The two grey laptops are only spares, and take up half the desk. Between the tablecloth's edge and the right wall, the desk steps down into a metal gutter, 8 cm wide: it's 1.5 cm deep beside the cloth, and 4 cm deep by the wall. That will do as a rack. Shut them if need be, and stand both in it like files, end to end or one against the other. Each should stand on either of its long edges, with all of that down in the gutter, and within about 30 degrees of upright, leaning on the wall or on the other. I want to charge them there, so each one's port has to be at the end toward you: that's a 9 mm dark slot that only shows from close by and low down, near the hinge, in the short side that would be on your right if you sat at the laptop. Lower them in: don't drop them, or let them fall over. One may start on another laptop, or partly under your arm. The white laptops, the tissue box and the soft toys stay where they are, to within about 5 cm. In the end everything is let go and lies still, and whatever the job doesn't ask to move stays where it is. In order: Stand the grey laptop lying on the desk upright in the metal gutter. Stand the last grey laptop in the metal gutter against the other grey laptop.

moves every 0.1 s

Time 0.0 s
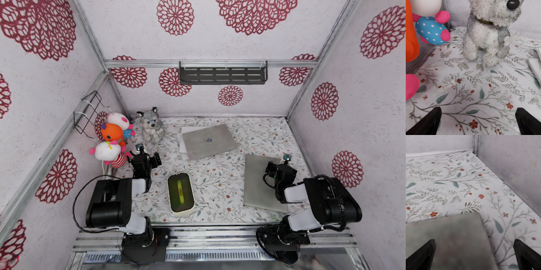C551 R605703364538542582591496459093 L422696377481544588597494525093

R503502500498498505490 L515502502498502500485
R506504501495496510490 L530505503496504500485
R508504501494495513495 L541506504495505500492
R504501503494493516490 L542504505494503499483
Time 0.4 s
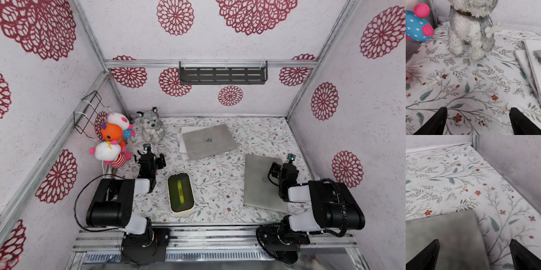C551 R608704364534548581592501460082 L433698377487548587598495517074

R499503502493491517491 L538503505494501499483
R497505500492491518495 L537504503494500500491
R494505500493492514500 L522505501495498500500
R493503498493492514490 L522506499495498500484
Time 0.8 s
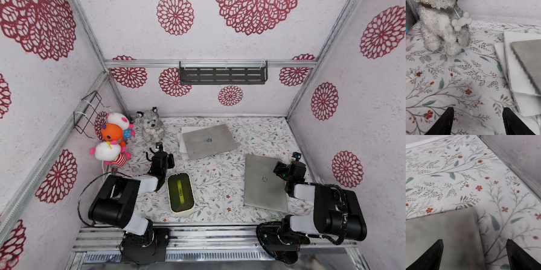C551 R610705363523558578593512464073 L446699378492552585599495512058

R494501497493492515490 L526504500495499500484
R498497496493492517495 L536502500494500501491
R498495495493492518491 L541501499494501501483
R494496492493490518491 L539502497494500501483
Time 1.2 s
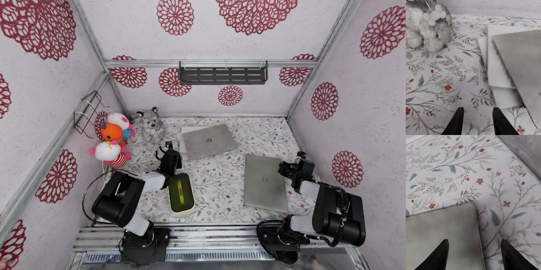C551 R612705362510566575591524466060 L459699377496556583600496507034

R492496490492490518495 L536504496493500501491
R491495489492489518493 L536504494493499502483
R490494489493489518493 L536502494494499502483
R490494487493489519500 L537501493494499502491
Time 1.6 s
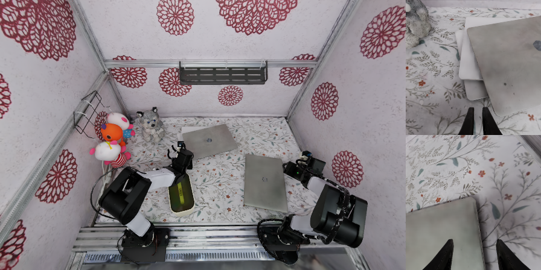C551 R614702360496571571588536469051 L474700376501561579600497502013

R489497485492490520500 L536502493494499503487
R488498485492490520500 L535502492494499503487
R487497484492490520500 L535502492495499503500
R487498488495491516500 L520502494496498503500
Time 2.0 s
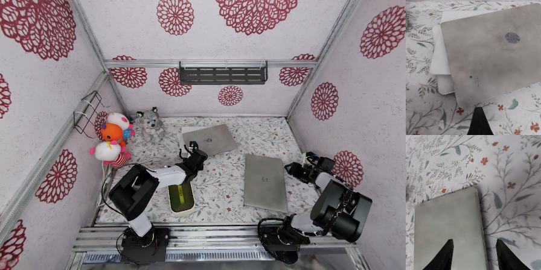C551 R614701356480574565583548471051 L489699373504565576600498497000

R488497488495492516500 L521502494496498503500
R488497487495492517500 L525502493496498503500
R491495487495493519500 L534500493496499503500
R491496486495493521500 L539501489496501503500
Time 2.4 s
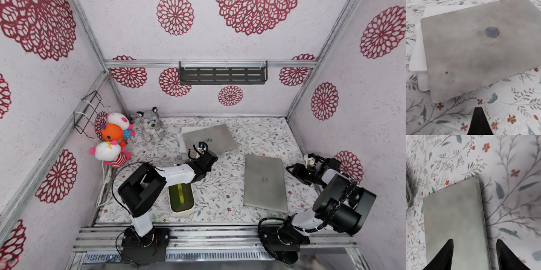C551 R614701353467573560576558471051 L500699371506567574600498494000

R490497485496493522500 L537502489496500503500
R489497485496493522500 L534504489496500504500
R488495489498494517500 L520504493497498504500
R487495489498494517500 L520505492497498504500
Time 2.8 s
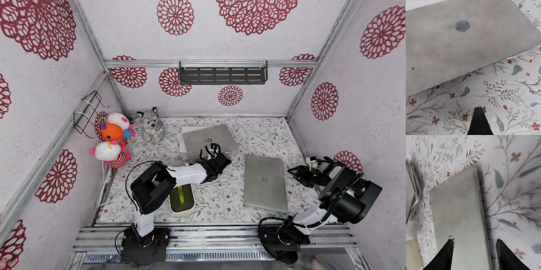C551 R615702350454570555568567470051 L513700368508570571599499490000

R488497489498495519500 L523506491497498504500
R491499487496495521500 L532506491497499504500
R490502486496495523500 L537508487497501503500
R488501486496495523500 L536510486497501504500
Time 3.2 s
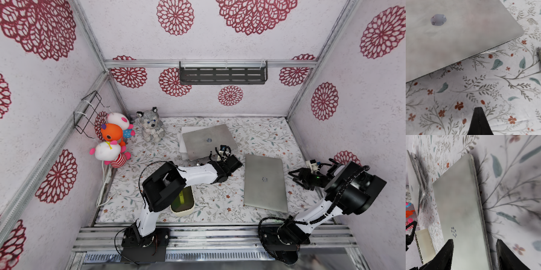C551 R615705347442565549558575469051 L525701364510573568599499486000

R487500485497495523500 L533511487497500504500
R488496489498497518500 L520509492498499504500
R489492493500498513500 L518510491498499504500
R489488496501499509500 L521512490498499504500
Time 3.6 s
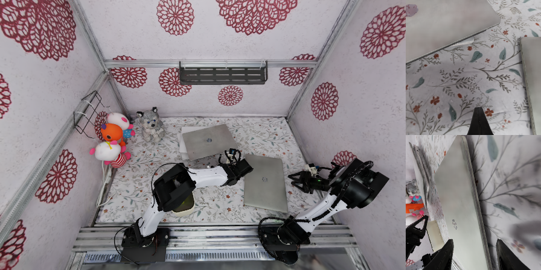C551 R614707344433559545550581469051 L536704361512575565599499483000

R491489498501500508500 L528514489498500504500
R492490499500501508500 L522513490498500504500
R493490499500501507500 L515513489498500504500
R494492499500501507500 L511511492498499504500
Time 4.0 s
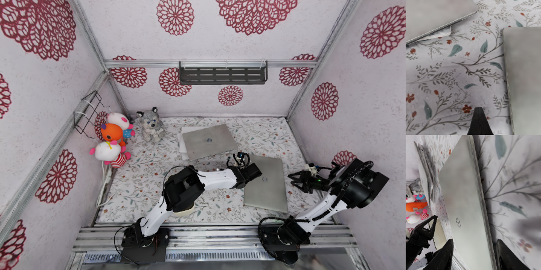C551 R613706344431557546548582470051 L545707357513576563598500481000

R496494499499501505500 L511511494499499503500
R497497499499500503500 L510511495499499503500
R498499499 L507511493499499503500
L506509494499499503500
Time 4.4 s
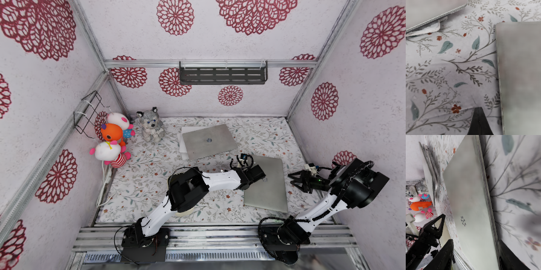C551 R612704344430554546545584469051 L549710356513577563598500480000

L505508496499499503500
L505508497
L505508496
L504509495
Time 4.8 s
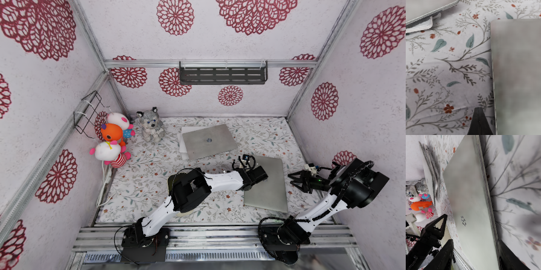C551 R612704344429554546544584469051 L551711355513577562598500480000

L502507496
L499506498
L498504500
L497504500
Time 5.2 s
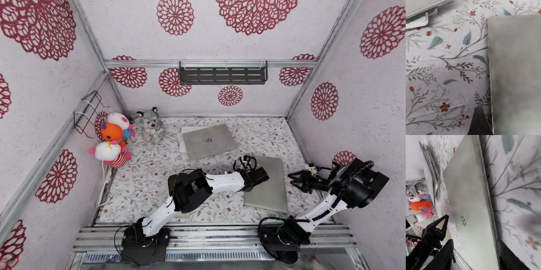C551 R612704344429554546544584469051 L552712354513578562598500480000

L497504500
L497504500
L497503500
L498502500
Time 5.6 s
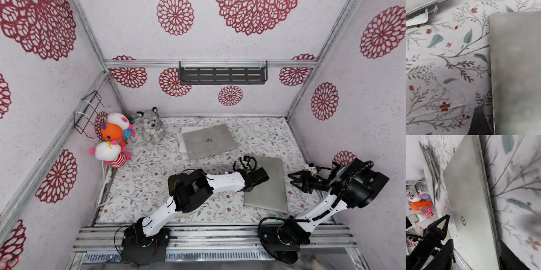C551 R612704344429554546544584469051 L552713354511578561598501480000

hold
hold
hold
hold
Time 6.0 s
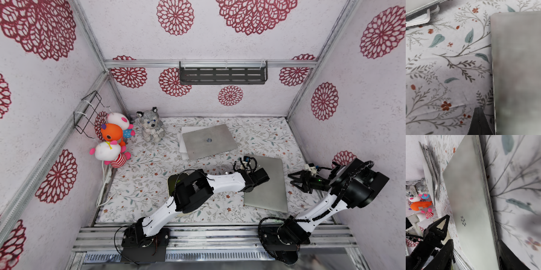C551 R612704344430554546545584469051 L551713354510578562598502481000

hold
hold
R498510500 L501507500
R496518500 L501514500
R495523500 L502518500
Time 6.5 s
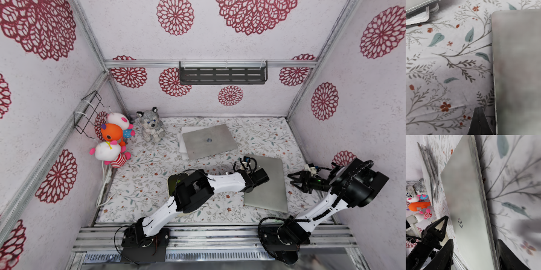C551 R613707345430555546545584470051 L551714354509578562598503481000

R493520499 L502516499
R493517500 L503514499
R493513501 L504511498
R492512500 L504511498
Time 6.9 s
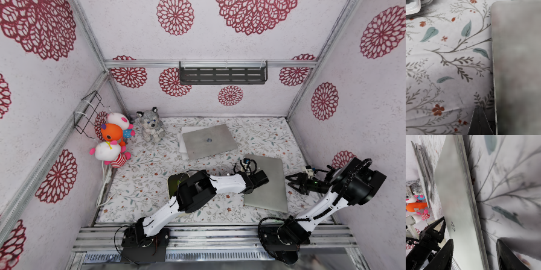C551 R612711345430555547545584469050 L552718354509578562598503481000

R490509500 L505508498
R488509500 L506508498
R486509500 L507509497
R486509499 L506509496
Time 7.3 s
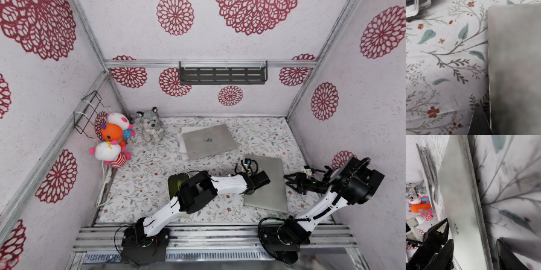C551 R609711346429551549542586470050 L554718355510576564598503482000

R490508497498498498500 L504509496497501500500
R494508496497498497500 L501509496497501500500
R496508495497498497500 L502509495497501500500
R496508495497498497500 L502509495497501500500
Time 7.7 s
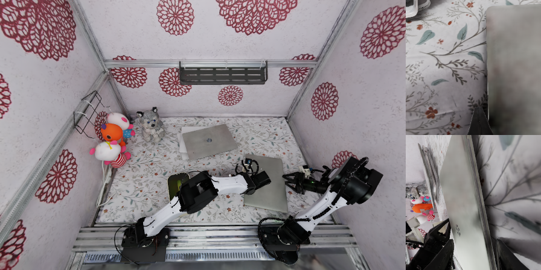C551 R608711347429550549541586471050 L554718355509576564598503482000

R496508495497498496500 L502509495497501500500
R497509495497498496500 L502509495497501500500
R497508495497498497500 L501509495497501500500
R497508495497498497500 L501509496497502500500
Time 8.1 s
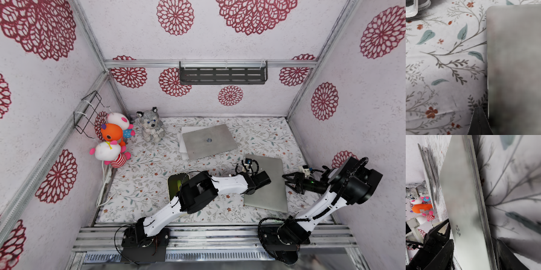C551 R608711347429551549541586471050 L554718355509576564598503482000

R497508495497498497500 L501508496497501500500
R498508495497498497500 L501508496
R498508495497497497500 L501508496
R498508495497497497500 L501507497
R498508495497497497500 L501508496
R498508495497497497500 L501508496
R498508495497497497500 L501507496
R498508495497497497500 L501508497
R498508495497497497500 L501508497
R498508495497497497500 L501507496
R495505495497497497500 L501508496
R493501496497497497500 L501508496
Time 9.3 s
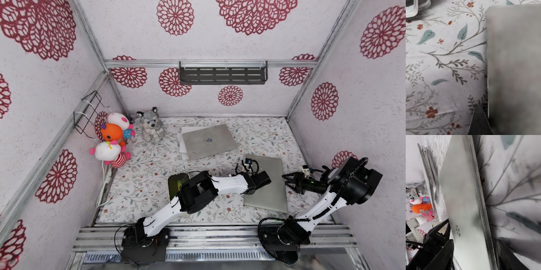C551 R607711347429551549542586471050 L554718355509576564598503482000

R492495495499498499500 L501508496
R493489495502498500500 L501508496
R493479494506499504500 L501508497
R492469494509499508500 L501508496
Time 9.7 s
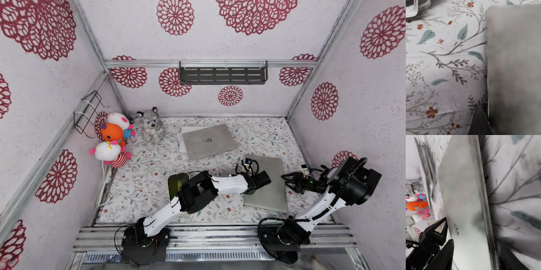C551 R607711346430553547546585474050 L554718355509576564598503482000

R488458495513499511500 L501508496
R484448497515499515500 L501508497
R478440499515499516500 L501508496
R474436501514500517500 L501508496
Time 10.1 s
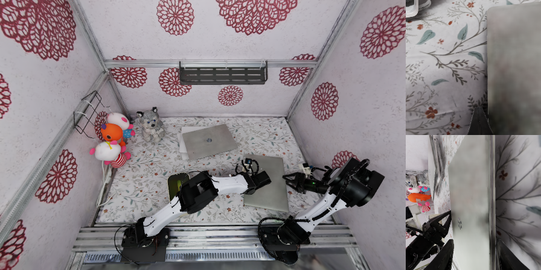C551 R606706344427549548549586487050 L554718355509576564598503483000

R468439503512501516500 L501508496
R463443505510502517500 L501507496498502500500
R462454506507503518500 L501508496497502500500
R464464505504503519500 L501508496497502500500
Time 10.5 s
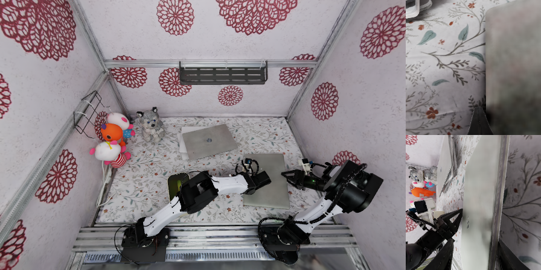C551 R601698345426546550551586497051 L554718355508576564598503483000

R471471504502504519500 L501508495497502500500
R474476504501504518500 L502507495497502499500
R479478504501505515500 L502508495497502499500
R481480505501505513500 L502508495497502499500
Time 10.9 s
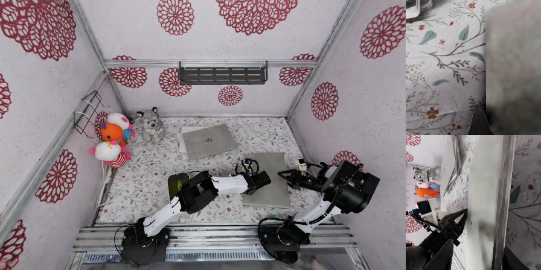C551 R597698345425543550547588495051 L554718355508576565598504483000

R483479505502505512500 L502508495497502499500
R485481505501505511500 L502508495497502499500
R487484505501504510500 L502508495497502499500
R488483504501504510500 L502508495497502499500
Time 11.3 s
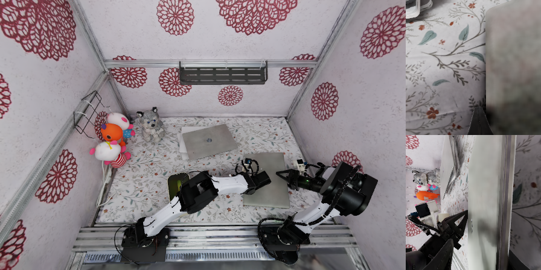C551 R595699346426544551546588491051 L554718355508576565599504483000

R489482504502503510500 L502507495497502499500
R490480503503502510500 L502508495497502500500
R489480503504501510500 L502508495497502500500
R489479503504501509500 L502507495497502499500
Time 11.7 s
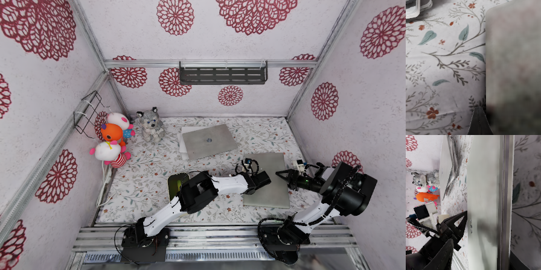C551 R595699346426544551545588490051 L554718355508576565599504483000

R489479503504501509500 L502508495497502499500
R490480503504501509500 L502508495497502500500
R492482503504502509500 L502508495497502499500
R494486502503502509500 L502508495497502499500
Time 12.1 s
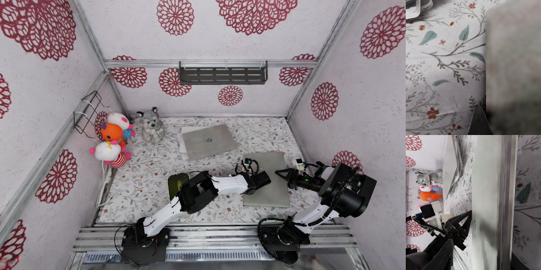C551 R593697346425541551543590491051 L554718355508576565599504483000

R496489502503502507500 L502508495497502499500
R498493502502501505500 L502507495497502499500
R499496501502501503500 L502508495497502499500
R500497501 L502508495497502499500
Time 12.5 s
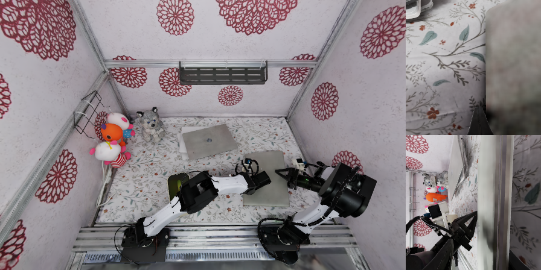C551 R592695346423537552539592492051 L554718355508576565599504483000

R500498501 L502508495497502499500
L502508495497502499500
L502508495497502499500
L502508495497502499500
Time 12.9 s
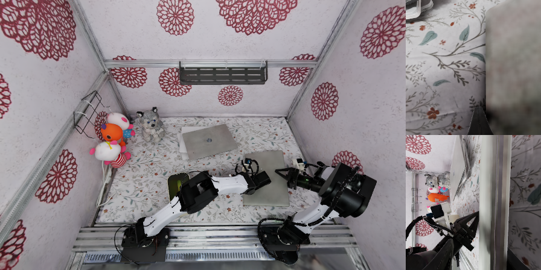C551 R592694346423536553538592492051 L554718355508576565599504483000

L502508495497502499500
L502508495497502499500
R503505501500500499483 L502508495497502499500
R505509500500500499483 L502508495497502499500
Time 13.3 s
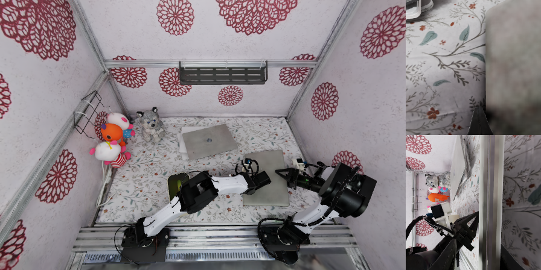C551 R592694346423536553537592493039 L554718355508576565599504483000

R506512500500500499471 L502508495497502499500
R508515500500500499480 L502508495496502499500
R506513500500500498475 L502508495496502499500
R505509500500500499482 L503508494496503499500
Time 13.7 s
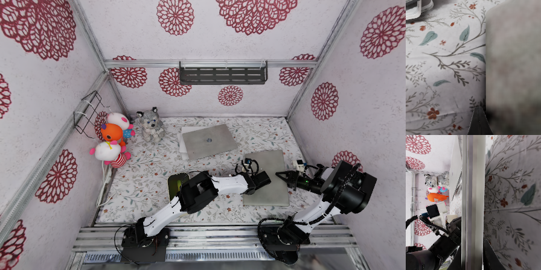C551 R593697346423535553538592494018 L554718355508575565599504483000

R503506500499500499483 L503508494496503499500
R503505501499500499483 L502508494496502499500
R504497500499500500483 L489502497496502499500
R505490500 L475496500496502499500
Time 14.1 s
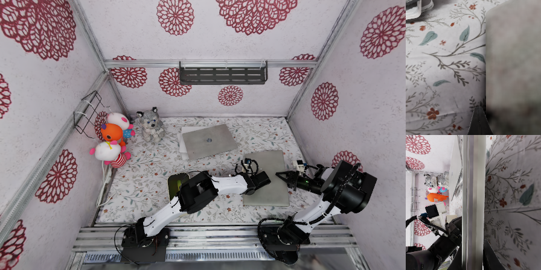C551 R593697346423535553538592494018 L554718355510575565599501483000

R506484500499500502490 L462491502496503500500
R506484500 L465490502496503503500
R507479501499502503490 L459484509498501505514
R507476501499502504490 L456477514500500505512
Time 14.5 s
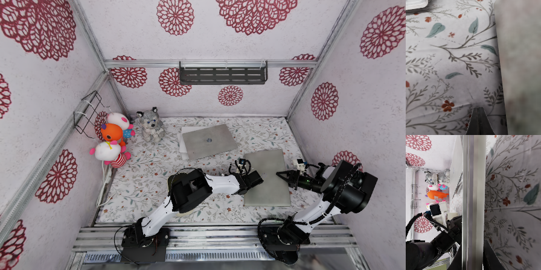C551 R593695346422535551538592495018 L547718353515578561598497479007

R508471501499503505490 L446471516501499505509
R509473501499503504490 L455470517502498505500
R508472501499503505490 L459465518503498503516
R507470500499503505490 L462458518505499501517
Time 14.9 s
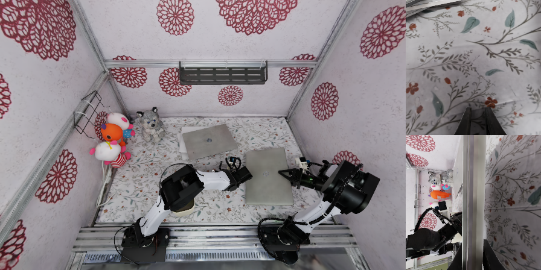C551 R595691346421534551537593496018 L534718355510581557598502480024

R507467500499503506490 L455452518506499500509
R506470500499503505490 L465452519507499499500
R513469503499503501490 L467452521508499497518
R519467506499503496490 L465455519509499497518
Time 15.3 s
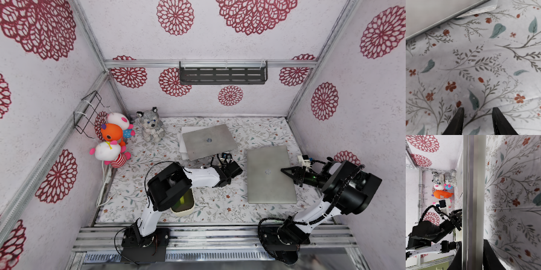C551 R597686347421533551537593497018 L522712357509582556598502480041

R526465509499503491490 L456457518508499498510
R522471506498502492490 L466457519509499498500
R519473502495502492490 L467457520509499498520
R518475500493502491490 L464459518509500498520
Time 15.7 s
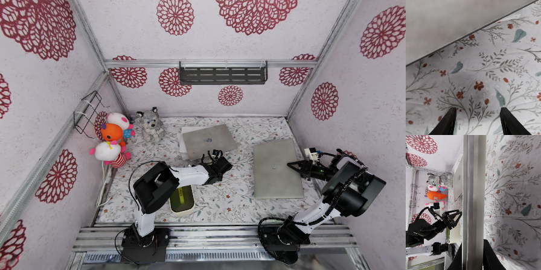C551 R603679350425541552547588500018 L512708359510582557598502481061

R521472500492502488490 L454460516509499499510
R519474500494502490490 L463462516509499498500
R518473500494503489490 L465461516510499498521
R517474498494503489490 L463464515510500498521
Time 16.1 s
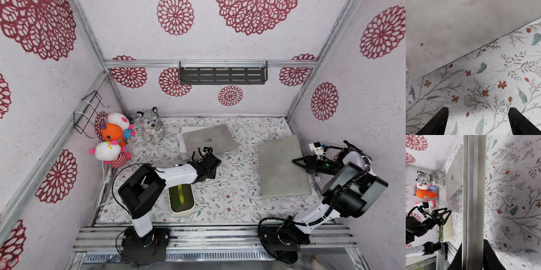C551 R608675352429551549558582498018 L500705360510581557598501481081

R519471498493502486490 L453465515509499499511
R516473498495502488490 L462465515509499499500
R516473497496503487490 L464465515510500499506
R515475495495503486490 L462467513510501499506
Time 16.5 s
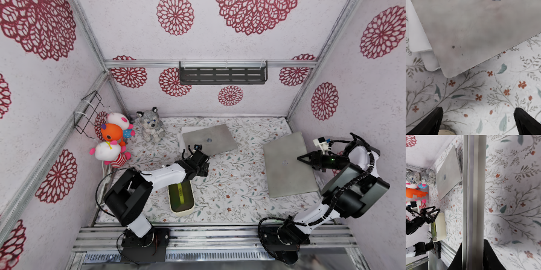C551 R613670353436560547567574496018 L489702362511581558598500482090

R517473495495503483490 L452469512510500499500
R515474497497502485490 L462469512510499499500
R515475497497502484490 L464468511511500500500
R516476496497502483490 L462469511511501500500
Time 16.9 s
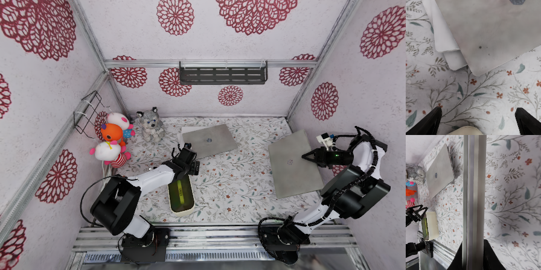C551 R616665352443569544575566495018 L478699363512580559598499482092

R518475497496502481490 L452470510511500500500
R517477497498503483490 L461470510511500500500
R519478498498503482490 L463470508511501501500
R521479497498503481490 L461471508512501501500
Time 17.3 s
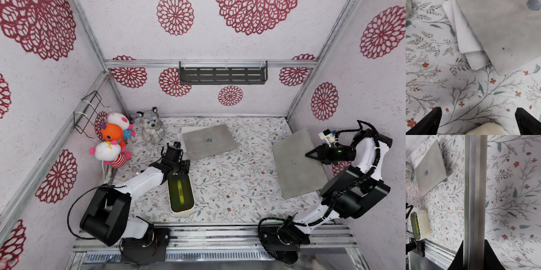C551 R619662352451577541582556494017 L466697364513578561598497483092

R524477498498502478490 L452471507512500502500
R522480499500502480490 L462472506512500502500
R525483501500502479490 L464471505512501502500
R528485501499503478490 L462472503512501502500
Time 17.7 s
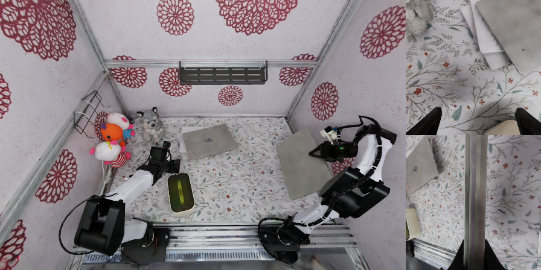C551 R621659352459583538588546494017 L454695365513576564599497484092

R533482503500502475490 L452471502512500502500
R531483504501503477490 L463472502512500503500
R540487507501502474490 L479475503510502504500
R548490511501501470490 L492480502508503504500
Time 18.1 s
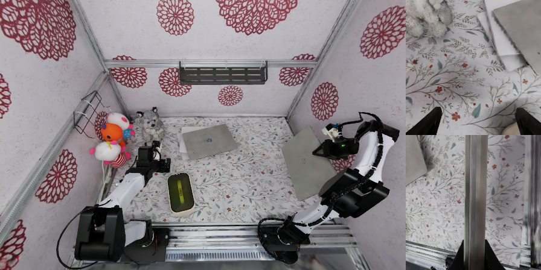C551 R625657352469588535594535495017 L445692365513573567599496485092

R559494517502500465490 L494481502508501504500
R566497521503500463490 L493482503507500504500
R564498521503500466490 L491482503507499504500
R562497521504501468490 L491482503507499504500
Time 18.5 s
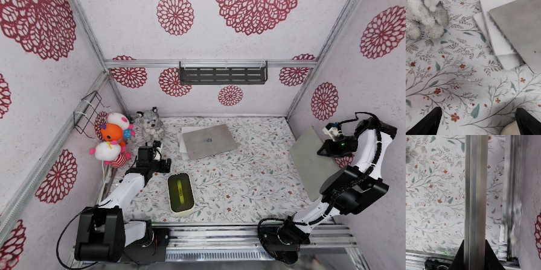C551 R633661354483593532598519498017 L445691365515572567598497482092

R558495520505501471490 L491483503507498503500
R554493519506501472490 L493488502505498503500
R551492518506502474490 L495494502503498502500
R548492516506502476490 L496498502
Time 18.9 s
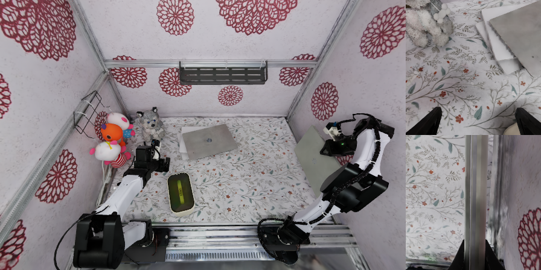C551 R639663357491594532600509502017 L444688365513569571598499482092

R546492514505503477490 L497499501
R545492513505503478490 L498500501
R545491513505504478490
R545490513505504478490
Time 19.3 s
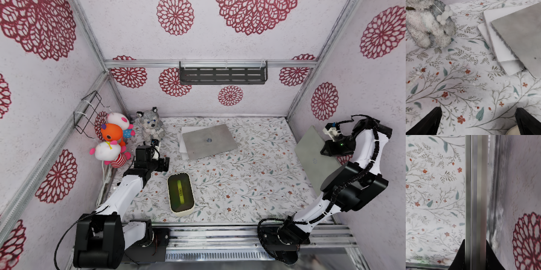C551 R641666358493594532600506504017 L443687365512569572599500483092

R546489513505504478490
R544488512505504478490
R542486510506505479490
R540484509506505480490
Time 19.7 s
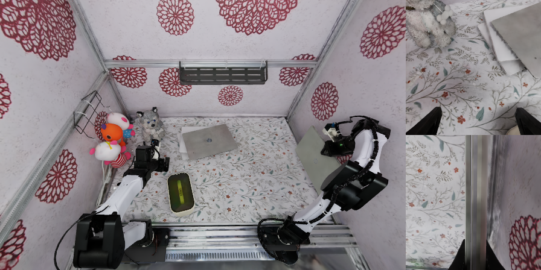C551 R643667359494595532600504505017 L443688365512569572599500483092

R539483509506506480490
R538481509506506480490
R538481509506506481490
R536481509506505482490
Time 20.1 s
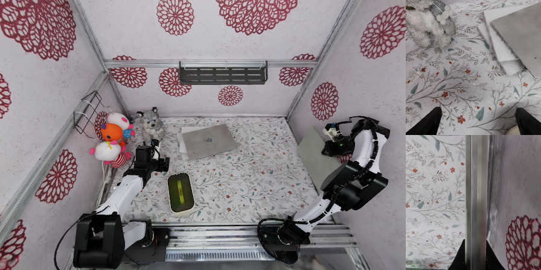C551 R644668360498595532600501504017 L443688365512569572599500483092

R531482509505505484490
R527482508505504486490
R521485507505503488490
R515489506504502492490
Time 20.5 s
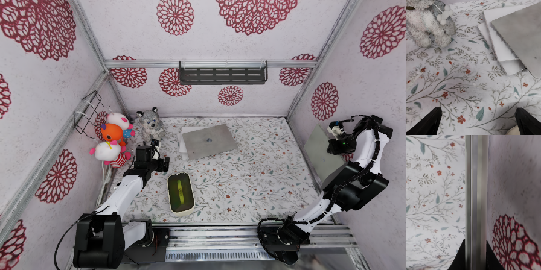C551 R650665361508594534600491502017 L443688365512569572599500483092

R508493504503501495490
R503494502502501497490
R501495502
R500495501
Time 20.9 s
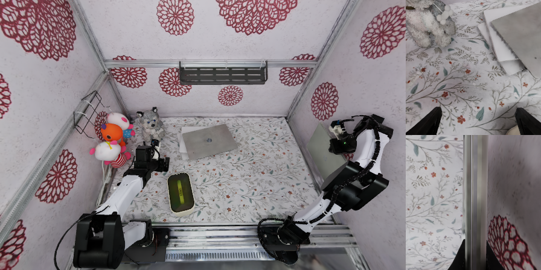C551 R652664361511593535599488500017 L443688365512569572599500483092

R499496501
R499496501
R499496501
R499498501
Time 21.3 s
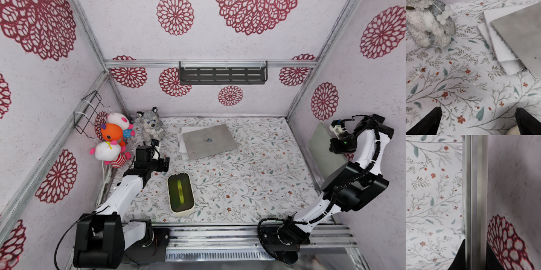C551 R652663361512593536599487500017 L443688365512569572599500483092

hold
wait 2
R501515500
R501531500
R501531500
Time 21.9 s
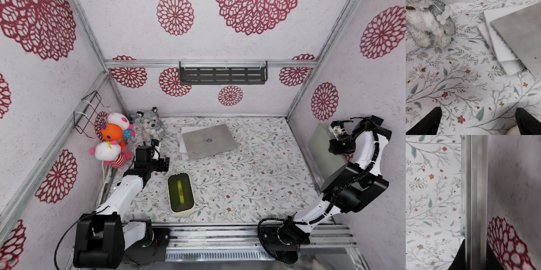C551 R652667362513592537599486500017 L443688365512569572599500483092

R500539500
R501539501
R502535502
R501532501
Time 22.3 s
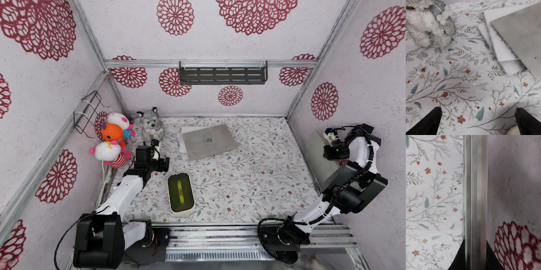C551 R651677361512593535599488500017 L443688365512569572599500483092

R501527502
R502526502
R501522501
R500520500
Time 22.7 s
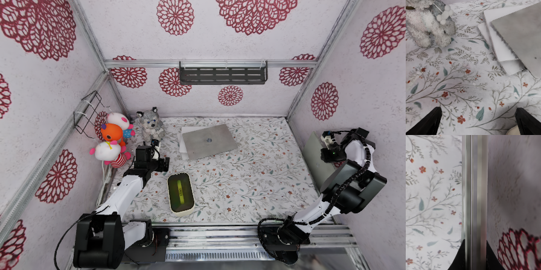C551 R652683362513592536599487500017 L443688365512569572599500483092

R499519499
R499520499
R498520497
R497520497
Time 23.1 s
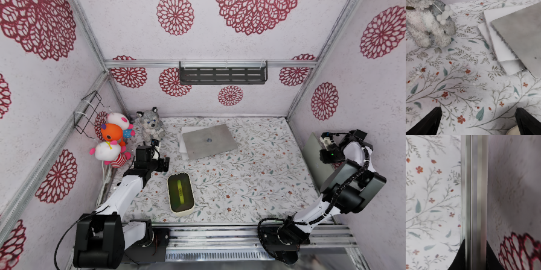C551 R652685362513592537599486499017 L443688365512569572599500483092

R498520497
R497519497
R497519497498499502490
R497519497498499502490
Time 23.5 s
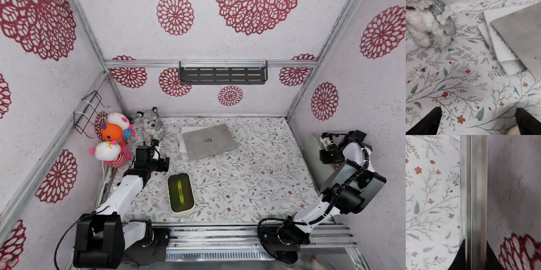C551 R653685362514591538599485499017 L443688365512569572599500483092

R497519497497499502490
R497519496497499503490
R497519496497499503490
R496519496497499503490
R496518496497499503490
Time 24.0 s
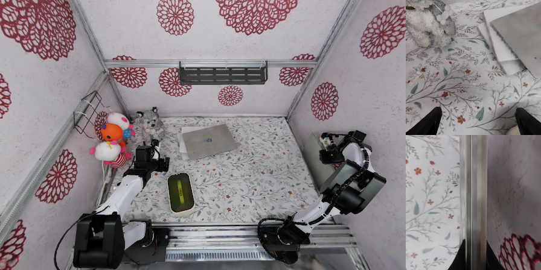C551 R653686362515591539599485499017 L443688365512569572599500483092

R497518496497499503490
R497518496496499503490
R497517496496499503490
R497517496496499503490
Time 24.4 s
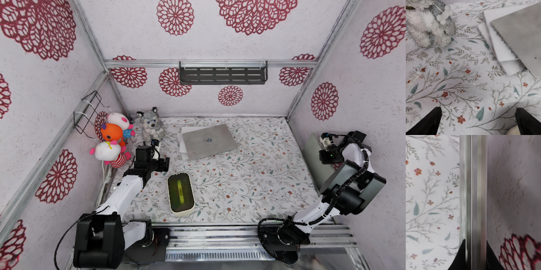C551 R653686363515591540599484499017 L443688365512569572599500483092

R497517496496499503490
R497517496496499503490
R497517496495499503490
R497517496495499503490
R497517496495499503490
R497517496495499503490
R497517496495499503490
R497517496495499503490
R497517496495499503514
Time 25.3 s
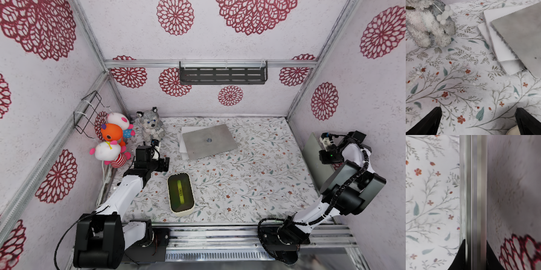C551 R653686363515590540599484499017 L443688365512569572599500483092

R497517496495499503512
R497516496495499503510
R494511492495500504500
R494507492495500504500
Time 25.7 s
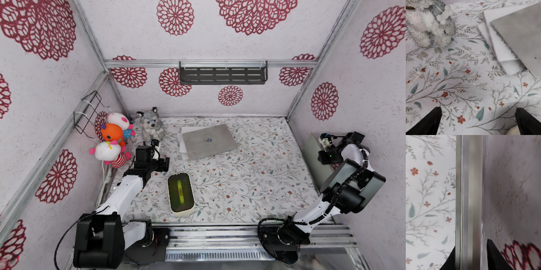C551 R653688364515590540599483500028 L443688365512569572599500483092

R494507492495501504500
R501494492496501499509
R509480492496501493509
R514478492496501488515
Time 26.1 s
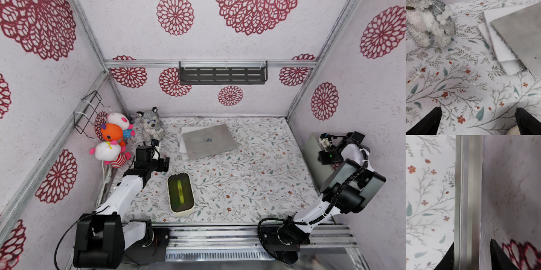C551 R655687363517590539598481501038 L443688365512569572599500483092

R518477493497502484511
R517477495498502482516
R517476495499502480511
R510475494500502480517
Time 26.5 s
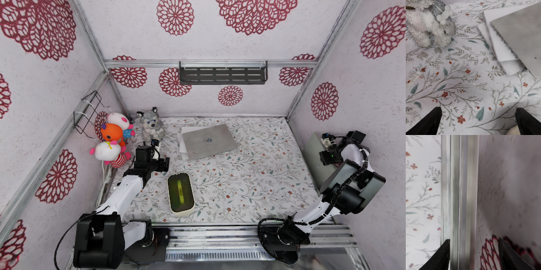C551 R659686362529588537595468502059 L443688365512569572599500483092

R503475495501502480511
R504472497502502479507
R507470498503503478500
R510470498503503478500
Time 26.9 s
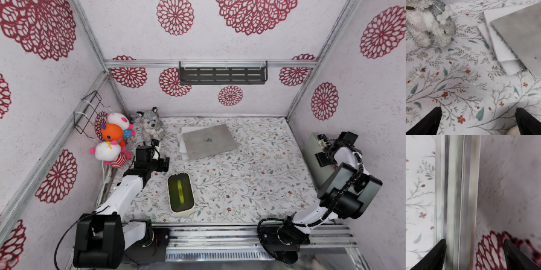C551 R658685362542583536588454504068 L443688365512569572599500483092

R510471498503503478500
R509471499503503479500
R508472499503503479500
R508472499504503479500
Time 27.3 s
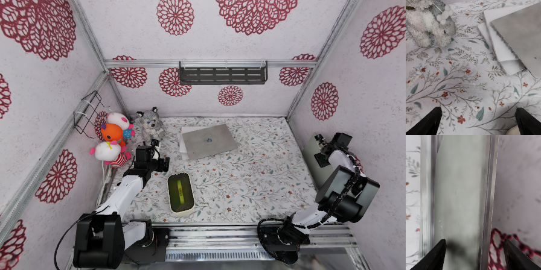C551 R660684362555575536579439505068 L443688365512569572599500483092

R508472499504503479500
R508472498504503479500
R507472499504503479500
R507472499505503480500
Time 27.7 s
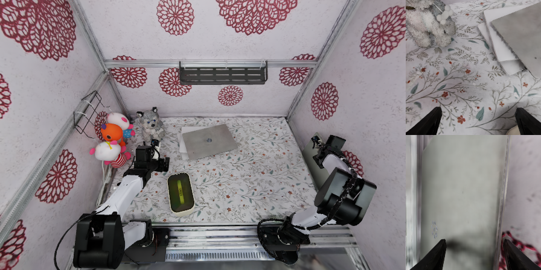C551 R661683362567565536568427505068 L443688365512569572599500483092

R506473499505503480500
R506474499505502481500
R506474500505502481500
R506474500505502482500
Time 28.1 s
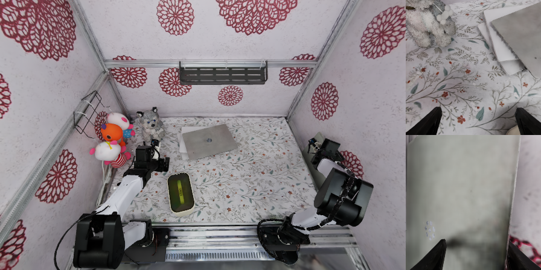C551 R662684361575555537557418506068 L443688365512569572599500483092

R506475501506502482500
R507475501506503481500
R507477501506503480500
R507479502505502480494
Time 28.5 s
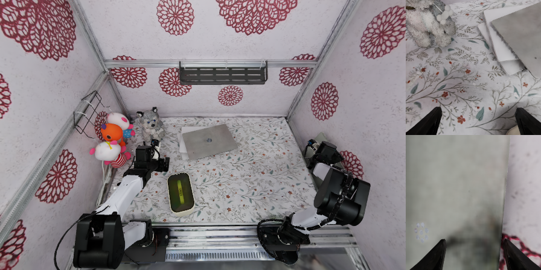C551 R663682361583541538543410505067 L443688365512569572599500483092

R506483502504502481494
R505482502504502486500
R503481502505502490500
R502481502505502494500
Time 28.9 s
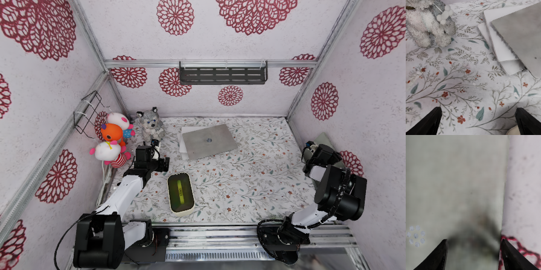C551 R664682362586532539533406505063 L443688365512569572599500483092

R502483500505503495500
R502485499504503497500
R502487499504503497500
R502488499503503498500
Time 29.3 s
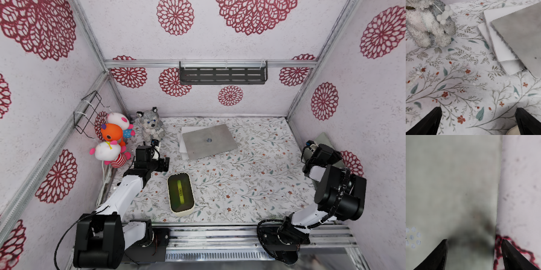C551 R664681362587530539531405504063 L443688365512569572599500483092

R502489499503503498500
R502490499503502499500
R502491499503502499500
R502492500503501499500
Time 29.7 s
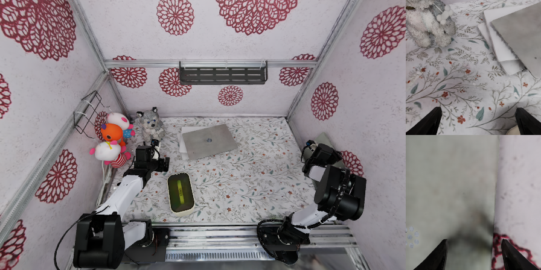C551 R664680362588529538530405503063 L443688365512569572599500483092

R501492501
R501493501
R501494502
R500497502
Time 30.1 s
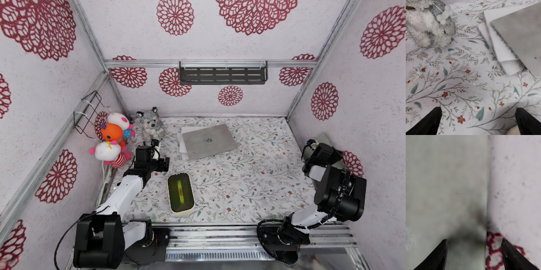C551 R664678362588527538529404501063 L443688365512569572599500483092

hold
hold
hold
R485497501
R471493501
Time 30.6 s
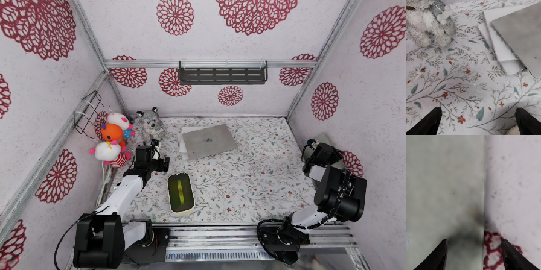C551 R663676362589526538528404499063 L443688365512569572599500483092

R465493499
R459508499500499506500
R459527497499499511500
R467537495496500512500
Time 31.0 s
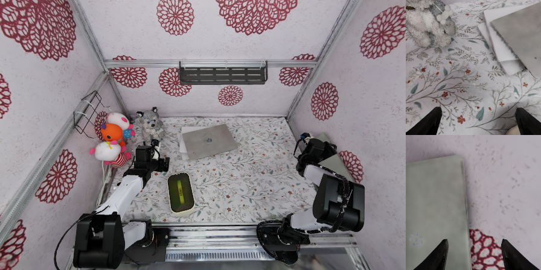C551 R651670366587522544529405491063 L443688365512569572599500483092

R466542497498499514500
R466543498502499516500
R469539498502499515500
R467539498504498517500
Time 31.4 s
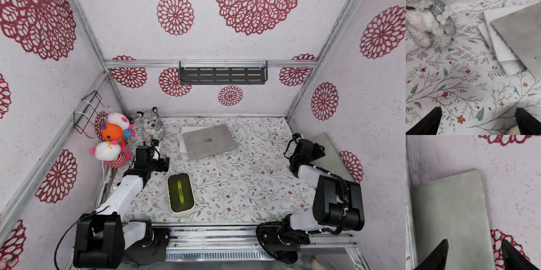C551 R641675369583529548541410484063 L443688365512569572599500483092

R464538498506499519500
R470535496503499516500
R466536496504499517495
R464536495505499519495
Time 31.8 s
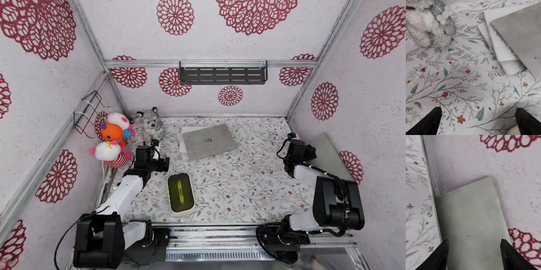C551 R632679371577534553553419474060 L443688365512569572599500483092

R470533494502499515500
R468533494503499517500
R465533494505499519500
R457535496507499522500
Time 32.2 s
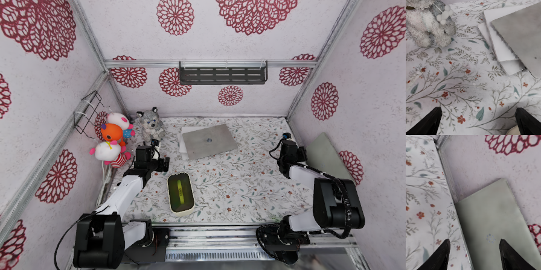C551 R622683373571538559565432466059 L443688365512569572599500483092

R454534496508499524500
R457533495508500524500
R458532494507501525500
R459531494506501525494
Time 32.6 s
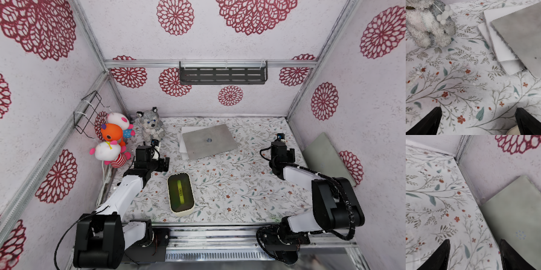C551 R608685376561543567579455458057 L443688365512569572599500483092

R459531494506501525494
R459528495506501525500
R459527496506502525500
R460527497505502525500
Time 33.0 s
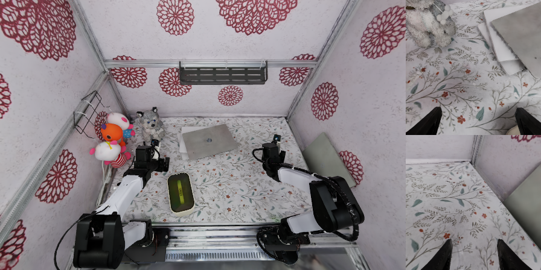C551 R595687377550545574586482453053 L443688365512569572599500483092

R460526498504502525500
R460525499503502524500
R460525498503502524500
R460525498503502524500
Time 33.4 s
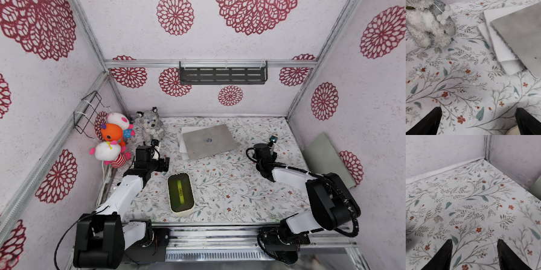C551 R582688379539547579587510451053 L443688365512569572599500483092

R460525498502503524500
R459524499503503525500
R458522500503503525500
R459523499503503525500
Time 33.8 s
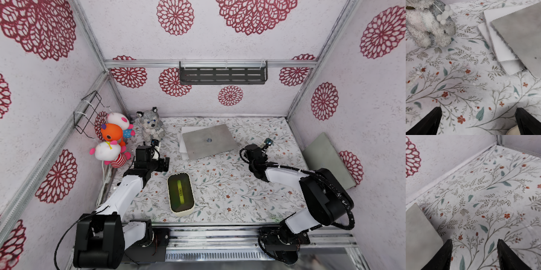C551 R569690381528548583580537452053 L443688365512569572599500483092

R459523499502503525500
R458523499502503525500
R458523499502503525500
R457525498501502524500
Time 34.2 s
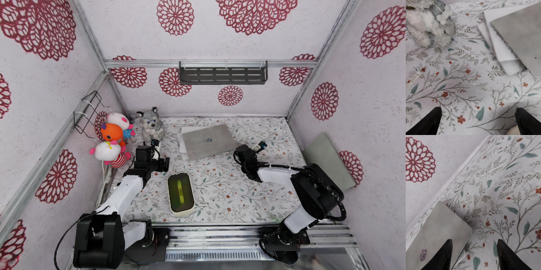C551 R556691383517547587565561454053 L443688365512569572599500483092

R457527497501502524500
R457528496500503524500
R457529494500503524500
R458530493499503524500
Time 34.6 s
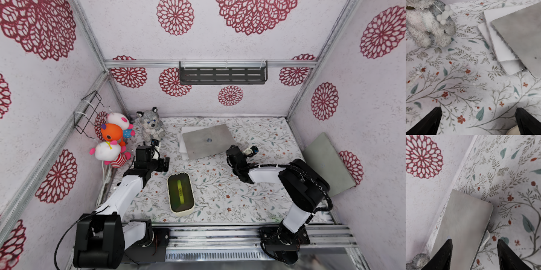C551 R541694383507544589545579458053 L443688365512569572599500483092

R459532492499503524500
R462533491498503523500
R467533490498503520500
R474531490497503516500
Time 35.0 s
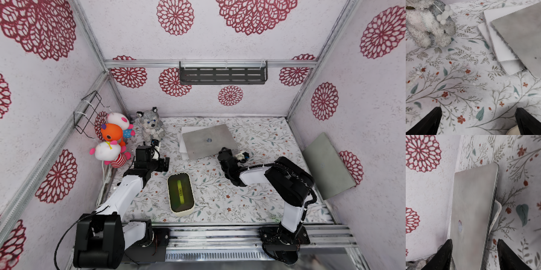C551 R528699382497542591522589460053 L443688365512569572599500483092

R485526491497502509500
R490525491496502506500
R493526491496502504500
R492528490495501502500
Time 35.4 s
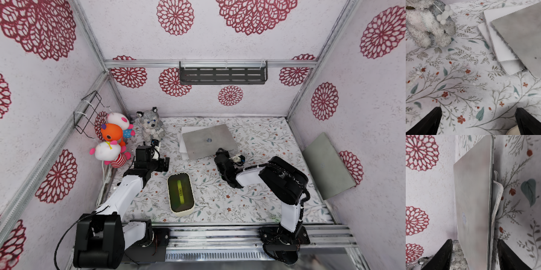C551 R523700382493540592508592461053 L443688365512569572599500483092

R494530490495501500500
R496529490495501499500
R498528491495501498500
R498528490495501498500
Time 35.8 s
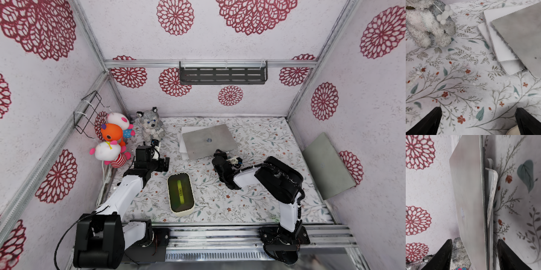C551 R520701381491539592501592461053 L443688365512569572599500483092

R498528490495501498500
R500527490495500496500
R503527491495500495500
R505525492495500493500
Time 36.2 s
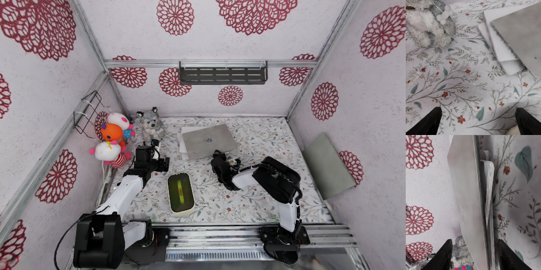C551 R518702381490538592497592462053 L443688365512569572599500483092

R506526492495500492500
R506526491494500492500
R506527491494500491500
R506523492495499492500
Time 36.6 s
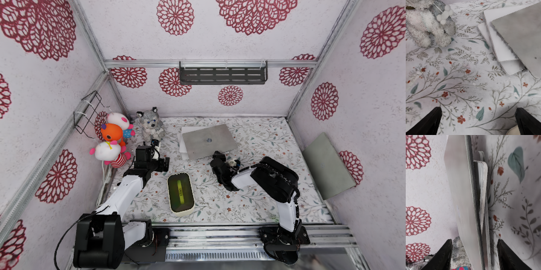C551 R518705380491540591499592460053 L443688365512569572599500483092

R506517494496500493500
R506510496497500495500
R505507496498500496500
R503505497499499497500
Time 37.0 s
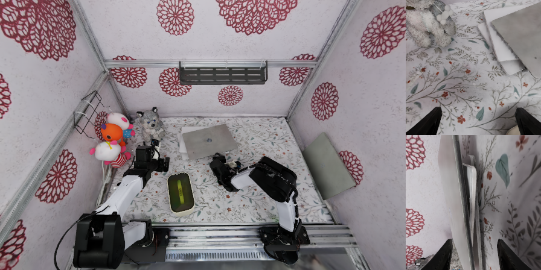C551 R519708379493542590502591458053 L443688365512569572599500483092

R502503498
hold
hold
hold
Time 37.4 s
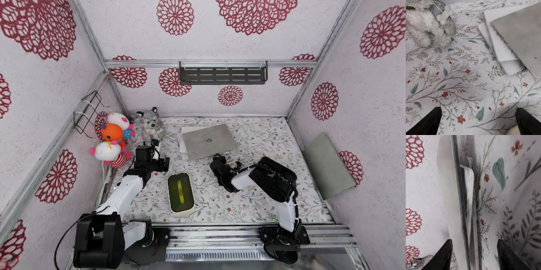C551 R519708379493543590504590457053 L443688365512569572599500483092

hold
R496499510500500501494
R493500520500500501494
R490499529500500502494
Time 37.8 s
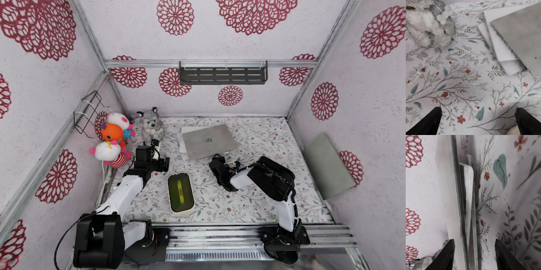C551 R518709381493543590505590457047 L443688365512569572599500483092

R489498534
R493497525500499501483
R495498514499499501484
R497499505499498500476
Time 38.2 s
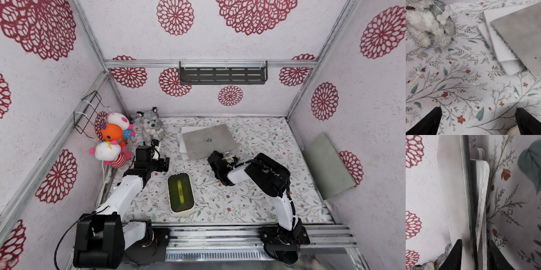C551 R517709387494542591504591458026 L443688365512569572599500483092

R497499503499498501484
R496499503499498501492
R497502502497498500500
R500502495497498500500
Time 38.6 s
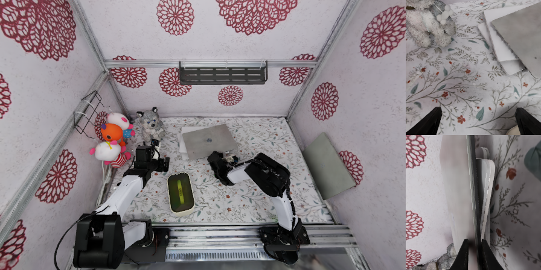C551 R516708388494541591503591459015 L443688365512569572599500483092

R502502488
R505502481
R508502475
R507502480498500500514
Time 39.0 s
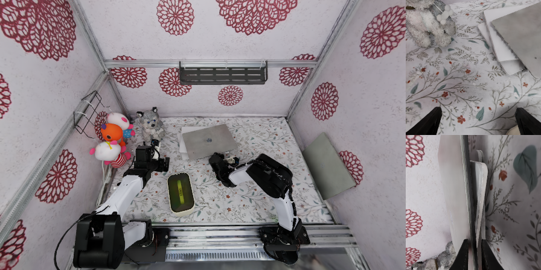C551 R517709384492542590504591458018 L443688365512569572599500483092

R505501486499501500513
R502499493500501501507
R502495495
R502495495
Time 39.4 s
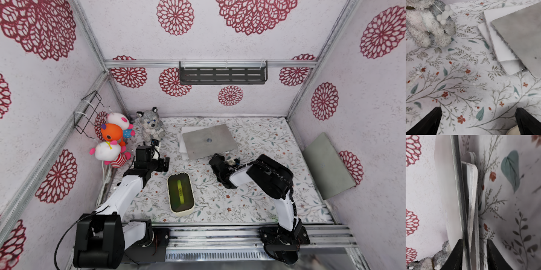C551 R518710383492544590505590457028 L443688365512569572599500483092

R502495495
R501497496501502501523
R500496499502502502523
R497492508503502503512
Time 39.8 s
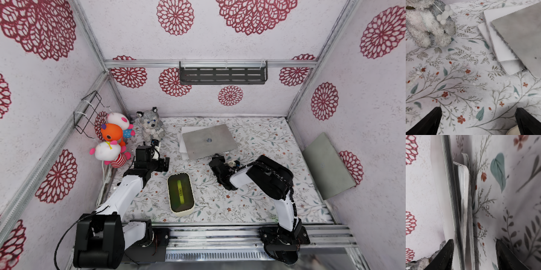C551 R518711381492545589506589455050 L443688365512569572599500483092

R497492513503501502500
R496492516503501502500
R495493514502501502500
R496497514
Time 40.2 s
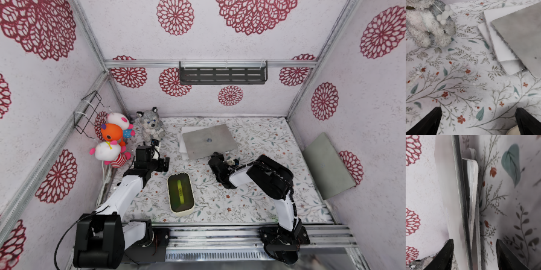C551 R517709383492544590504590457050 L443688365512569572599500483092

R498501514
R498502516
R497503516
R498503515
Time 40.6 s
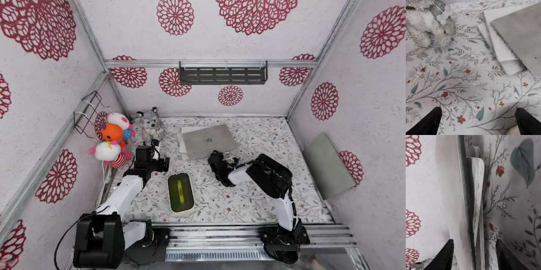C551 R516709385492544590503590456050 L443688365512569572599500483092

R498502511
R499502509
R499502508
R499501508
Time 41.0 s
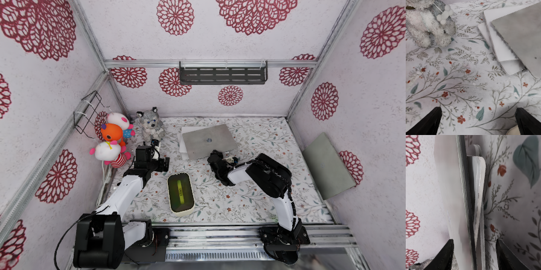C551 R516709386492544589503590456050 L443688365512569572599500483092

R499501508
R500501508
R500501506
R500500504
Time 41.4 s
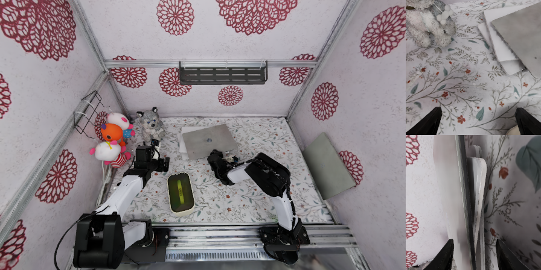C551 R516710387493544589504590456050 L443688365512569572599500483092

R499498502
R498497502
R498497502
R499498501
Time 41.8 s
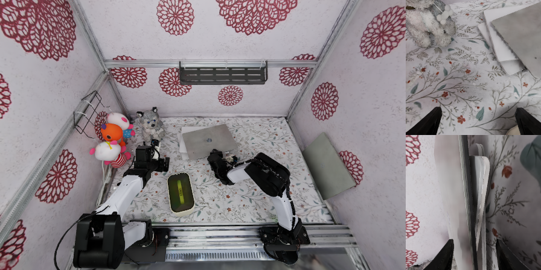C551 R516709388492543590504590457050 L443688365512569572599500483092

hold
hold
hold
hold
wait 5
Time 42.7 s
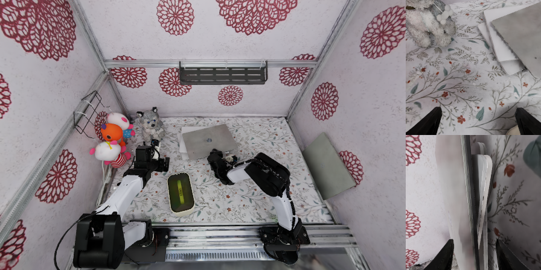C551 R516709388492543590503590457050 L443688365512569572599500483092

R500500502503500500486
R499499505506500500486
R500499505506500500460
R501498503504501500464
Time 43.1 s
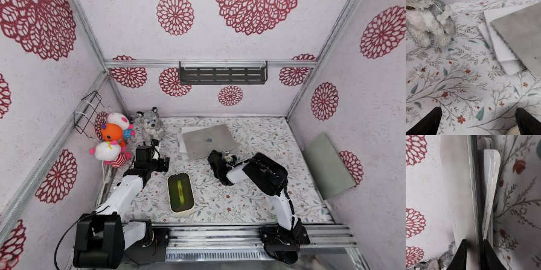C551 R515708389491538592502592462018 L443688365512569572599500483092

R502501500501500498482
R502503499500500499484
R502502499500501499484
R502502499500501499484
R504502495
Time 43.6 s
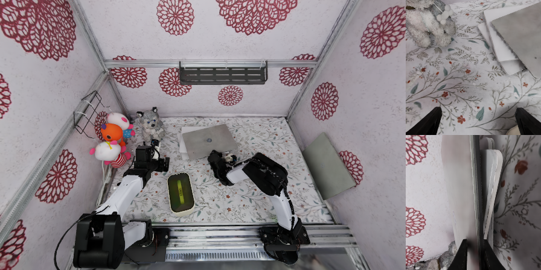C551 R515708389491538592503593462018 L443688365512569572599500483092

R505502490
R506502486
R507502485
R509502484
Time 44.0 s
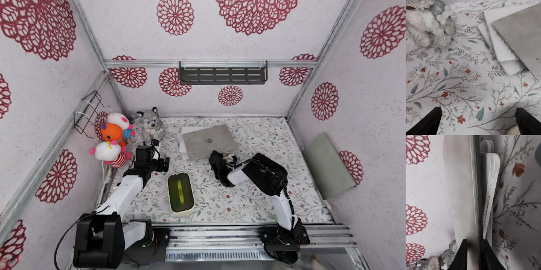C551 R515708388490536593503593464017 L443688365512569572599500483092

R509502483498502499490
R509502482497502499490
R508501482497503499490
R507501483497503499490
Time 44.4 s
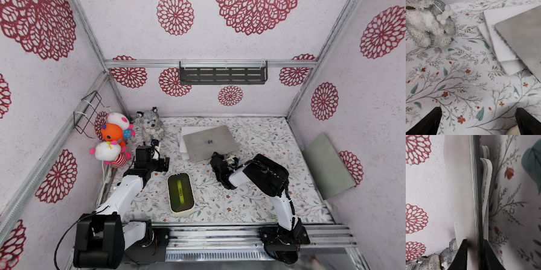C551 R517708386490535593503594465017 L443688365512569572599500483092

R506501486497503499490
R505501488497503499490
R505501490497502499490
R505501490497502499490
R505501490497502499490
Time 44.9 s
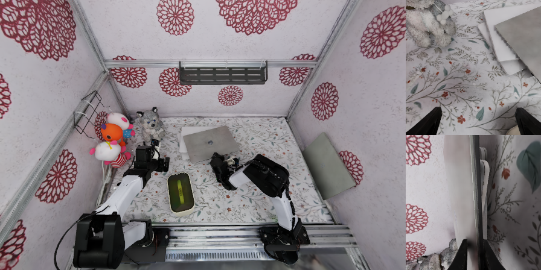C551 R517708385490535593503594465017 L443688365512569572599500483092

R505501490497502499490
R504501492497502499490
R503501495498502499490
R502501498
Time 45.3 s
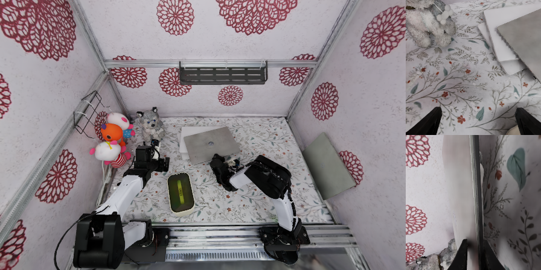C551 R518708383492537592503593463017 L443688365512569572599500483092

hold
hold
hold
hold
R501501500499500500514
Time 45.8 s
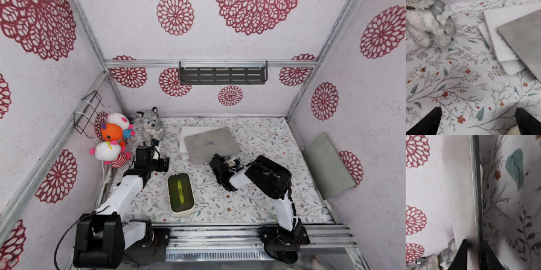C551 R518708382492538592503593463018 L443688365512569572599500483092

R501501501500500500514
R501500501500500500512
R497496503
R497496503
R497496503
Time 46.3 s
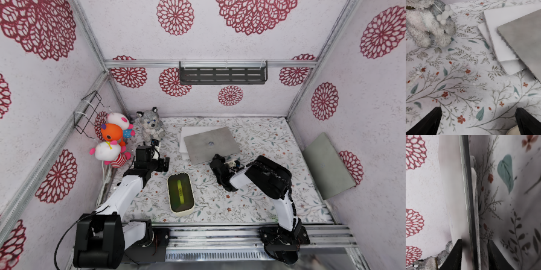C551 R519710382493539592503592461030 L443688365512569572599500483092

R497498503502498501514
R496501503502497501515
R495501509502497501508
R493501514501497501500
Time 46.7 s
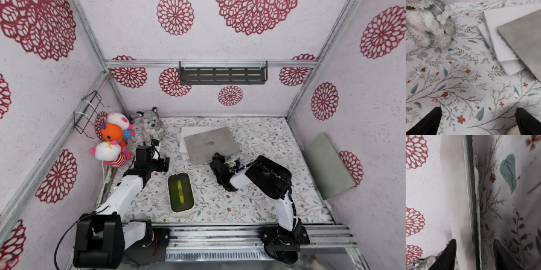C551 R519709382493539592504592461044 L443688365512569572599500483092

R492502520
R491502524501497501500
R491503517500497500500
R493505510499497500500
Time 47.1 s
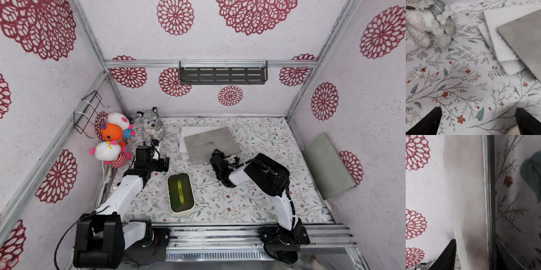C551 R518708388493538592502593463044 L443688365512569572599500483092

R494503504499496500495
R495501503500497500495
R495494503501497499489
R495488503502497499492
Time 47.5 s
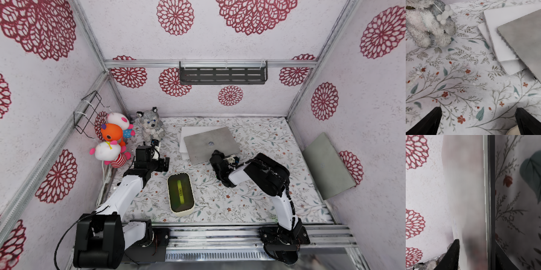C551 R518709387493538592504592462034 L443688365512569572599500483092

R495480503504497498488
R494472504506497498492
R494466506508497499487
R493460507510498501490
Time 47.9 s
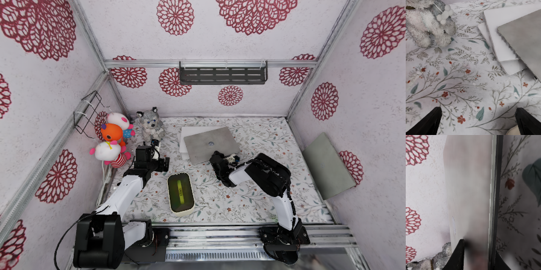C551 R518708387493539592510592462024 L443688365512569572599500483092

R492457509511498502476
R492458510511498502477
R492462509510498502479
R491467509509498502480
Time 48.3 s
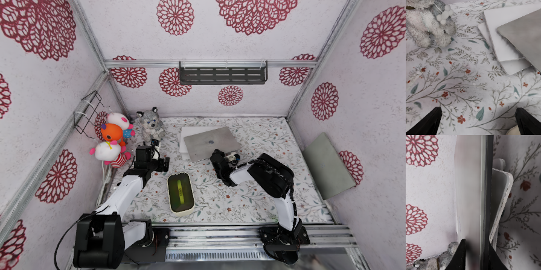C551 R519704388494536593510593465021 L443688365512569572599500483092

R491471508508497502480
R491473507507497502481
R491473507507497502490
R491473507507497502490
R490473507507497502490
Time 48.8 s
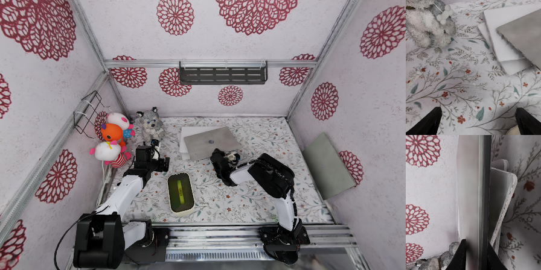C551 R519702388494534594510594466019 L443688365512569572599500483092

R491476507507497502490
R491481505505497502490
R492489503503497501484
R493497501501497501485
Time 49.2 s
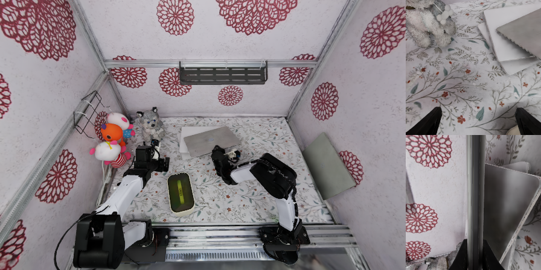C551 R518697390494529595509595471016 L443688365512569572599500483092

R494499500500498501485
R494500500500498501486
R494500499
R495501499
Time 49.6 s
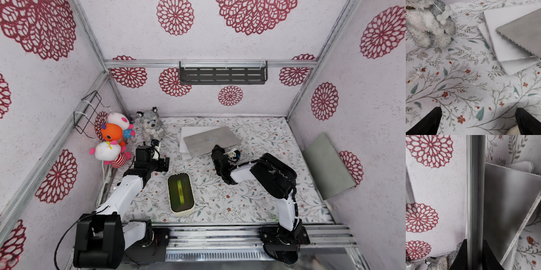C551 R518696390494529596510595472016 L443688365512569572599500483092

R495501499
R495501499
R495501499
R496501499
R497502499
R498502499
R498501499
R498502499
R498501499
R498501499
R498501499
R498501499
R498502499
R498501499
R498501499
R499491497501499502490
R499480495502499502490
R500470494503499502490
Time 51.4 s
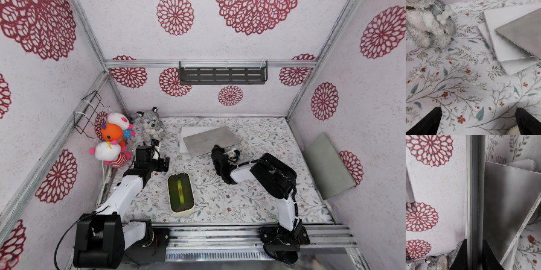C551 R517696390492529595510595471016 L443688365512569572599500483092

R501461492504500503490
R504452492506501503490
R510444495509504504490
R527433506507503500490
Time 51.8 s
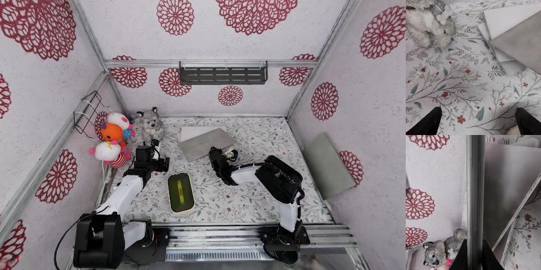C551 R512693385483535592516593468016 L443688365512569572599500483092

R532436513508506502490
R543427520507505499490
R541434522510509502490
R536439522511511504490
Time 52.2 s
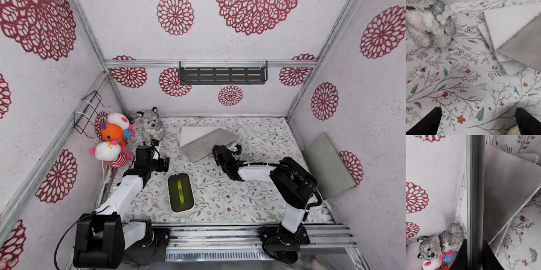C551 R517689384479543588526589462016 L443688365512569572599500483092

R542429523511509500490
R537431522511509502490
R534433521513509502490
R543426524511508499490
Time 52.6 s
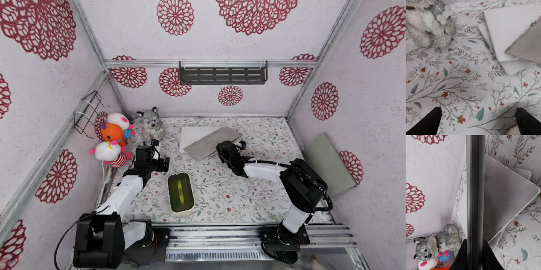C551 R521685385478549584531585459016 L443688365512569572599500483092

R536429524512508501490
R534432523513509501490
R527437521516511504490
R538427520514507500490
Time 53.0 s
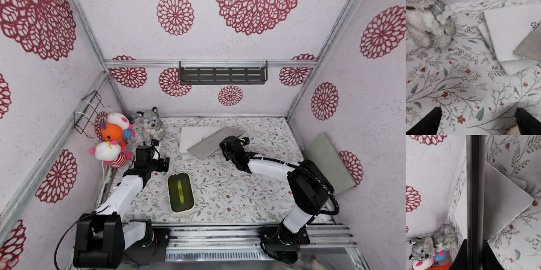C551 R525682386478554581537582456016 L443688365512569572599500483092

R538428520514508501490
R535430519515508501490
R528435520517511504490
R537425521515507500490
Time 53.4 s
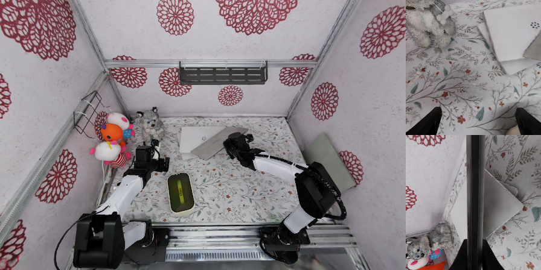C551 R530680385478558578542578454016 L443688365512569572599500483092

R536426522515507501490
R534428521516508501490
R527433521519511504490
R539425517515507500490
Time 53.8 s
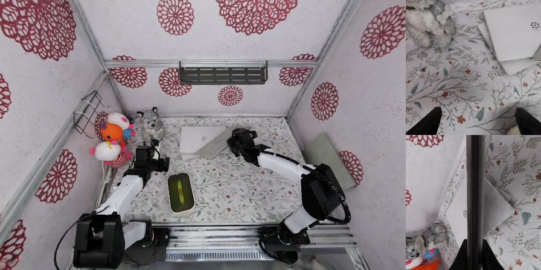C551 R535677385479563575548574452016 L443688365512569572599500483092

R537424518516507501490
R534426518517507502490
R528431520520510503490
R539425517517506499490
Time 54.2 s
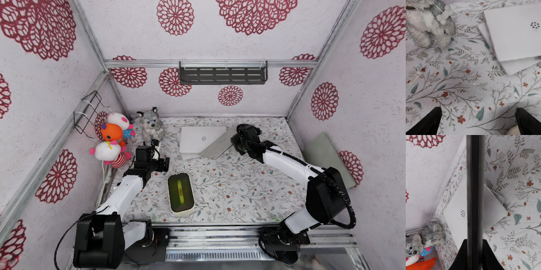C551 R539674384478566572552570451016 L443688365512569572599500483092

R537427518516506500490
R534427519518508501490
R527430520521510503490
R533430515518507500490
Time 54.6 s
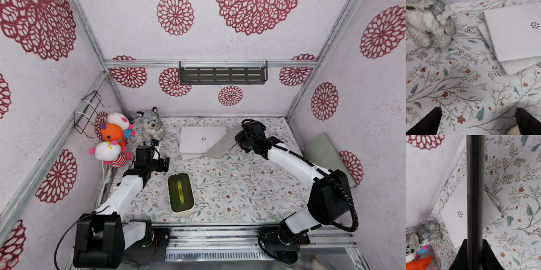C551 R544670384479569569556567451016 L443688365512569572599500483092

R531433515518507500490
R529434516518508501490
R526435518521510502490
R534431515518507500490
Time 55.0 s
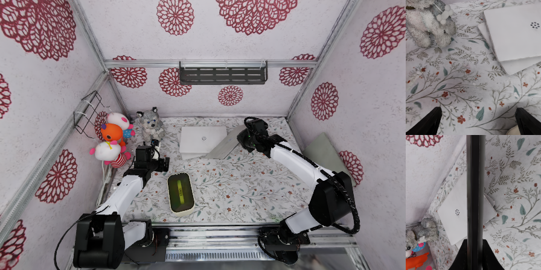C551 R546669383479571567559564451016 L443688365512569572599500483092

R533433515518507500490
R532433516519508501490
R539430513518507498490
R534435513518507499490
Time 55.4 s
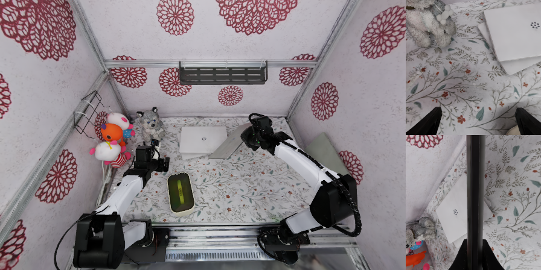C551 R551665383479573565562561451016 L443688365512569572599500483092

R532438513518507499490
R539437509516506496490
R548435503514503493490
R544437505514504494490
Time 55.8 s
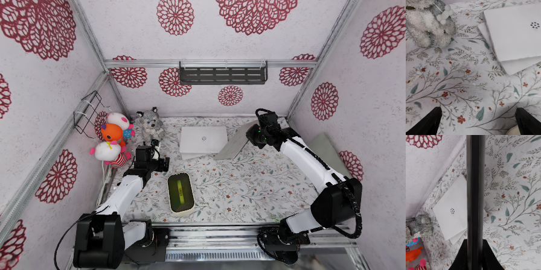C551 R557661381479575562566558452016 L443688365512569572599500483092

R549437502514503492490
R539444503514504493490
R543446497511501492490
R549447493510500490490
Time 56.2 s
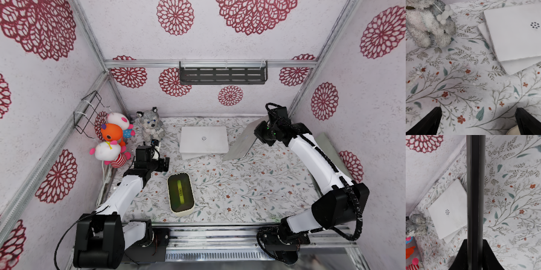C551 R565655380481578560572552454016 L443688365512569572599500483092

R556446489508498488490
R561449488507497485490
R560453485506496484490
R555461484504495484490
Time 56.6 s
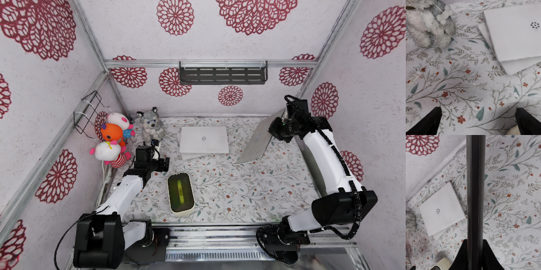C551 R579647376486581557580544458016 L443688365512569572599500483092

R554472484501494484490
R555479484499492483490
R552485487498493484490
R554491489496493484490
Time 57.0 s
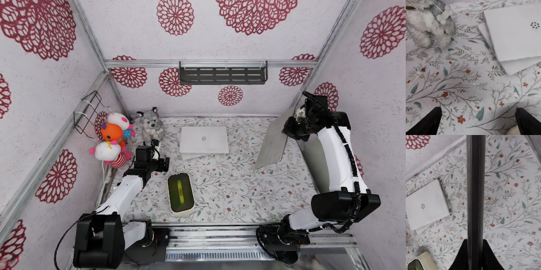C551 R592643371490585552588532465016 L443688365512569572599500483092

R555494489495492484490
R553495490496492485490
R555498489495492485490
R554501488494492485490
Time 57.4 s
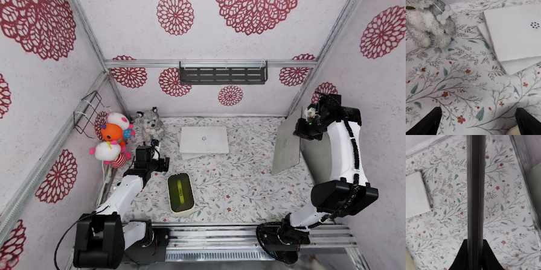C551 R605645370494589545594520472016 L443688365512569572599500483092

R556503487493491485490
R543501488495494488490
R543503487495495488490
R545505485494495488490
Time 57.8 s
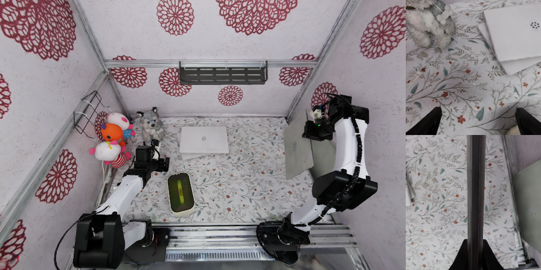C551 R616648370497592539598511481016 L443688365512569572599500483092

R552508484492494487490
R547506485493497489490
R548509483492497489490
R547510480491496489490
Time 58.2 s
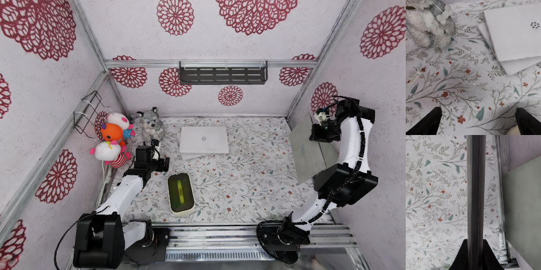C551 R626653369499594534599505488016 L443688365512569572599500483092

R549511479490495489490
R544508479491497490490
R541508477491498490490
R535505477492499491490
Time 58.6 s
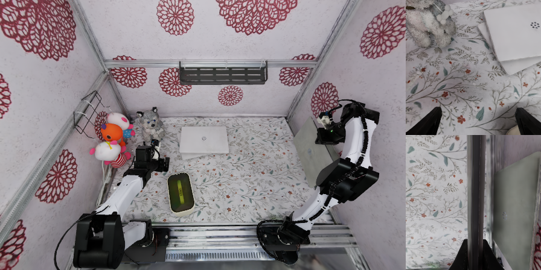C551 R635658368501596529600500496016 L443688365512569572599500483092

R532503477492499492490
R531503478493500492490
R530503479493501492490
R527501478493502493490
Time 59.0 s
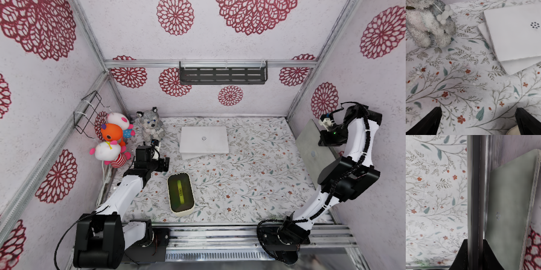C551 R640661367502596526600497501016 L443688365512569572599500483092

R525501478493503493490
R525501478493503494490
R525500478493504494490
R525499478493504494490
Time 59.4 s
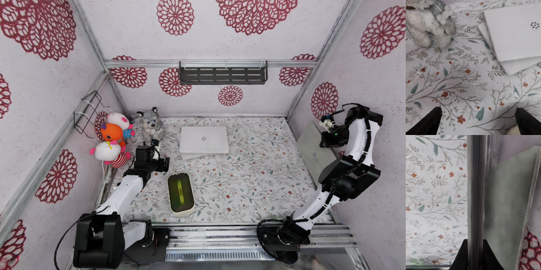C551 R643663367502597525600497504016 L443688365512569572599500483092

R523497478494504494490
R519495478494505494490
R517494478495505494490
R516494479495506494490
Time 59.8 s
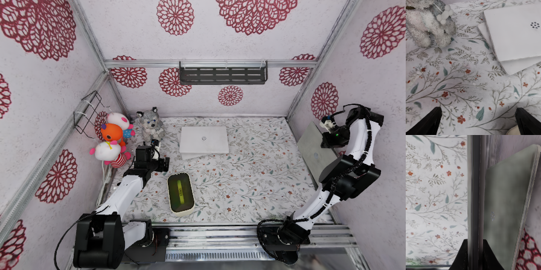C551 R644664367503597524600496505016 L443688365512569572599500483092

R515494479495506495490
R515494478494506495490
R513494479494505495490
R509494483495504496490
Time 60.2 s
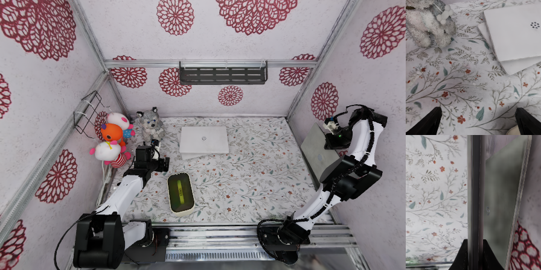C551 R648663364507598521600493501016 L443688365512569572599500483092

R503495489497502497490
R499495495
R498495498
R498495499
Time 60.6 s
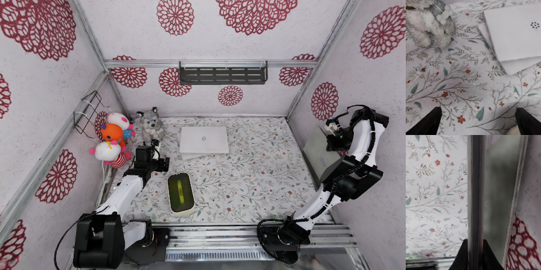C551 R648664362508598518600492500016 L443688365512569572599500483092

R498495500
R499495500
R499496499
R500498500
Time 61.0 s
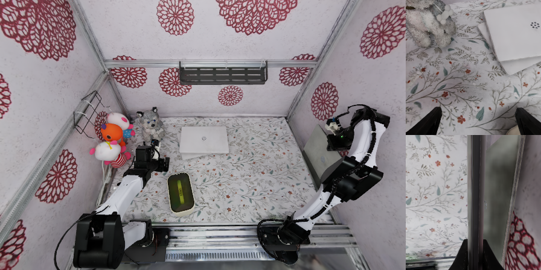C551 R648662361509598519600491500016 L443688365512569572599500483092

hold
R500502501
R500502501
R500502501
R501502501
R501502501
R500502501
R500502501
R500502501
R501517501501500501490
R501529501
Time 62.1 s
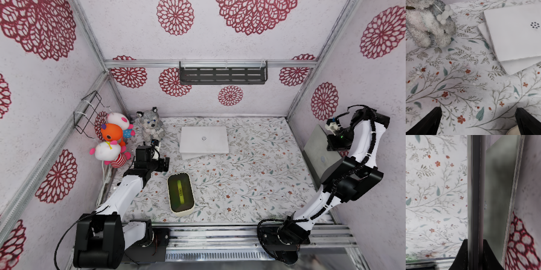C551 R648664361509598519600491500016 L443688365512569572599500483092

R501531501502500501490
R501526502503500500490
R503517505506500499490
R503512506507500498490
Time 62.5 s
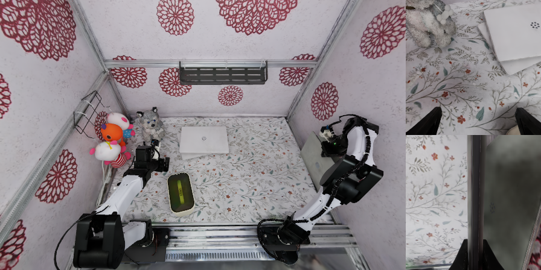C551 R648675360507598517600493500016 L443688365512569572599500483092

R503508505507500498490
R502509504505500499490
R501510503503499500490
R500512501
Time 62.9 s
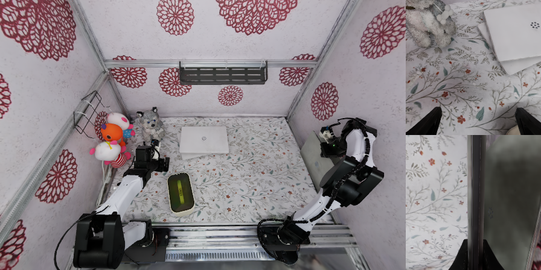C551 R648676362509597522600491500016 L443688365512569572599500483092

R499513500
R498515499
R498517498
R498517497
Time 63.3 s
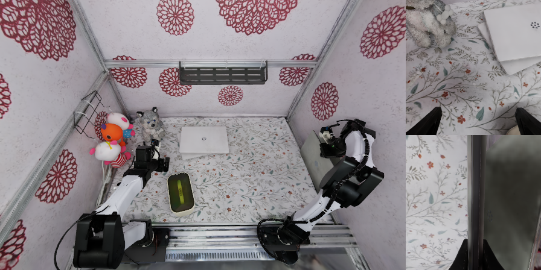C551 R649677362510596525599490499016 L443688365512569572599500483092

R497515496
R498515497498500502490
R498515497497500502490
R498515497497500502490
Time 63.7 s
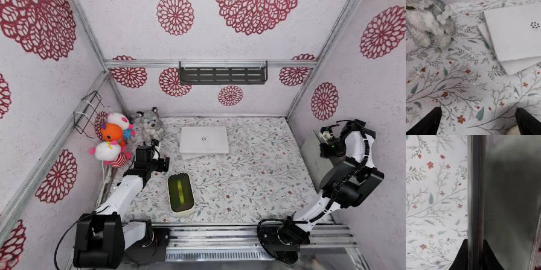C551 R649677362510596525599490499016 L443688365512569572599500483092

R498515497497499502490
R498515497497499503490
R498515497497500503490
R498514497497500503490
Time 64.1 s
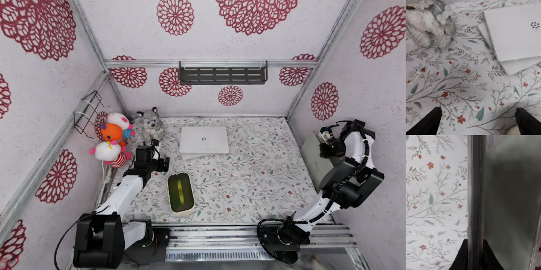C551 R648677362511596526599489499016 L443688365512569572599500483092

R499514497497500503490
R499514497496500503490
R499514497496500503490
R499514497496500503490
R499514497496500503490
R499514497496500503490
R499514497496500503490
R499514497496500503490
R499514497496500503490
R499514497496500503514
R499514497496500503513
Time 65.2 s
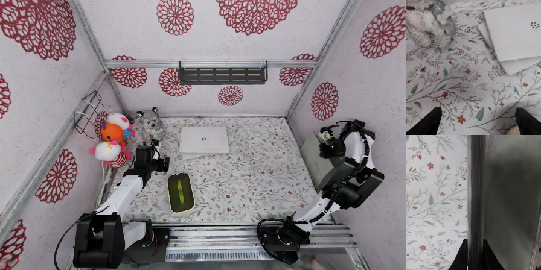C551 R648678362511596526599489499022 L443688365512569572599500483092

R499513497496500503511
R498505497497500502500
R499497497
R499494498
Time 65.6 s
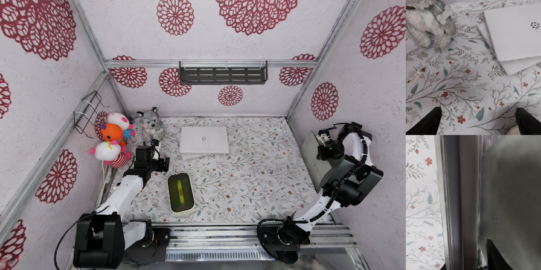C551 R648682362508597523600492500027 L443688365512569572599500483092

R508486498500500494509
R516479498500500488509
R522477499501500483516
R524477501502500479511
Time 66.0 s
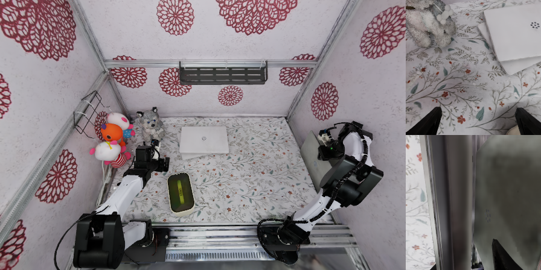C551 R651681361515597521599485500043 L443688365512569572599500483092

R523477502503500478516
R521477502503500477511
R518478503503499478517
R516480505503499479511
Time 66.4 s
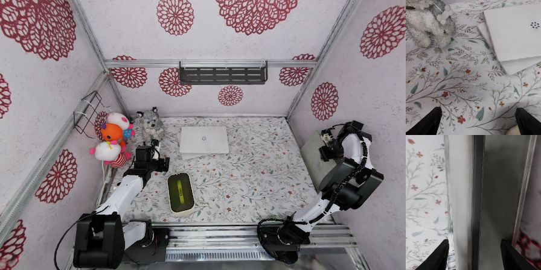C551 R655679360530593520595469502064 L443688365512569572599500483092

R517479506504500478507
R519476507506501476500
R519475507506501474500
R520473507507501473500
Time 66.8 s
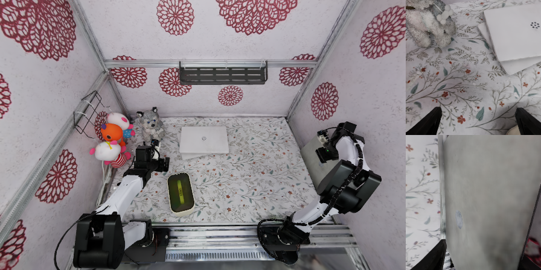C551 R655679360541589520590457505068 L443688365512569572599500483092

R520472508507502473500
R521470508507502473500
R520471508507503473500
R519471508508503474500
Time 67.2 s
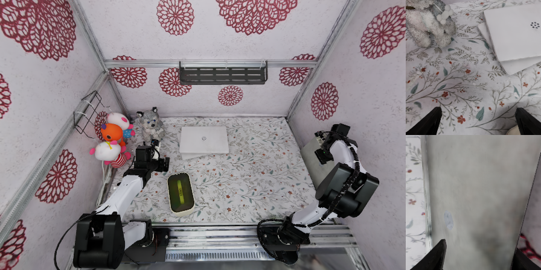C551 R658678360557580520581441506068 L443688365512569572599500483092

R515473508508502476500
R508477507507501478500
R504480508506500479500
R504481507506500480500
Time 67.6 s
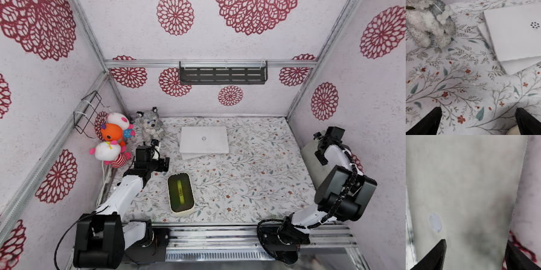C551 R660677360570569521569428505068 L443688365512569572599500483092

R505480507507500479500
R506479506507501479500
R506477507508501478494
R506476508508501478494
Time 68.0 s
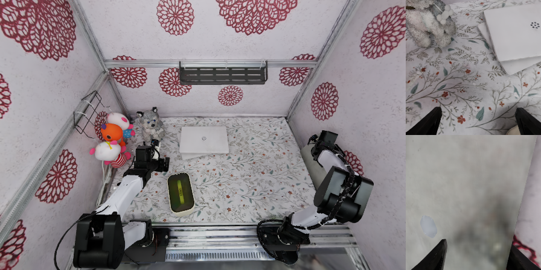C551 R661678360580557521557418506065 L443688365512569572599500483092

R504476507508500482500
R502477507507500488500
R501478507507500492500
R501479506507501493500
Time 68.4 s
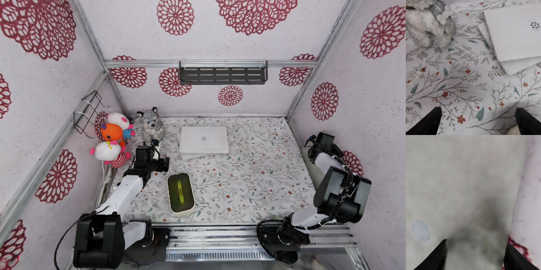C551 R661678360584550522550414507063 L443688365512569572599500483092

R501480505507501494500
R501480504507501494500
R501483503506501496500
R501488501505501497500
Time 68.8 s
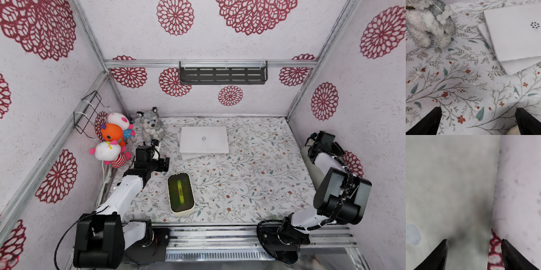C551 R662673361586545524546411502063 L443688365512569572599500483092

R500496501
hold
R499503500
R499503500
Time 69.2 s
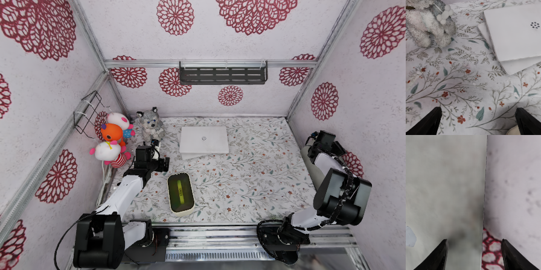C551 R662672362587544524545411500063 L443688365512569572599500483092

R499503500
R499503500
R499503500
R499503500
R499503500
R499503500
R500503500
R485499500
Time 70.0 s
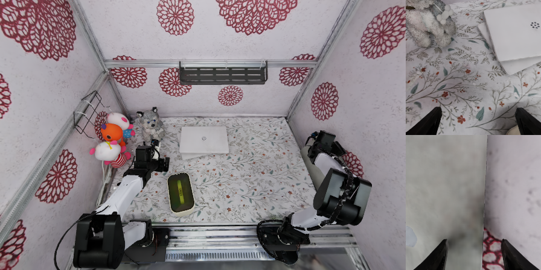C551 R662672362587544524545411500063 L443688365512569572599500483092

R470495500
R466493498
R465488493500501500507
R466486487499503500507
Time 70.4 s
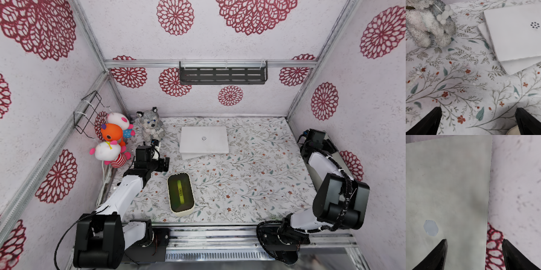C551 R650670363585544528546411501067 L443688365512569572599500483092

R465488486498504500500
R463488485498504500512
R464485483498504500512
R466481484500505499507
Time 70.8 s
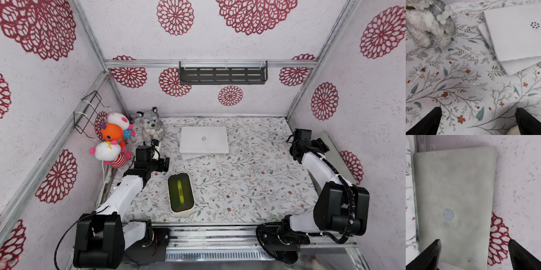C551 R636668362585545528547412503080 L443688365512569572599500483092

R477481486501505499500
R483483486500505498512
R486486486499505498512
R485486488499504498507
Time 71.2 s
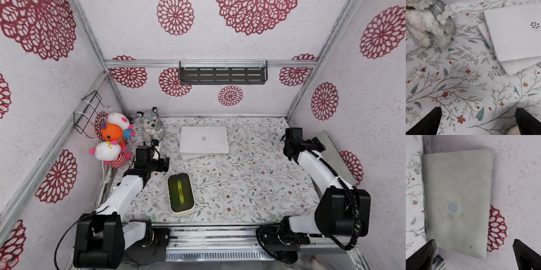C551 R629665359585545527546411502092 L443688365512569572599500483092

R486485490500503499500
R490486490500503499500
R493488491500503498500
R494489492500503498500
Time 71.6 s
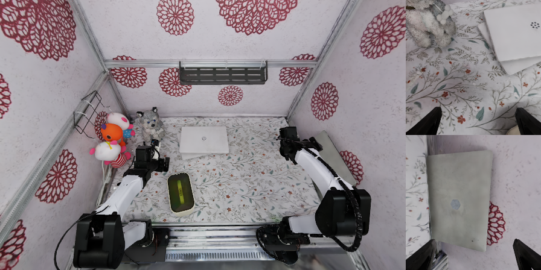C551 R624663358585546526547412502092 L443688365512569572599500483092

R495489493500503498500
R495488494500503498500
R495489495500502498500
R497491496499502498500
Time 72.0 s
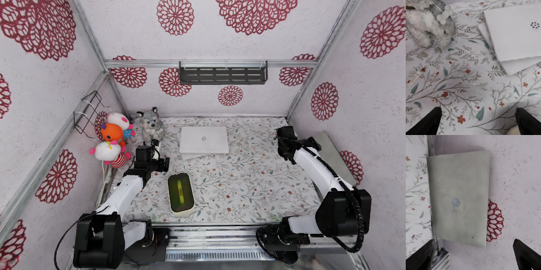C551 R622661357585545526547412500092 L443688365512569572599500483092

R500493496498502498500
R502493497498502498500
R502494498498502498500
R502495499498501498500
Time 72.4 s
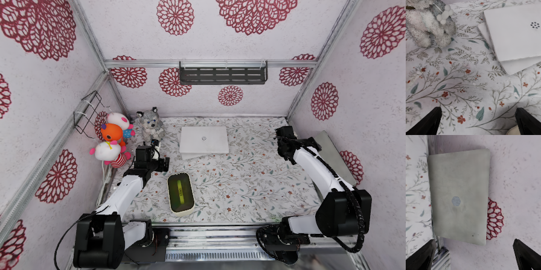C551 R621661356585546526547412500092 L443688365512569572599500483092

R502495499498501497500
R502496500
R502498500
hold
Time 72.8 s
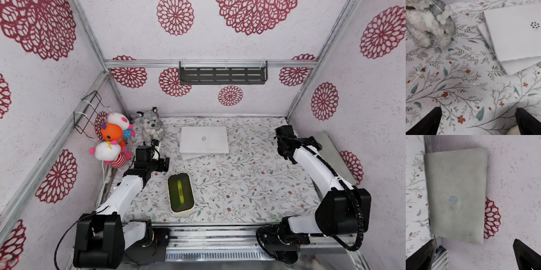C551 R622660356586544524545411500092 L443688365512569572599500483092

hold
hold
hold
hold
hold
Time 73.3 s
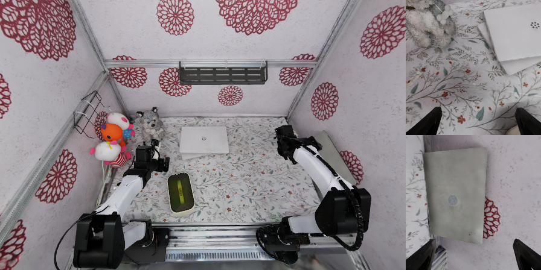C551 R622660356587544524545411501092 L443688365512569572599500483092

hold
hold
hold
hold
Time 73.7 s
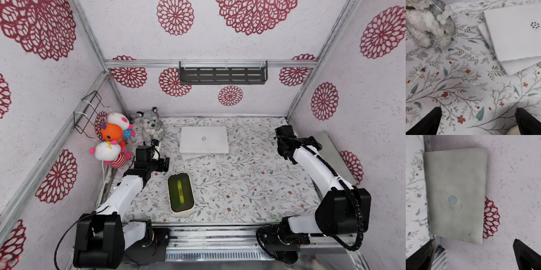C551 R622660356587544524545411501092 L443688365512569572599500483092

hold
hold
hold
hold
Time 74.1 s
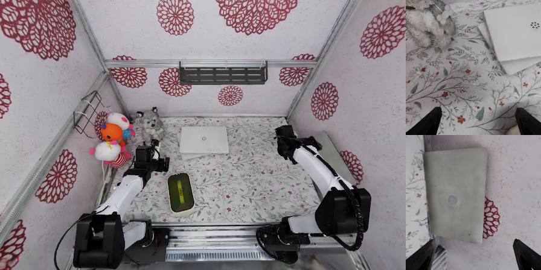C551 R622660356587544524545411501092 L443688365512569572599500483092

done
